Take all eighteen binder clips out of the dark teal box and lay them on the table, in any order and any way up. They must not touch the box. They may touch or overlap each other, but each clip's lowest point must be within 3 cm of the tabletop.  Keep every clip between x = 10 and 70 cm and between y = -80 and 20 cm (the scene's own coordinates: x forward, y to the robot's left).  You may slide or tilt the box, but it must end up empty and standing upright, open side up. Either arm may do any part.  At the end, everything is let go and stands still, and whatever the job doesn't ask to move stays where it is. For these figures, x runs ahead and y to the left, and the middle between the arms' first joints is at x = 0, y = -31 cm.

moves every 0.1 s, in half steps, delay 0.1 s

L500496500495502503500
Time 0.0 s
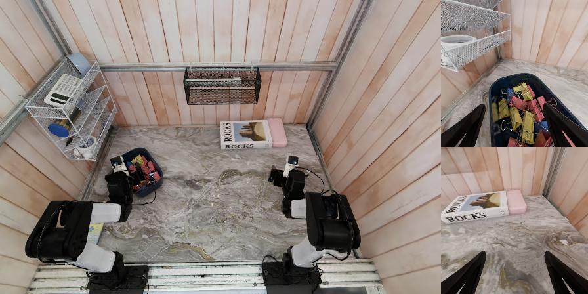C551 R571703385507537593599506490089 L399696380468526591594499534089

L500494500489504503500
L502484499477510506500
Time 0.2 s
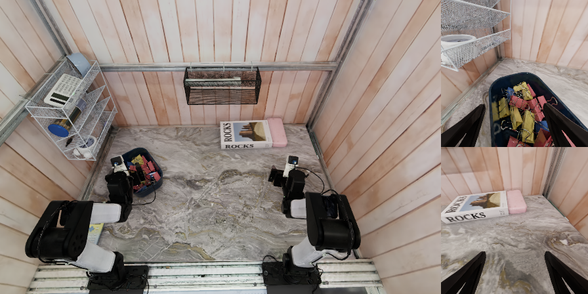C551 R571703385507537593599506490089 L399697379468528590594500534089

L505466504470516510500
L509460505463520512500
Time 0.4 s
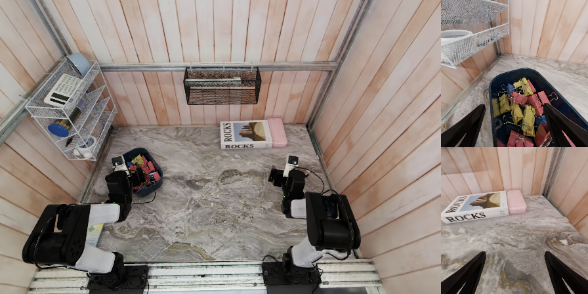C551 R571703385507537593599506490089 L399697379470533589595503531089

L509476498454522513500
L512500487445524515500
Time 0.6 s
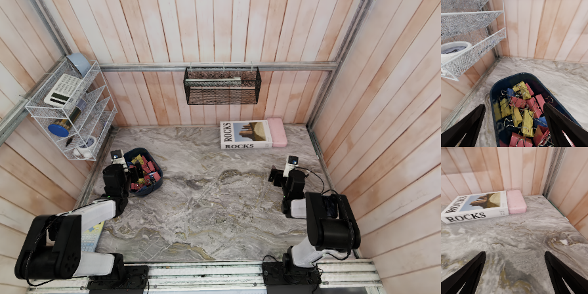C551 R571703385507537593599506490089 L400691381472536589596507527089

L515512479441524516500
L516510475443524516492
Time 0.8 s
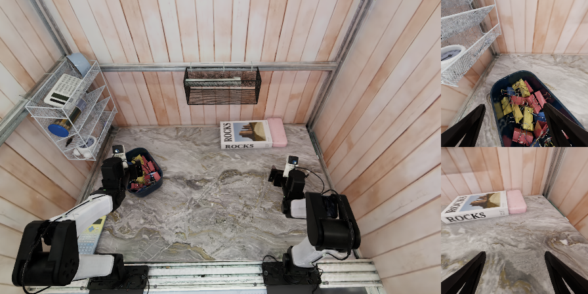C551 R571703385507537593599506490089 L401690381476546585597513521089

L518502474445524515492
L520500475448524514486
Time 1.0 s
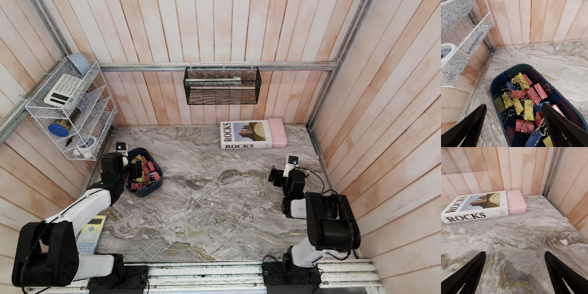C551 R571703385507537593599506490089 L402690380478556580597519514083

L524502474446524513490
L525510472445524515484
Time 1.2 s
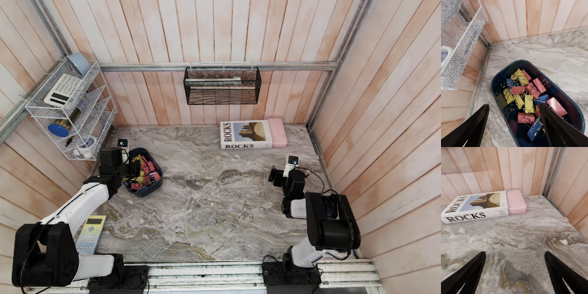C551 R571703385507537593599506490089 L402688380480563575597523507074

L530516469444526514489
L531518465444526514484
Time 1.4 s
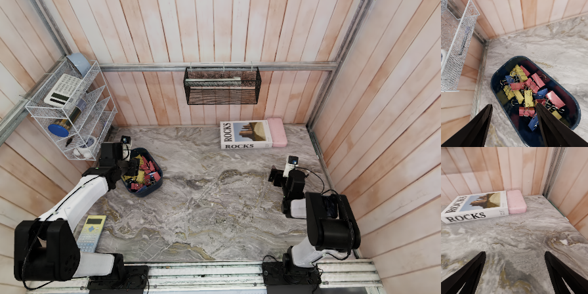C551 R571703385507537593599506490089 L404688379481571568596526499064

L529514465444524514489
L531514465444524514485
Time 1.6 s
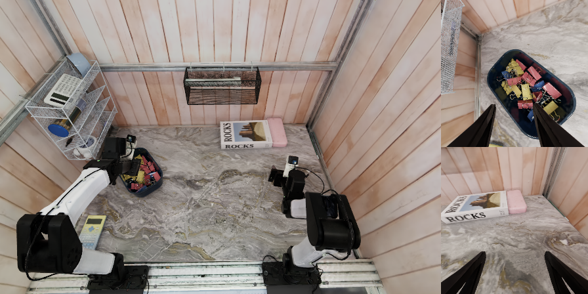C551 R571703385507537593599506490089 L406688378483579559595529490054

L530514463445524515490
L530514461445524515489
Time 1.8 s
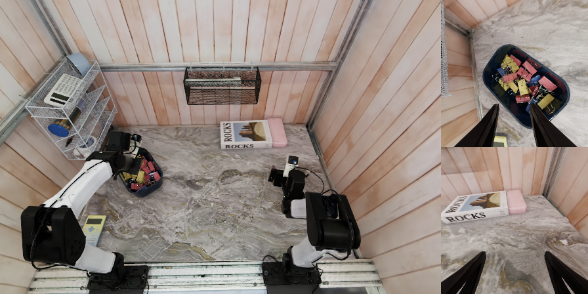C551 R571703385507537593599506490089 L409689378484585551594529481044

L527514458445522515494
L525512459445522517495
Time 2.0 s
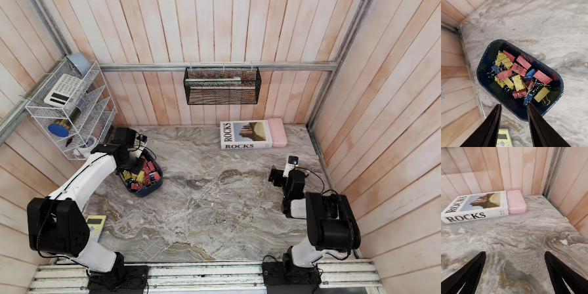C551 R571703385507537593599506490089 L412689376485590541591529471037

L523512459445522517500
L523514457444522519500
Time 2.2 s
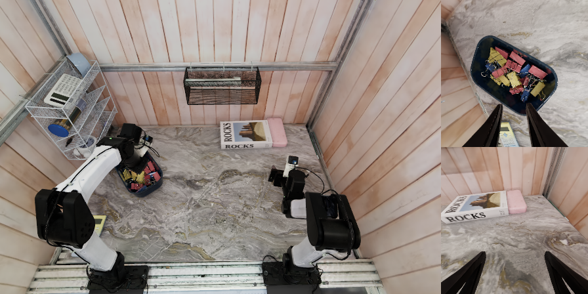C551 R571703385507537593599506490089 L415690376484594531589527463035

L520514454449520518500
L513510458458516515500
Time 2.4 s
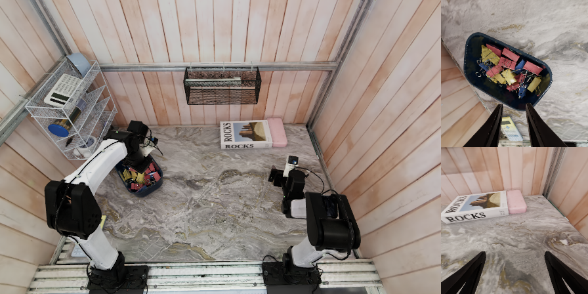C551 R571703385507537593599506490089 L418692375483596521586525455034

L506506460464514514500
L504502466469512514500
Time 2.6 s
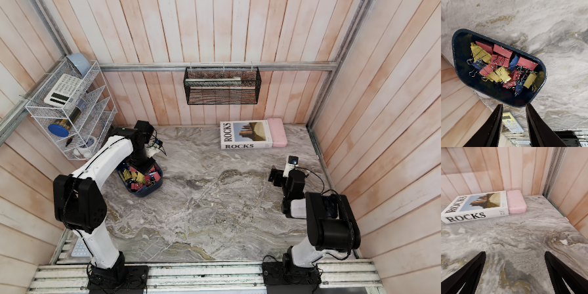C551 R571703385507537593599506490089 L420693373481597513583523450034

L507502471469512512500
L508502473469512512500
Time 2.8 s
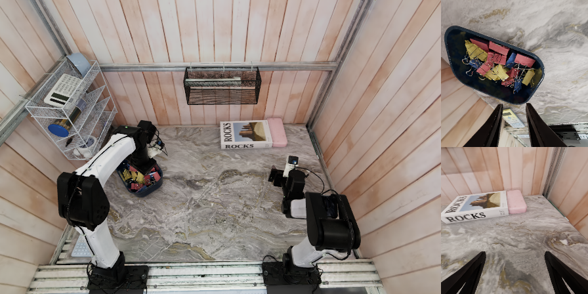C551 R571703385507537593599506490089 L421693372480598509582522446034

L506504473469512512500
L505502470471510512500
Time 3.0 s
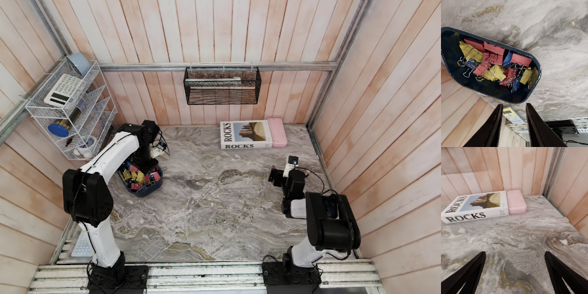C551 R571703385507537593599506490089 L422694371478598504580520443034

L502500473476508510500
L497498476483506509500
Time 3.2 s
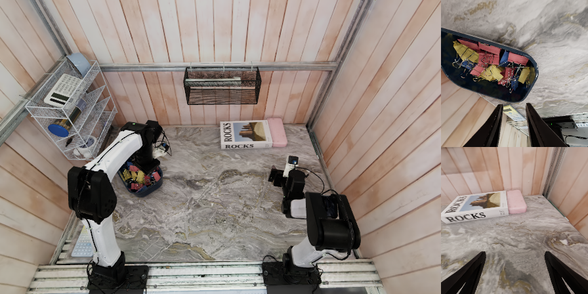C551 R571703385507537593599506490089 L423694371477597500578518441034

L494494479488504507500
L493494481489504507500
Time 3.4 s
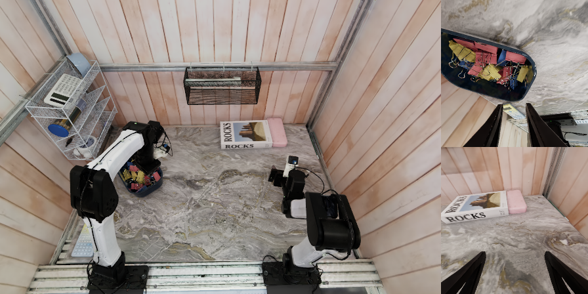C551 R571703385507537593599506490089 L423695370476597498578518440034

L494494484490504505500
L494494486492504506500
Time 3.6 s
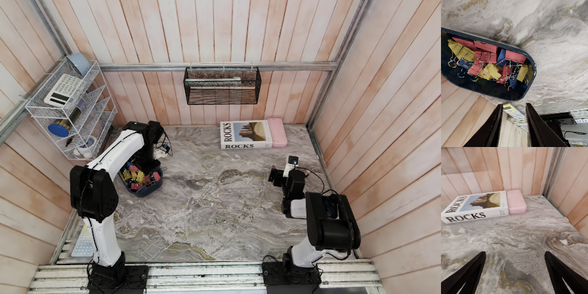C551 R571703385507537593599506490089 L423695370476597497578517440034

L495496488492502506500
L497500491494502505500
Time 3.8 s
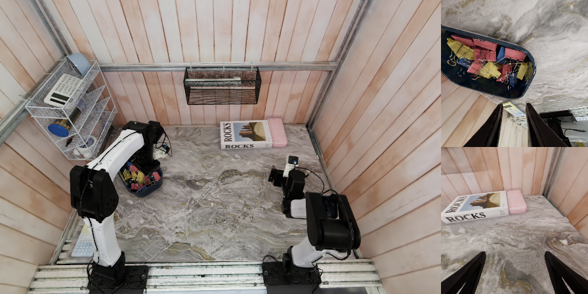C551 R571703385507537593599506490089 L423694369475597496577517439034

L497500495
hold
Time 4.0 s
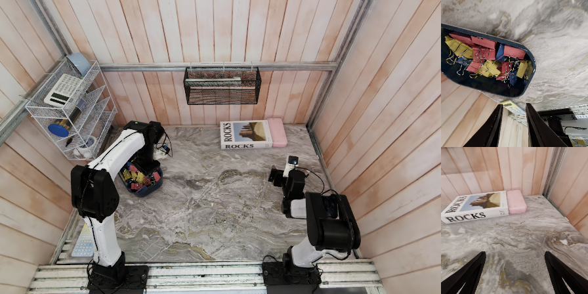C551 R571703385507537593599506490089 L423694368474596495576517438034

hold
hold
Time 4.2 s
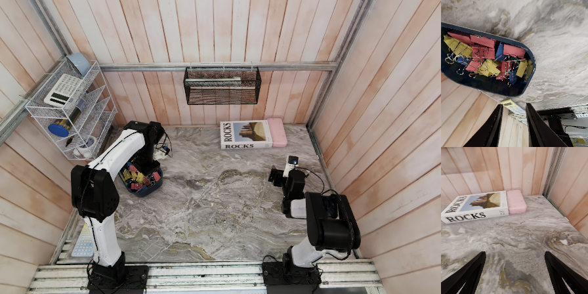C551 R571703385507537593599506490089 L422694368473596494576517438034

hold
L514508502500498500500
L528512504497498503500
L548528506495494509500
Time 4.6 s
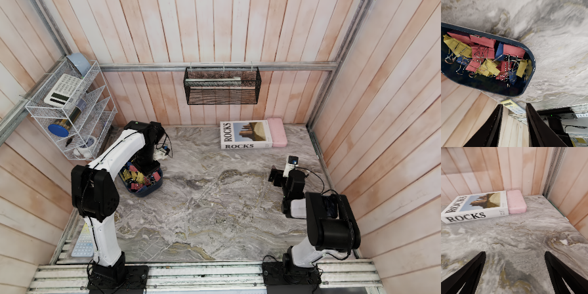C551 R571703385507537593599506490089 L423694368473596494576517437034

L559540505494488515500
L544550499492482519500
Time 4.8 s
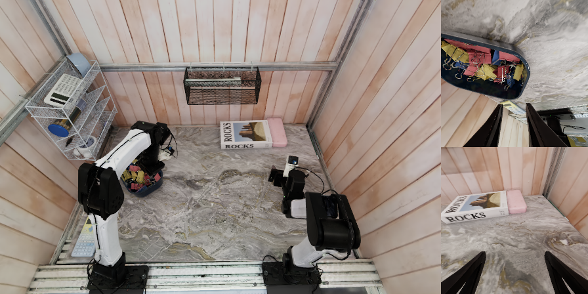C551 R571703385507537593599506490089 L428697369471595492575518436034

L524552497492478521500
L498550493492478521500
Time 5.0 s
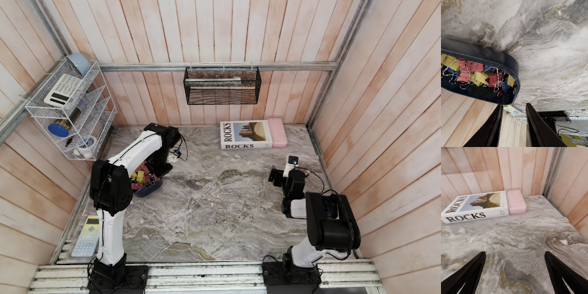C551 R571703385507537593599506490089 L433702369467594489575519437034

L487546496492480519500
L483532495496486513500
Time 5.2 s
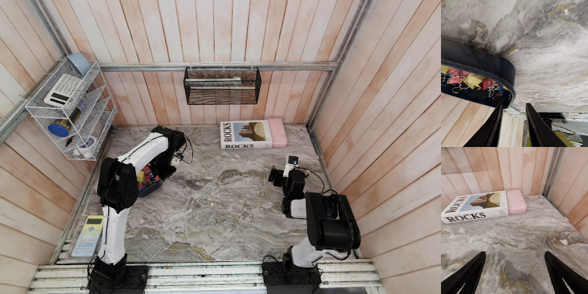C551 R571703385507537593599506490089 L433706369463592485576521439034

L483528495495488511500
L483524495495490511500
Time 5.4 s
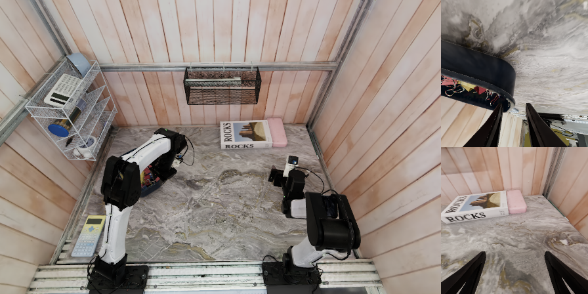C551 R571703385507537593599506490089 L433709368460590482577522440034

L485524495493490508500
L483524495496492507500
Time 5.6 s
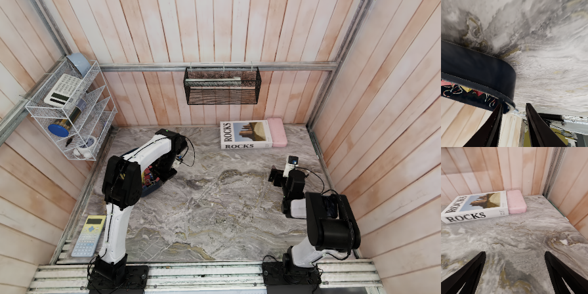C551 R571703385507537593599506490089 L432711368459589481577523440034

L482518497499492504500
L482516497501494504500
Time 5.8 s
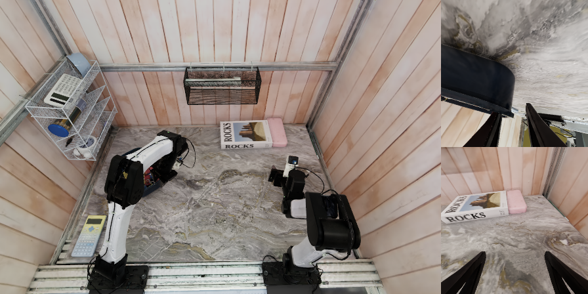C551 R571703385507537593599506490089 L432713368458588479577523440034

L480520496501494504500
L483518495501494502500
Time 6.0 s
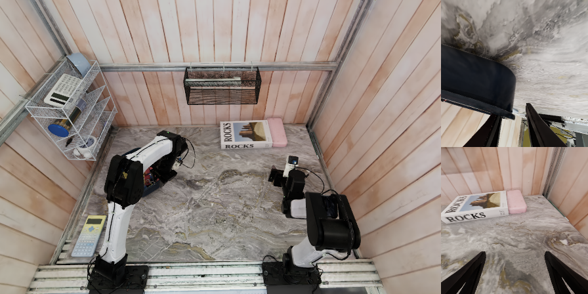C551 R571703385507537593599506490089 L431714368458588479577523441034

L484518497501494502500
L484520497501494502500
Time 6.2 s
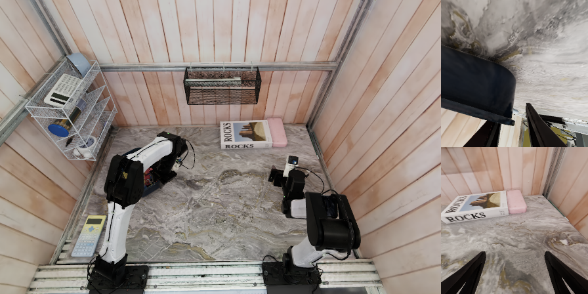C551 R571703385507537593599506490089 L431715368457588479577523441034

L484516497501494502500
L487514496
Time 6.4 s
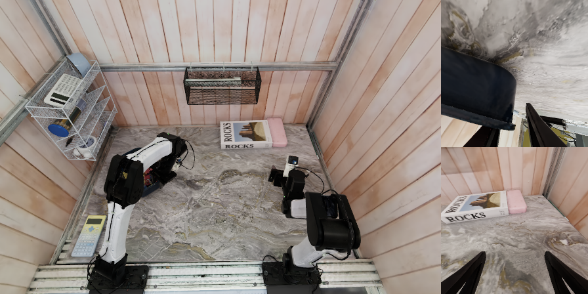C551 R571703385507537593599506490089 L430716368457588479577523441034

L489510497
L489508497
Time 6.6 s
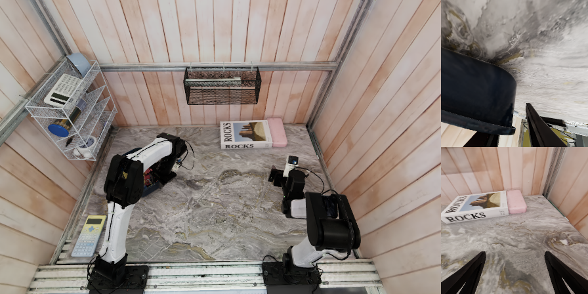C551 R571703385507537593599506490089 L430716368457588479577524441034

L487508496
L487508494
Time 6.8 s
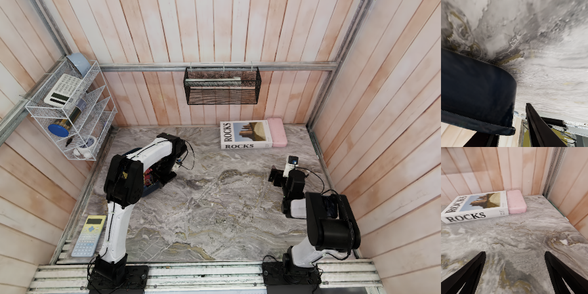C551 R571703385507537593599506490089 L430716368457588479577524441034

L489506495
L494502498
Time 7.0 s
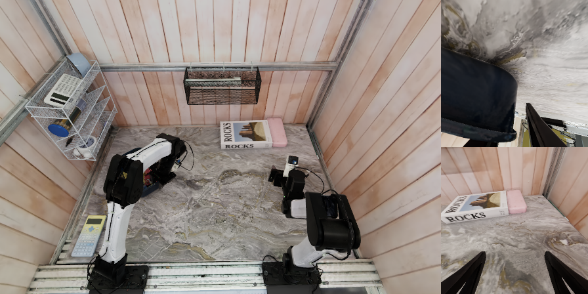C551 R571703385507537593599506490089 L429717368457588479578524442034

hold
hold
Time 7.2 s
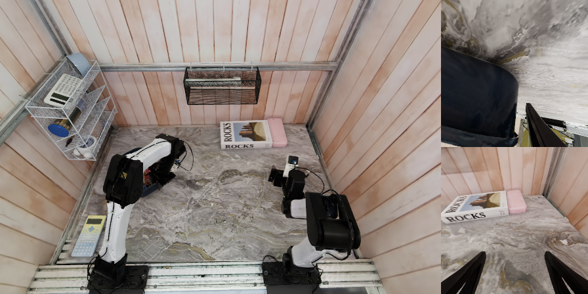C551 R571703385507537593599506490089 L429717367457588478578524443034

hold
L500500500500500500465
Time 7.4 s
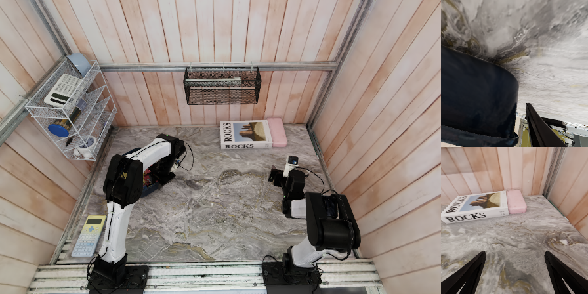C551 R571703385507537593599506490089 L429717367457588478578524443034

L500500500501500498465
L500498500501500498487
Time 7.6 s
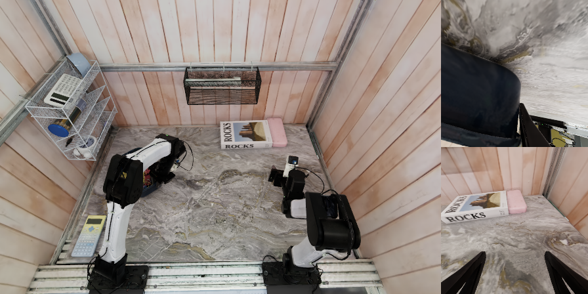C551 R571703385507537593599506490089 L428717368456587478578525443011

L502500501500502500491
L502500501500502500491
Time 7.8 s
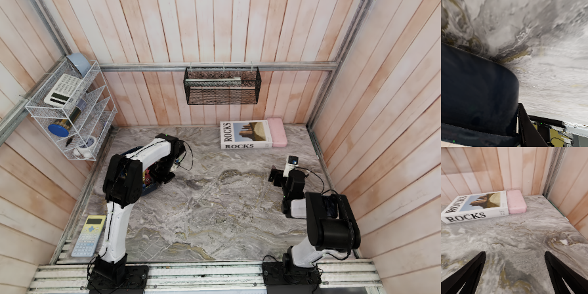C551 R571703385507537593599506490089 L428717367457588478579524444009

L502500501500502500491
L502492501
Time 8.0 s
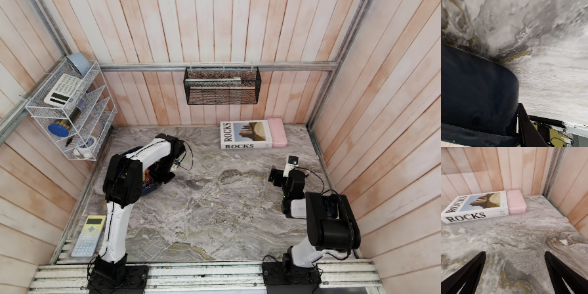C551 R571703385507537593599506490089 L428717367457588478579524443009

L502486501501502498491
L502472501509502492491
L504458501514502488491
L504452501519502485491
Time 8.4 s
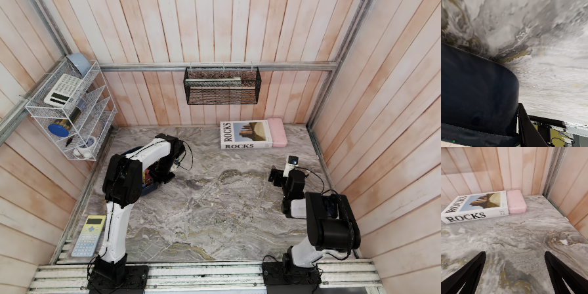C551 R571703385507537593599506490089 L428717367458588478579523443009

L505444506524502484491
L501446511524500490491
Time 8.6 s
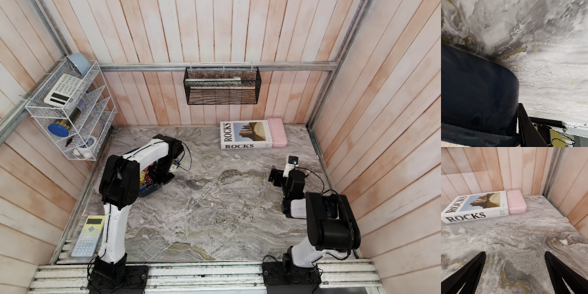C551 R571703385507537593599506490089 L429717366461590480579521443009

L502448515521500492491
L499454516518500497491
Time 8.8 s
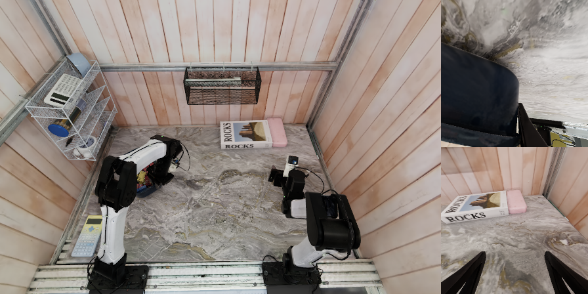C551 R571703385507537593599506490089 L429716366464592482580520443009

L497456516517500499491
L495456515517500499491
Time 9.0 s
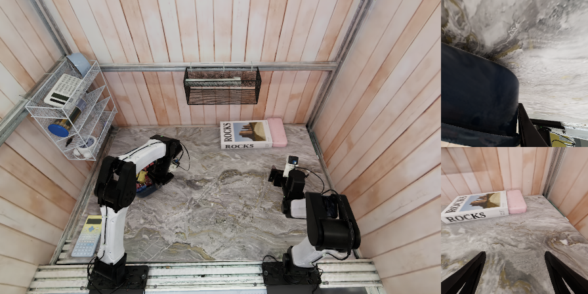C551 R571703385507537593599506490089 L429716366465592482580520444009

L495454515517500499491
L495456515515500500491
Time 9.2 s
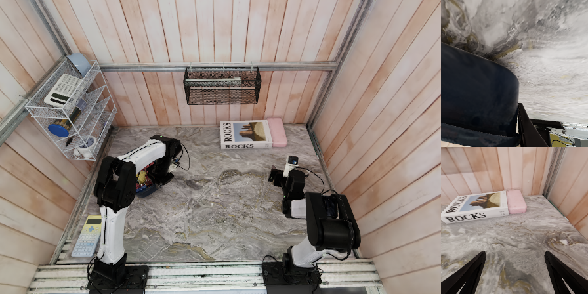C551 R571703385507537593599506490089 L430715366466592483580519444009

L492462514511500503491
L488474511508500507491
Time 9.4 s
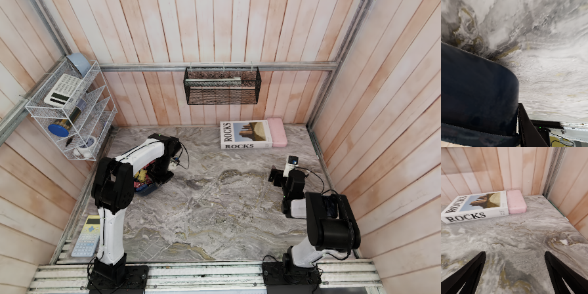C551 R571703385507537593599506490089 L431713366468594486581519444009

L489484509504500507491
L489488507504500507491
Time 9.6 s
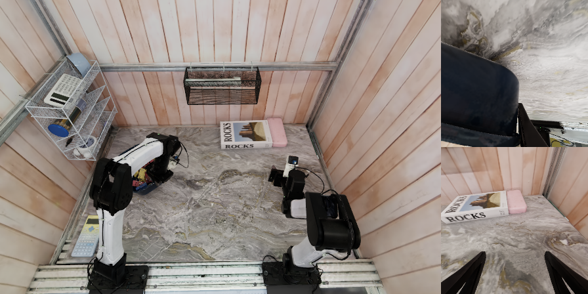C551 R571703385507537593599506490089 L431712367468594487581520445009

L489490507504500507491
L490494505502500507491
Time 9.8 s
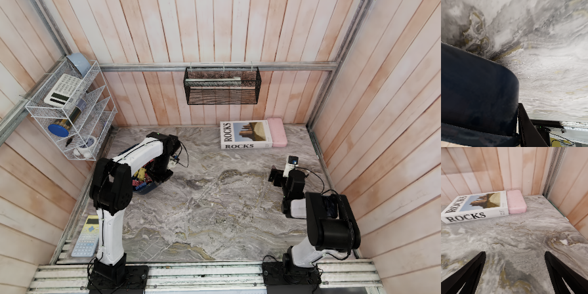C551 R571703385507537593599506490089 L430711367468594487581520445009

L493496504
L497498503
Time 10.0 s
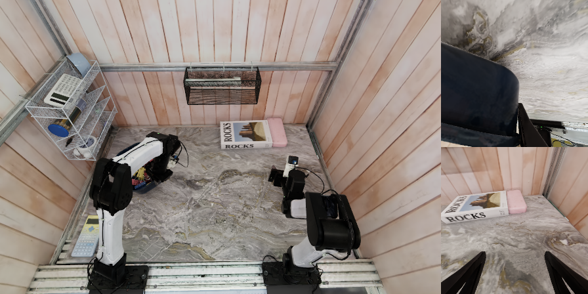C551 R571703385507537593599506490089 L430710367466593488580522444009

hold
L500504500
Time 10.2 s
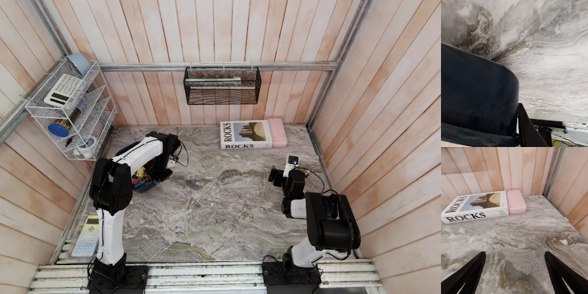C551 R571703385507537593599506490089 L429710368465593488580523444009

L501504498
L501504498
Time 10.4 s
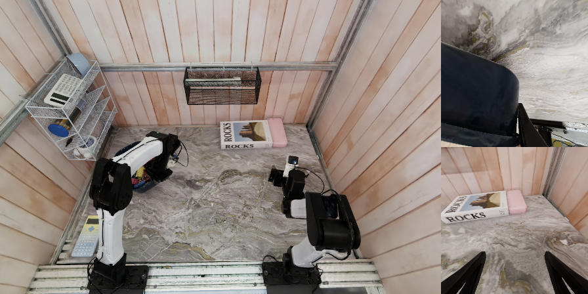C551 R571703385507537593599506490089 L429710368465593488580523445009

L501504498
L503500497504502495491
L504496495507506490491
L508486488515512479491
L513476483520520468491
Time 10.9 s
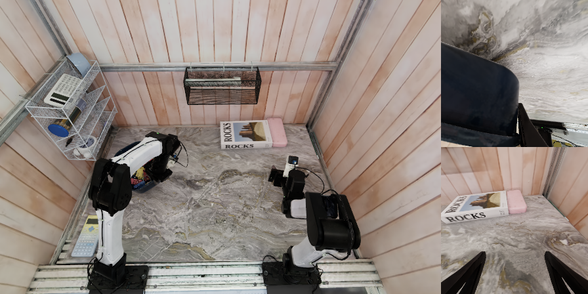C551 R571703385507537593599506490089 L429710367466593490580523445009

L521470485525524457491
L529474492528528450491
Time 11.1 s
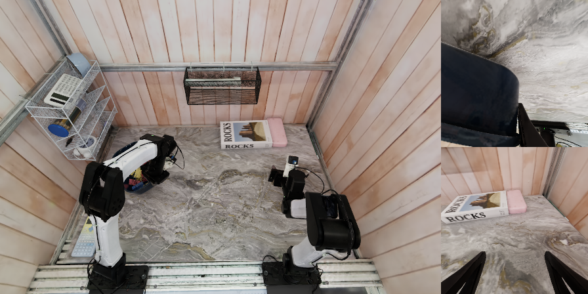C551 R571703385507537593599506490089 L428707364470595494579522443009

L537482501529530446491
L544490505527532443491
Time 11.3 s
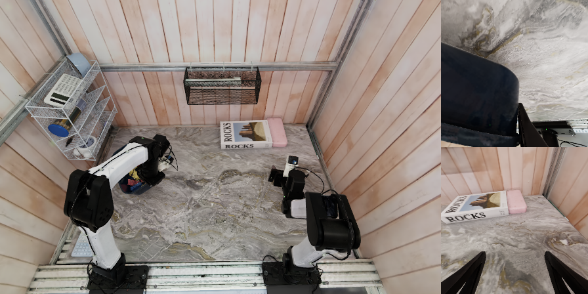C551 R571703385507537593599506490089 L427703361478598501579518441009

L551492511528534440491
L556490517531536438491
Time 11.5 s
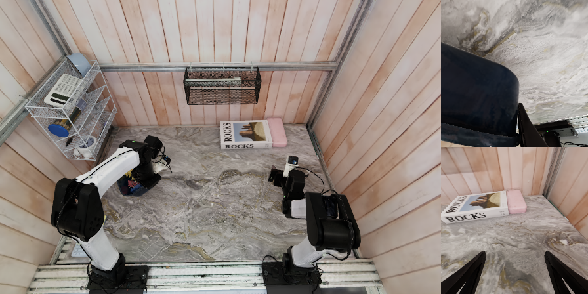C551 R571703385507537593599506490089 L427702358487599505578513439009

L559486520534538435491
L562480525537540434491
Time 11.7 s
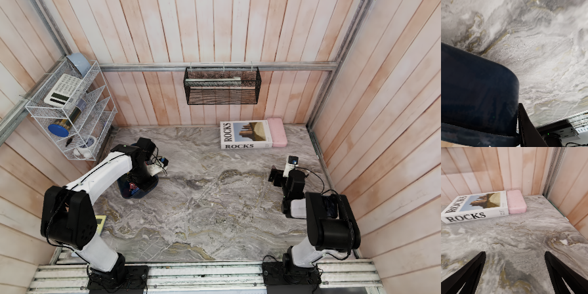C551 R571703385507537593599506490089 L427701356497600507577507437009

L565478528539542432491
L566476530540544430491
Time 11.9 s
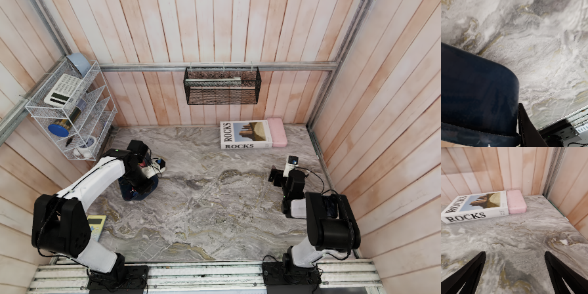C551 R571703385507537593599506490089 L427701354508599510575500434009

L567476533542546429491
L569474533543546427491
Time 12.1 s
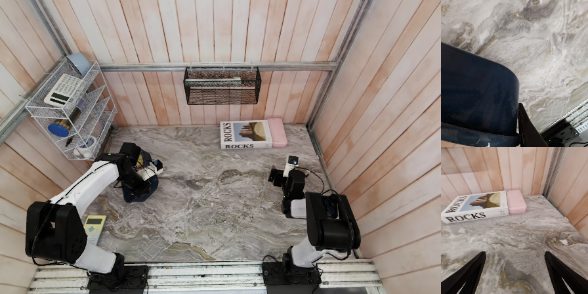C551 R571703385507537593599506490089 L427701352519598511573494432009

L571470536545544428491
L575468535546544424491
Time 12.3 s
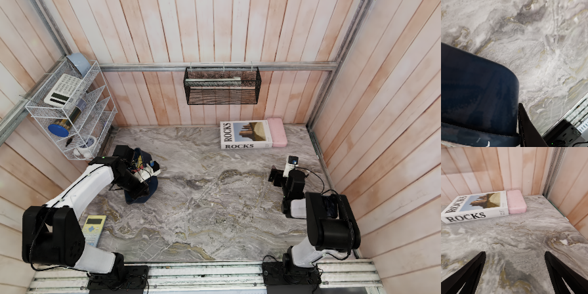C551 R571703385507537593599506490089 L427701351528595514570490429009

L583470531544544423491
L586472528541542420491
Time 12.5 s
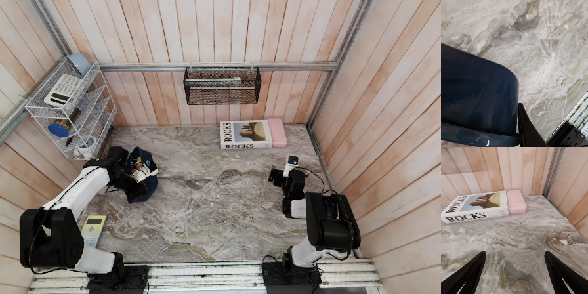C551 R571703385507537593599506490089 L427701352536592517567487427009

L589472524539536420491
L589472522537532417491
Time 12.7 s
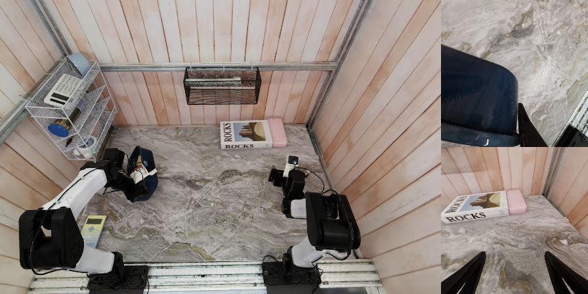C551 R571703385507537593599506490089 L428701352544588520564485424009

L591470523535528419491
L590468521535526419491
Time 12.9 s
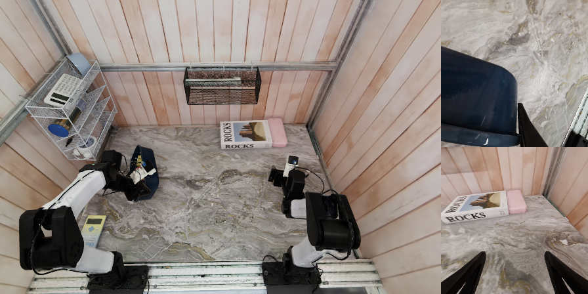C551 R571703385507537593599506490089 L429701353552583523561483423009

L590464519532524422491
L589462518531524424491
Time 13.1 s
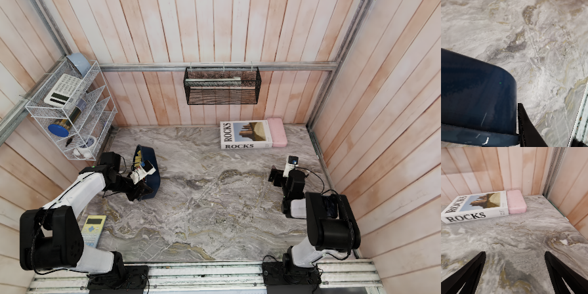C551 R571703385507537593599506490089 L431701354558577526560481422009

L587462516529524425491
L584460513528522427491
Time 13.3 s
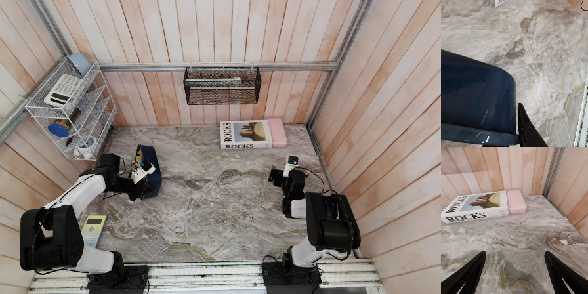C551 R571703385507537593599506490089 L433700356564571529559479422009

L582460512526524428491
L583460508525524430491
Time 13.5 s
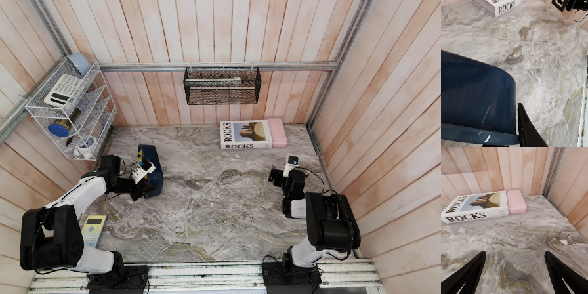C551 R571703385507537593599506490089 L435700357568566532558477422009

L586458505525526430491
L590458500525530430491
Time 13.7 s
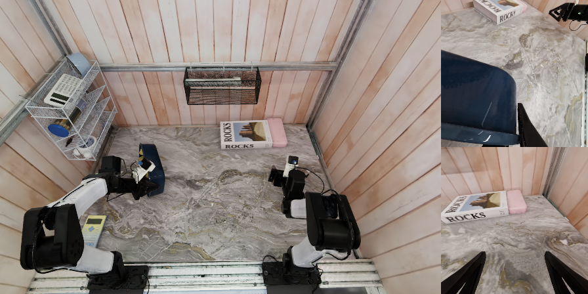C551 R571703385507537593599506490089 L437700359572560535558475423009

L595456495525532430491
L597456491524534432491
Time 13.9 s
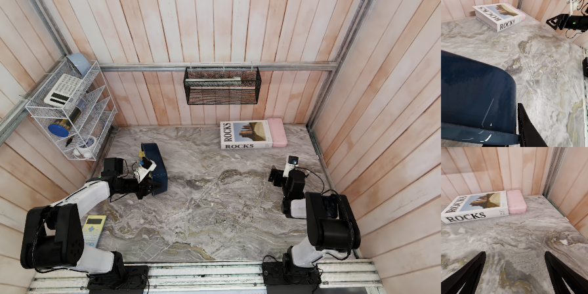C551 R571703385507537593599506490089 L440699361575554537558473423009

L600456486524536432492
L601454478522538434491
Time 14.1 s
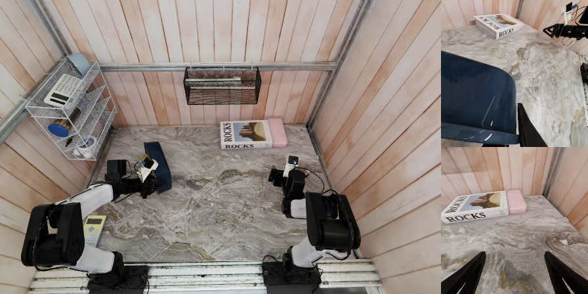C551 R571703385507537593599506490089 L444699363578547541557472422009

L601458468519542435492
L601460457517544436492
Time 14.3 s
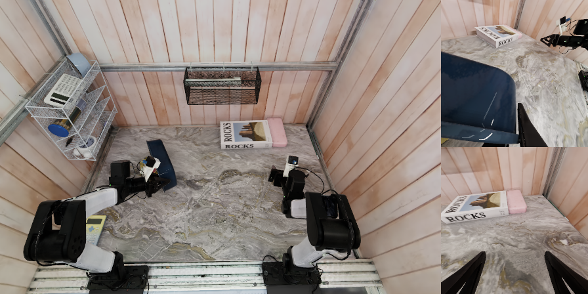C551 R571703385507537593599506490089 L449698366582538544555471422009

L601462449516548440492
L599466440514552446492
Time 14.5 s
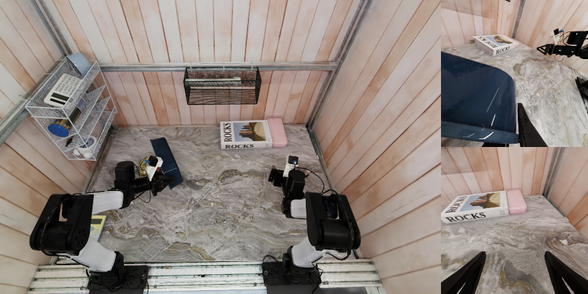C551 R571703385507537593599506490089 L454697368585527545552469421009

L605470433512556453492
L605474427511556462492
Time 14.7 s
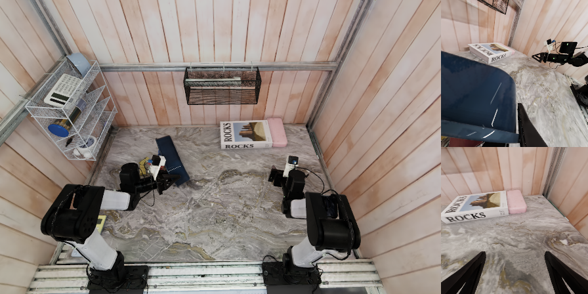C551 R571703385507537593599506490089 L460695369589517543546466418009

L585482425511552472492
L572486428510548480492
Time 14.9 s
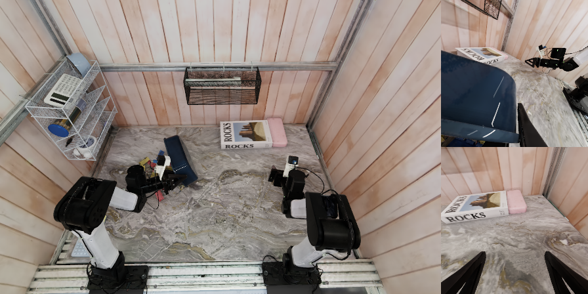C551 R571703385507537593599506490089 L467694368592509538539462416009

L560490432510544486492
L555496433513544491492
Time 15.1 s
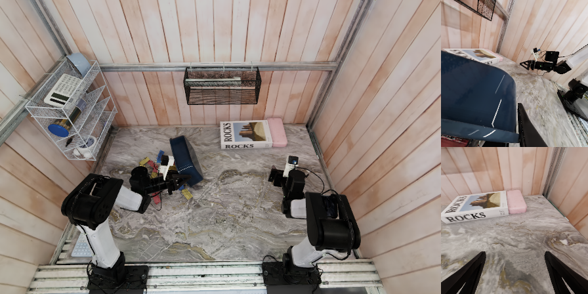C551 R571703385507537593599506490089 L471692367594504535533459415009

L550500436516542494492
L541504439518538495492
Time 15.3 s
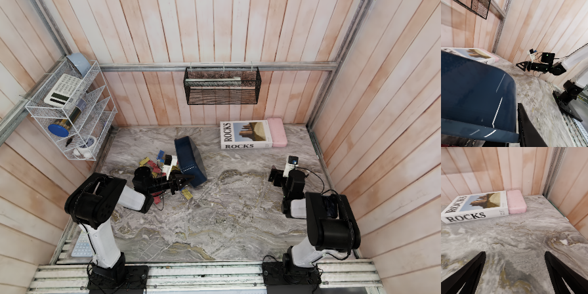C551 R571703385507537593599506490089 L475691366595503531529457415009

L535506439520536497492
L533506439520536497492
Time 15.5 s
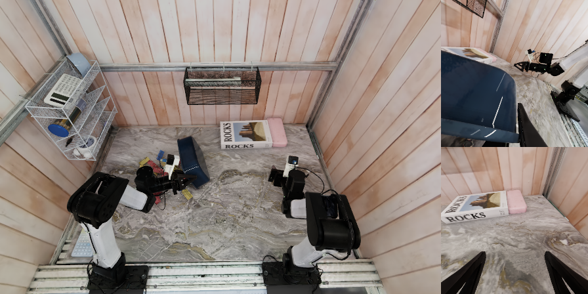C551 R571703385507537593599506490089 L477691365596502529527456414009

L533506439520536497492
L532508441520536497492
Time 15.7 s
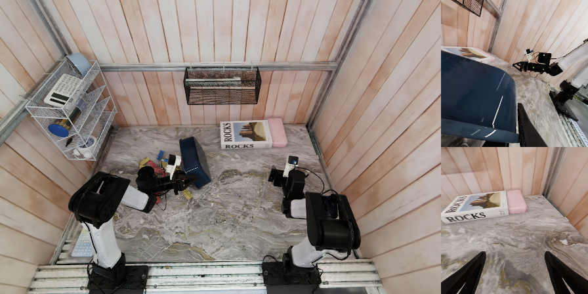C551 R571703385507537593599506490089 L479691365596502528526456414009

L530508442521536498492
L523508442521534498492
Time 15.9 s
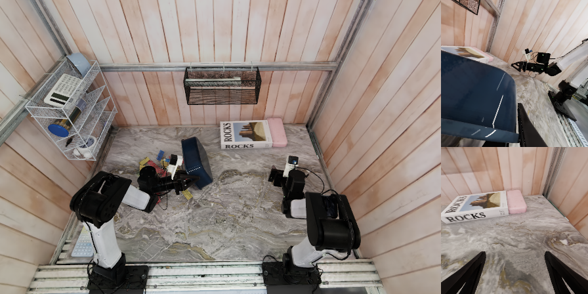C551 R571703385507537593599506490089 L480690365596501526524455414009

L517510443521532500492
L515510444521530500492
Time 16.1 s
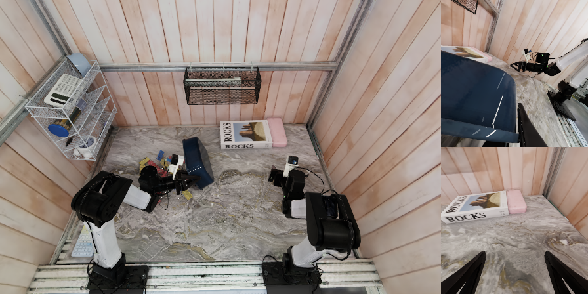C551 R571703385507537593599506490089 L481690364597501526523455414009

L515510444521530500492
L515510444521530500492
L513510443521530500492
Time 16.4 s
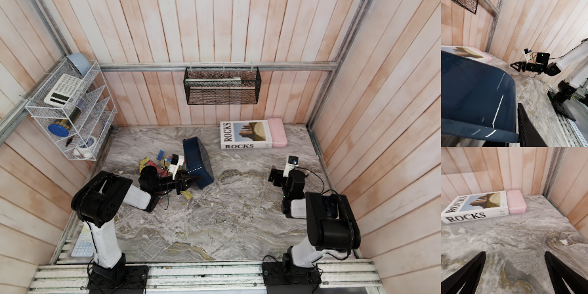C551 R571703385507537593599506490089 L481690364597501525523455414009

L512508445521530500492
L509504450519528499492
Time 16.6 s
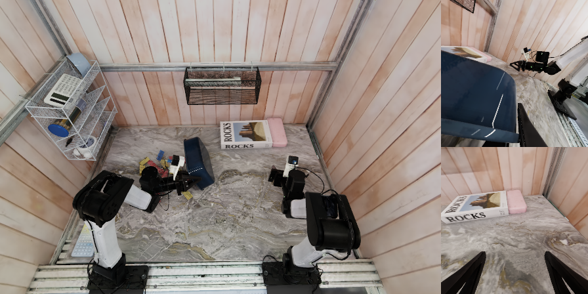C551 R571703385507537593599506490089 L482691364597501524522457412009

L505498456515524498492
L503494463511520497492
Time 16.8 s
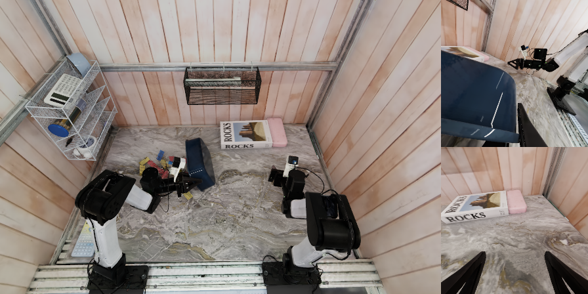C551 R571703385507537593599506490089 L482692362598501520519460411009

L502490471509514497492
L501492482507510498492
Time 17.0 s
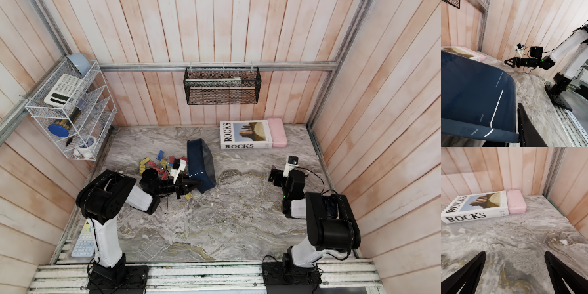C551 R571703385507537593599506490089 L483692359599500517515462409009

L501496490502506499492
hold
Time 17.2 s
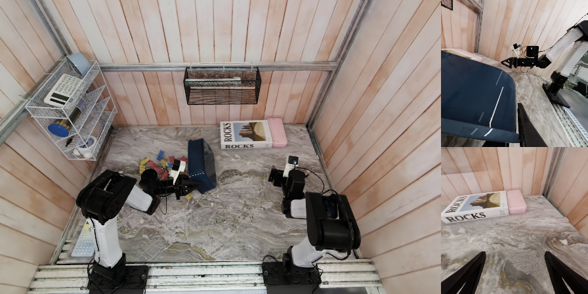C551 R571703385507537593599506490089 L483691358599498513512464407009

hold
L499502504
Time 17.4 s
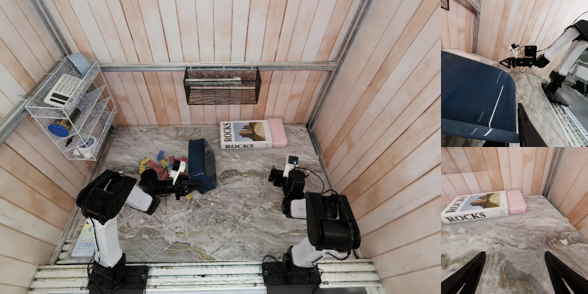C551 R571703385507537593599506490089 L483691357599498512511465407009

L501504504
L501502504
L499502504
L501502504
L499502504
hold
L504500501498500508492
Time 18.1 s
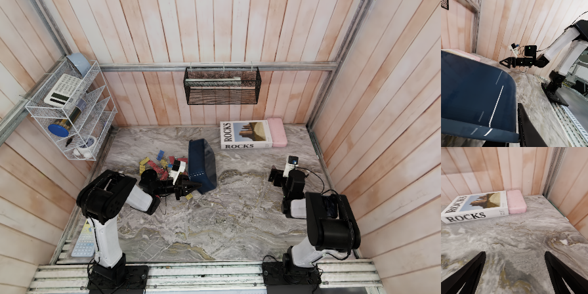C551 R571703385507537593599506490089 L483691357599498512511464407009

L507498498498502514492
L517494493500506527492
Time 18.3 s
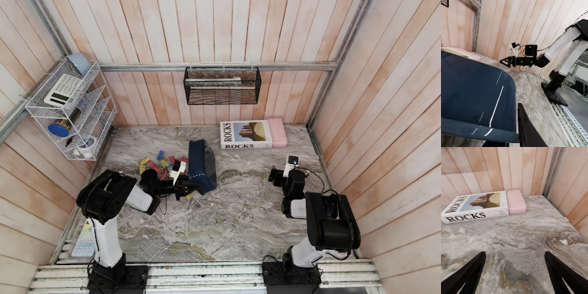C551 R571703385507537593599506490089 L483693357599500512511462408009

L524480488506512537492
L527484487507514546492
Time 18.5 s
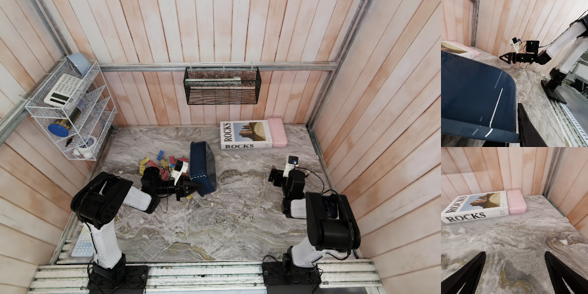C551 R571703385507537593599506490089 L484692356599506510512462408009

L522500482505516552492
L517526472501516559492
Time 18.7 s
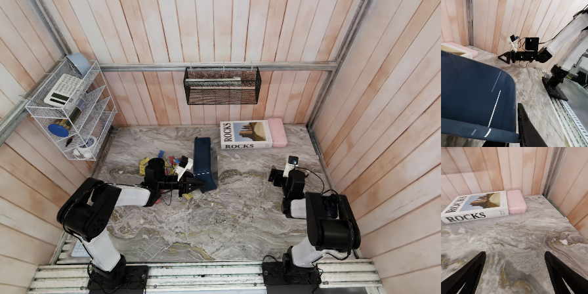C551 R571703385507537593599506490089 L487688357599515508512468406009

L511540464496516561492
L504536457498518562492
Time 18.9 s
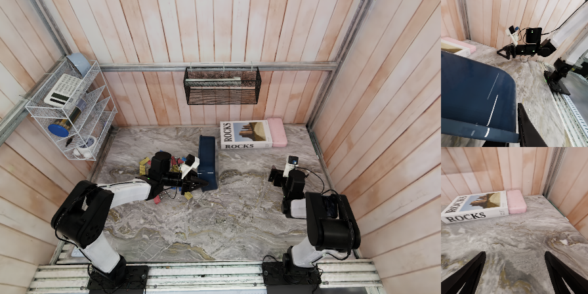C551 R571703385507537593599506490089 L490689356596528504513470405009

L501524456503520559492
L498512458508522557492
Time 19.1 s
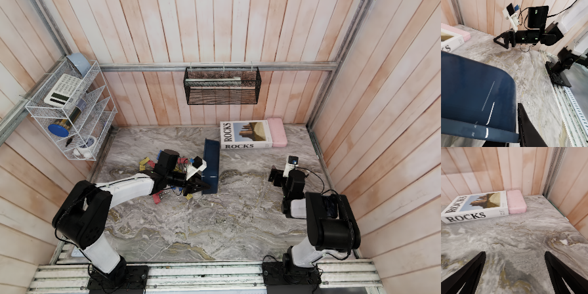C551 R571703385507537593599506490089 L492692354591542500513471405009

L496508459508522557492
L494512458508522557492
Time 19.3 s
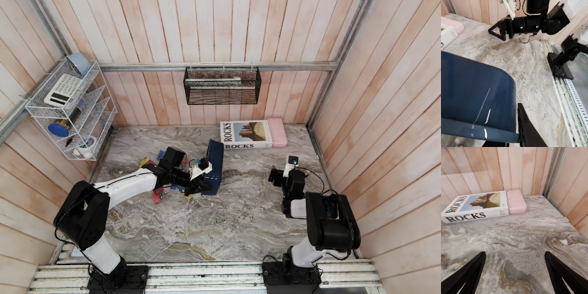C551 R571703385507537593599506490089 L493692352585553497512476404009

L494518458508524557492
L490528457508524557492
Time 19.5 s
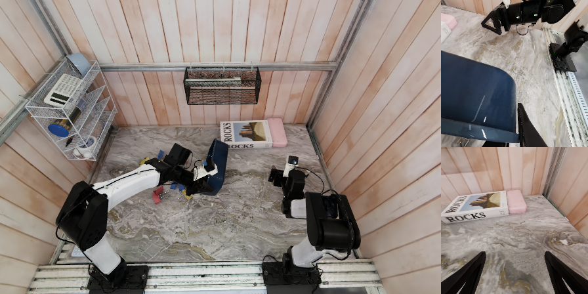C551 R571703385507537593599506490089 L495691350577563495509482402009

L488530457508524557492
L483528457511524555492
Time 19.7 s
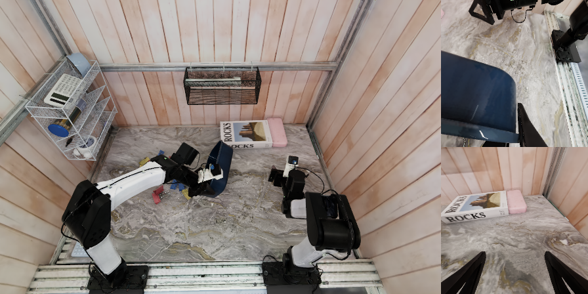C551 R571703385507537593599506490089 L496693348568573493505486401009

L482524461513522556492
L481524465513522554492
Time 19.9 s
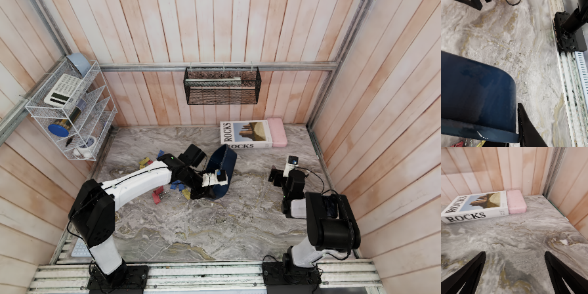C551 R571703385507537593599506490089 L496695345558581492501490401009

L481524467516522553492
L476528468517522553492
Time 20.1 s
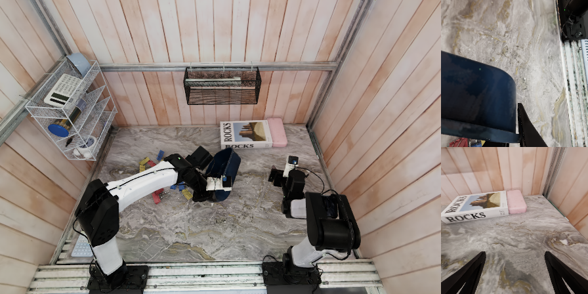C551 R571703385507537593599506490089 L497697342547588493496494400009

L474528469517522553492
L473530471520522552492
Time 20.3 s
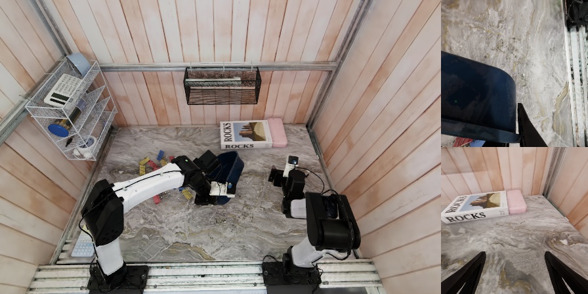C551 R571703385507537593599506490089 L497700340536593494490498401009

L472530475522522552492
L470532474524520553492
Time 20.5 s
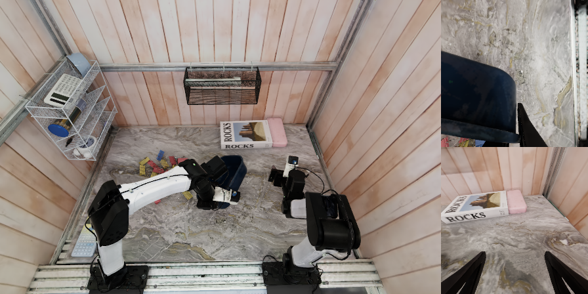C551 R571703385507537593599506490089 L497702337526597498483502401009

L471532477524520551492
L472534483526518552492
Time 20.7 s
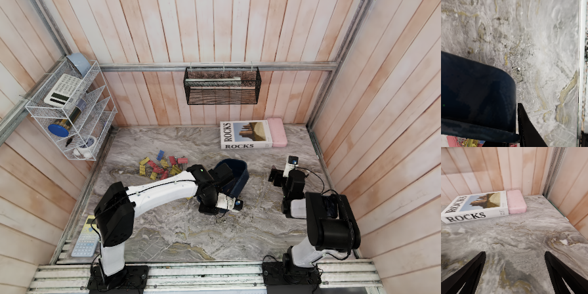C551 R571703385507537593599506490089 L497706335515599502477506403009

L470534489527516550492
L471522498522510540492
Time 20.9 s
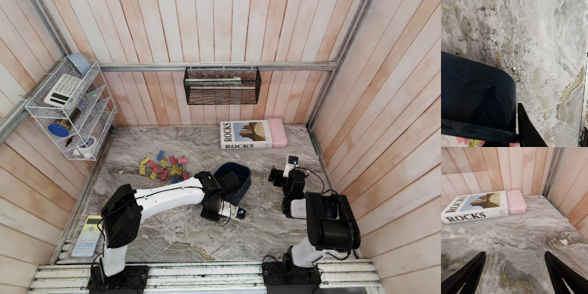C551 R571703385507537593599506490089 L497710332505600507470509405009

L470516502519506533492
L471508506517502528492
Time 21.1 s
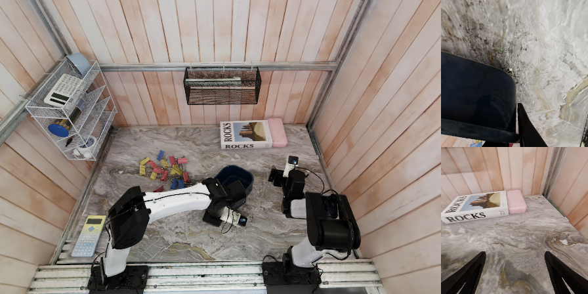C551 R571703385507537593599506490089 L497713331497599513465511407009

L473508507515500527492
L475510501513500527492
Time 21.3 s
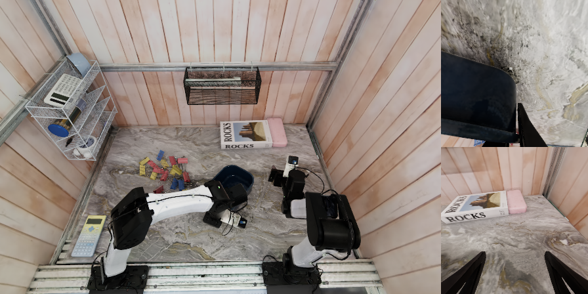C551 R571703385507537593599506490089 L497714332493598517463513408009

L475510499512500524492
L475504499509498519492
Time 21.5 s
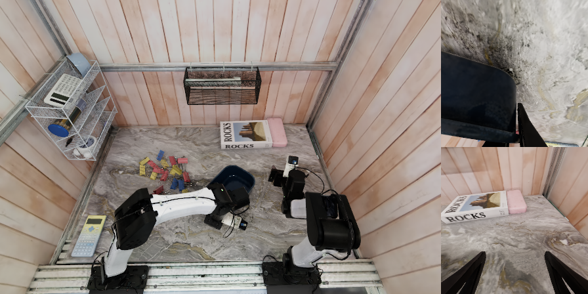C551 R571703385507537593599506490089 L497715332490597520461515409009

L475506499507496519492
L475510499506496521492
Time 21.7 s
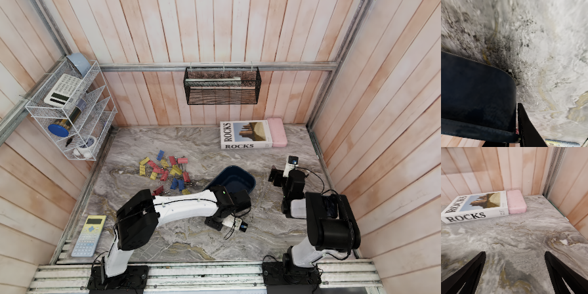C551 R571703385507537593599506490089 L497716332488597523460516410009

L475512499506496521492
L476508497504494516492
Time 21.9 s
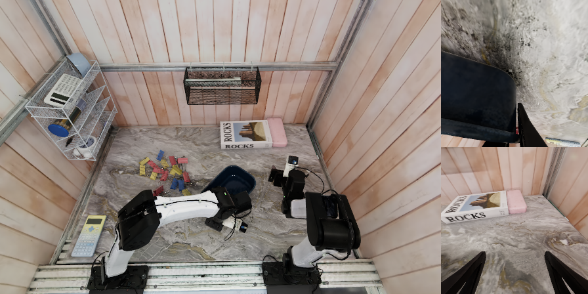C551 R571703385507537593599506490089 L497717332486596525459517410009

L476504495500494515492
L475504494498494512492
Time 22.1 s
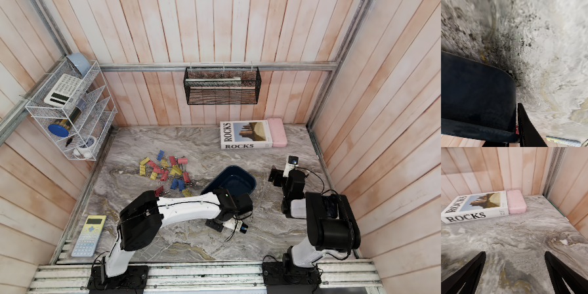C551 R571703385507537593599506490089 L497717332485595527459518411009

L475502494498494512492
L476502495498494512492
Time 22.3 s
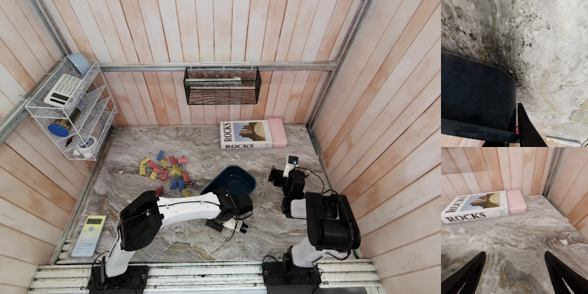C551 R571703385507537593599506490089 L497717332484595527459518411009

L476502495497494511492
L478502496497496510492
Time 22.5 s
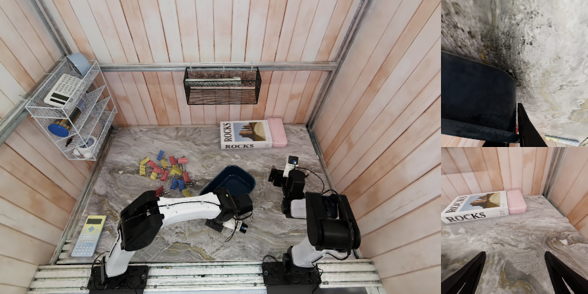C551 R571703385507537593599506490089 L496717332483595527460518410009

L485500495498498508492
L489500495
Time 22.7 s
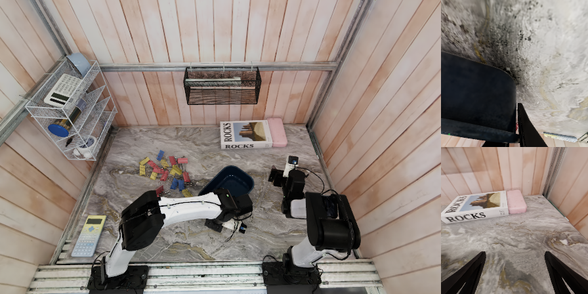C551 R571703385507537593599506490089 L495718332480594526460517410009

L495498496
hold
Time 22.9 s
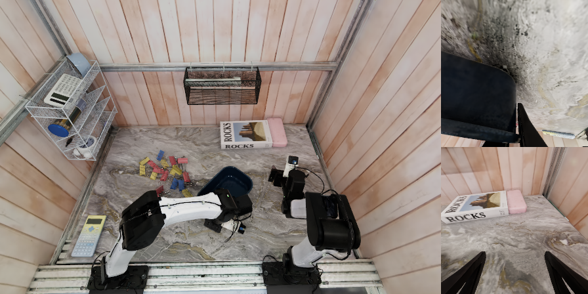C551 R571703385507537593599506490089 L494718332478594526460516410009

hold
L504498501
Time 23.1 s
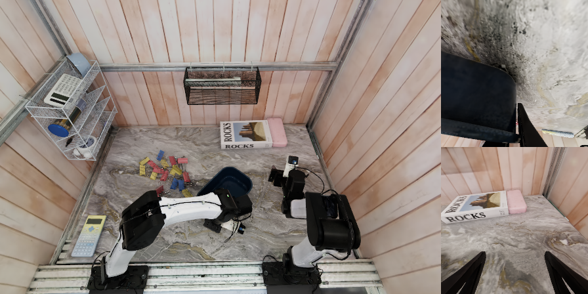C551 R571703385507537593599506490089 L493718331478594525460515409009

L504498501
L504498501
L503498503
L503498503
hold
L504498501
L504498501
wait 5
L504498501501500498526
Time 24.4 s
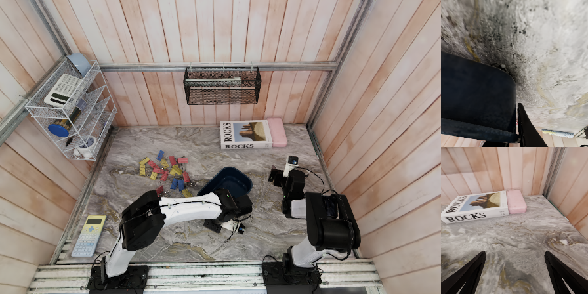C551 R571703385507537593599506490089 L493718331478594525460515409009

L504498501501500498526
L502498501501500498520
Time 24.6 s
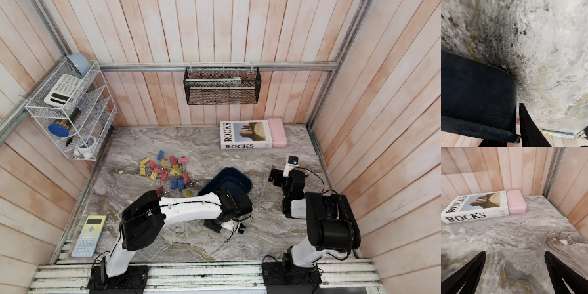C551 R571703385507537593599506490089 L494718332479594526461516409023

hold
L494500498
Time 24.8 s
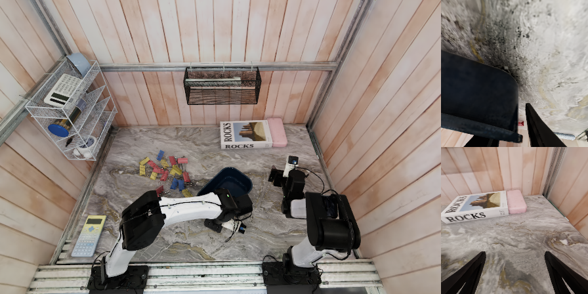C551 R571703385507537593599506490089 L494718332479594526461516410033

L494500498
L495486494
L494474492
L492444485
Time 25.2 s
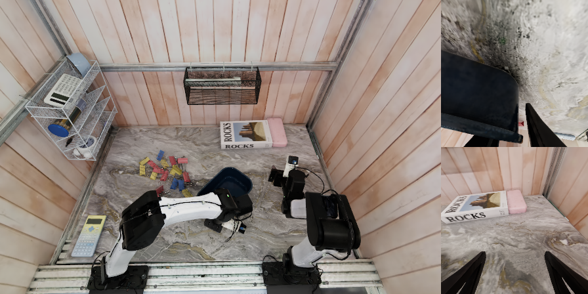C551 R571703385507537593599506490089 L494718332479594526461516410033

L491416481
L488392476499500498500
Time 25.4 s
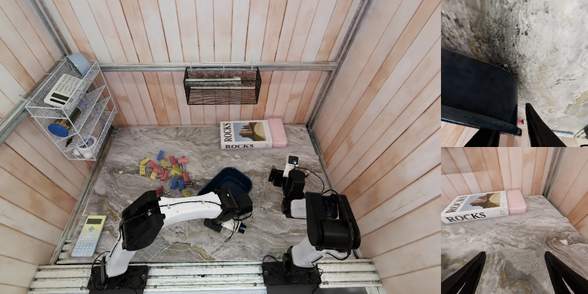C551 R571703385507537593599506490089 L494715331478594526460516410033

L481384471
L474406474496498501500
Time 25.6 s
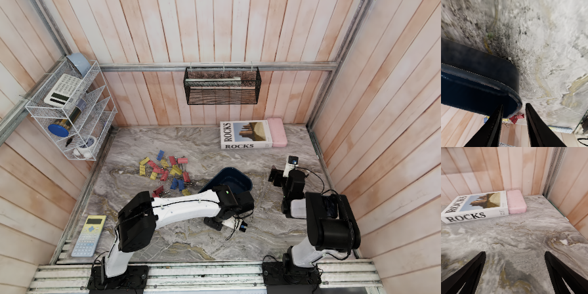C551 R571703385507537593599506490089 L495707331481594527460517410033

L473432473493498504500
L475464478493498504500
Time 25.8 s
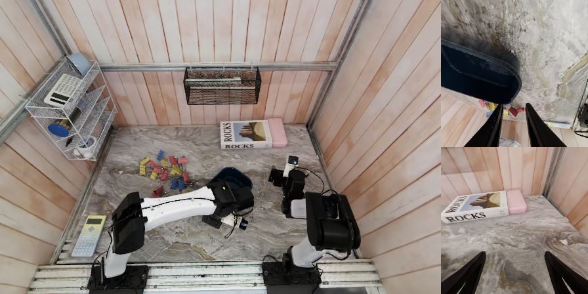C551 R571703385507537593599506490089 L494700330482595527460519410033

L480484482494498505500
L486488485
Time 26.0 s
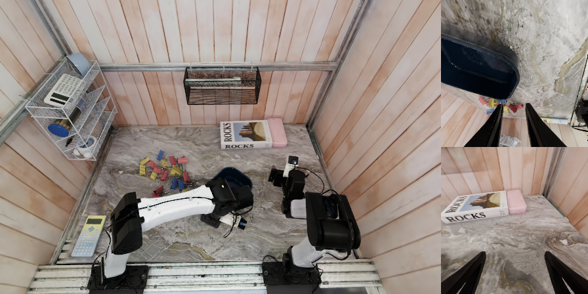C551 R571703385507537593599506490089 L493698329481594527460517410033

L489490486
L491490487
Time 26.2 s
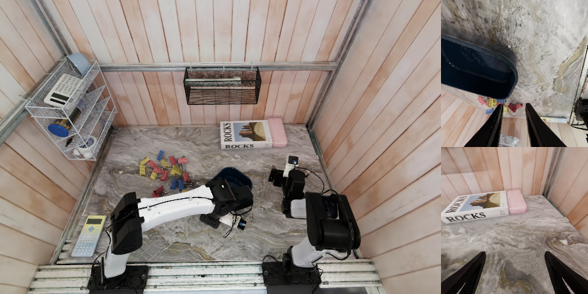C551 R571703385507537593599506490089 L493698329480595526460516410033

L493490488
L493492489
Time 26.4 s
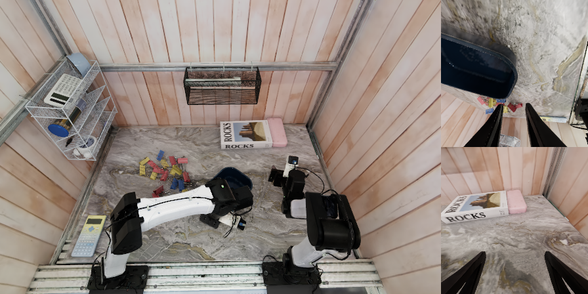C551 R571703385507537593599506490089 L492697329480595526460516410033

L494494492
L495500494
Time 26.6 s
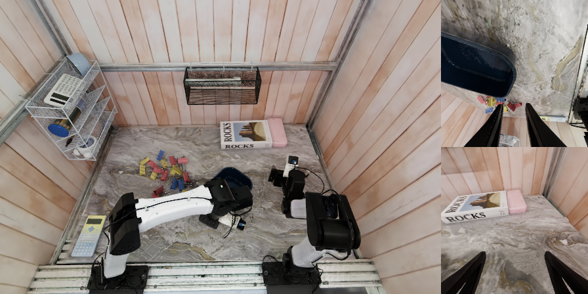C551 R571703385507537593599506490089 L492696328481595526460516410033

L497502497
L498504499
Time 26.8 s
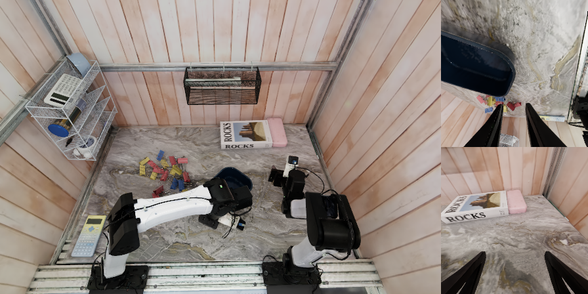C551 R571703385507537593599506490089 L492696328481595525461516410033

L498504499
hold
hold
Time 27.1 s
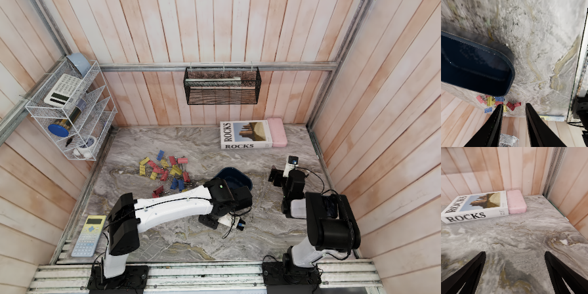C551 R571703385507537593599506490089 L491696327480595525461516409033

hold
hold
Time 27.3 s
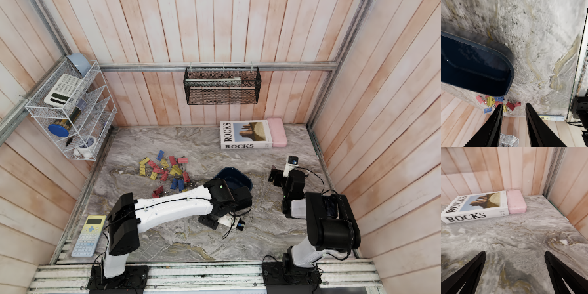C551 R571703385507537593599506490089 L491696327480595525461516409033

hold
hold
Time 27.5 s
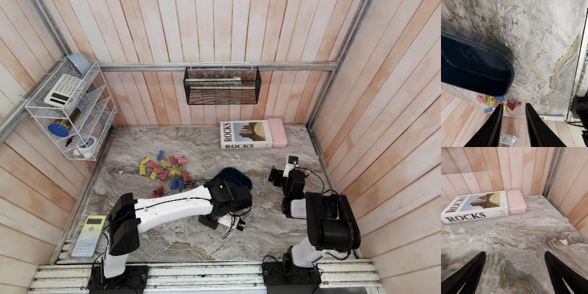C551 R571703385507537593599506490089 L491696327480595525461516409033

hold
hold
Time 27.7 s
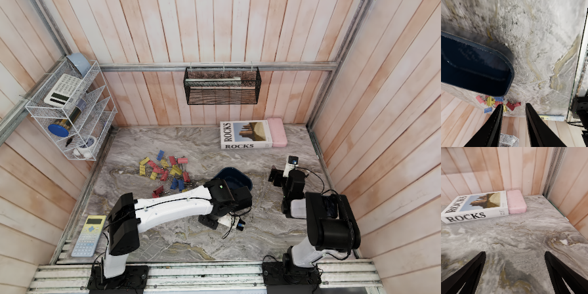C551 R571703385507537593599506490089 L491696327480595525461516409033

hold
hold
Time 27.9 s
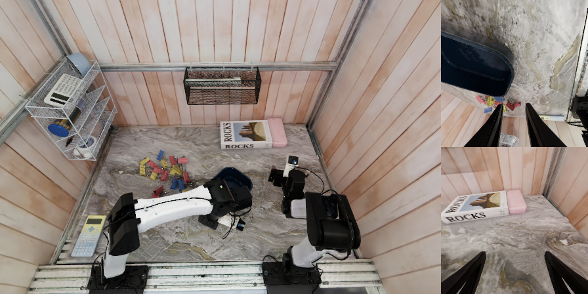C551 R571703385507537593599506490089 L491696327480595525461516409033

hold
hold
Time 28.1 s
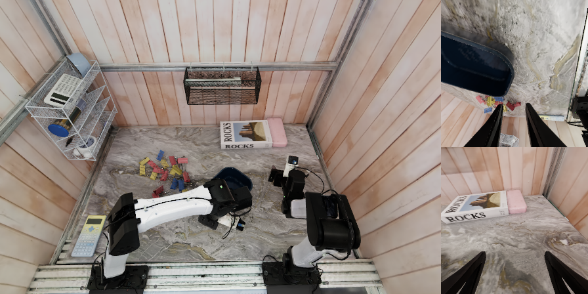C551 R571703385507537593599506490089 L491696327480595525461516409033

hold
hold
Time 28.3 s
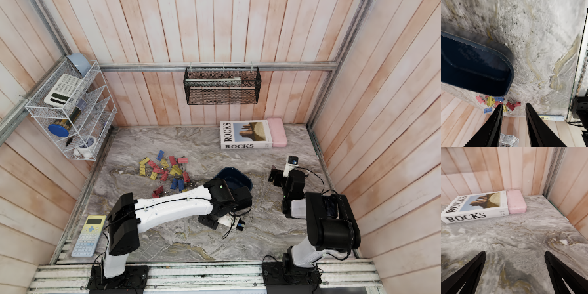C551 R571703385507537593599506490089 L491696327480595525461516409033

done
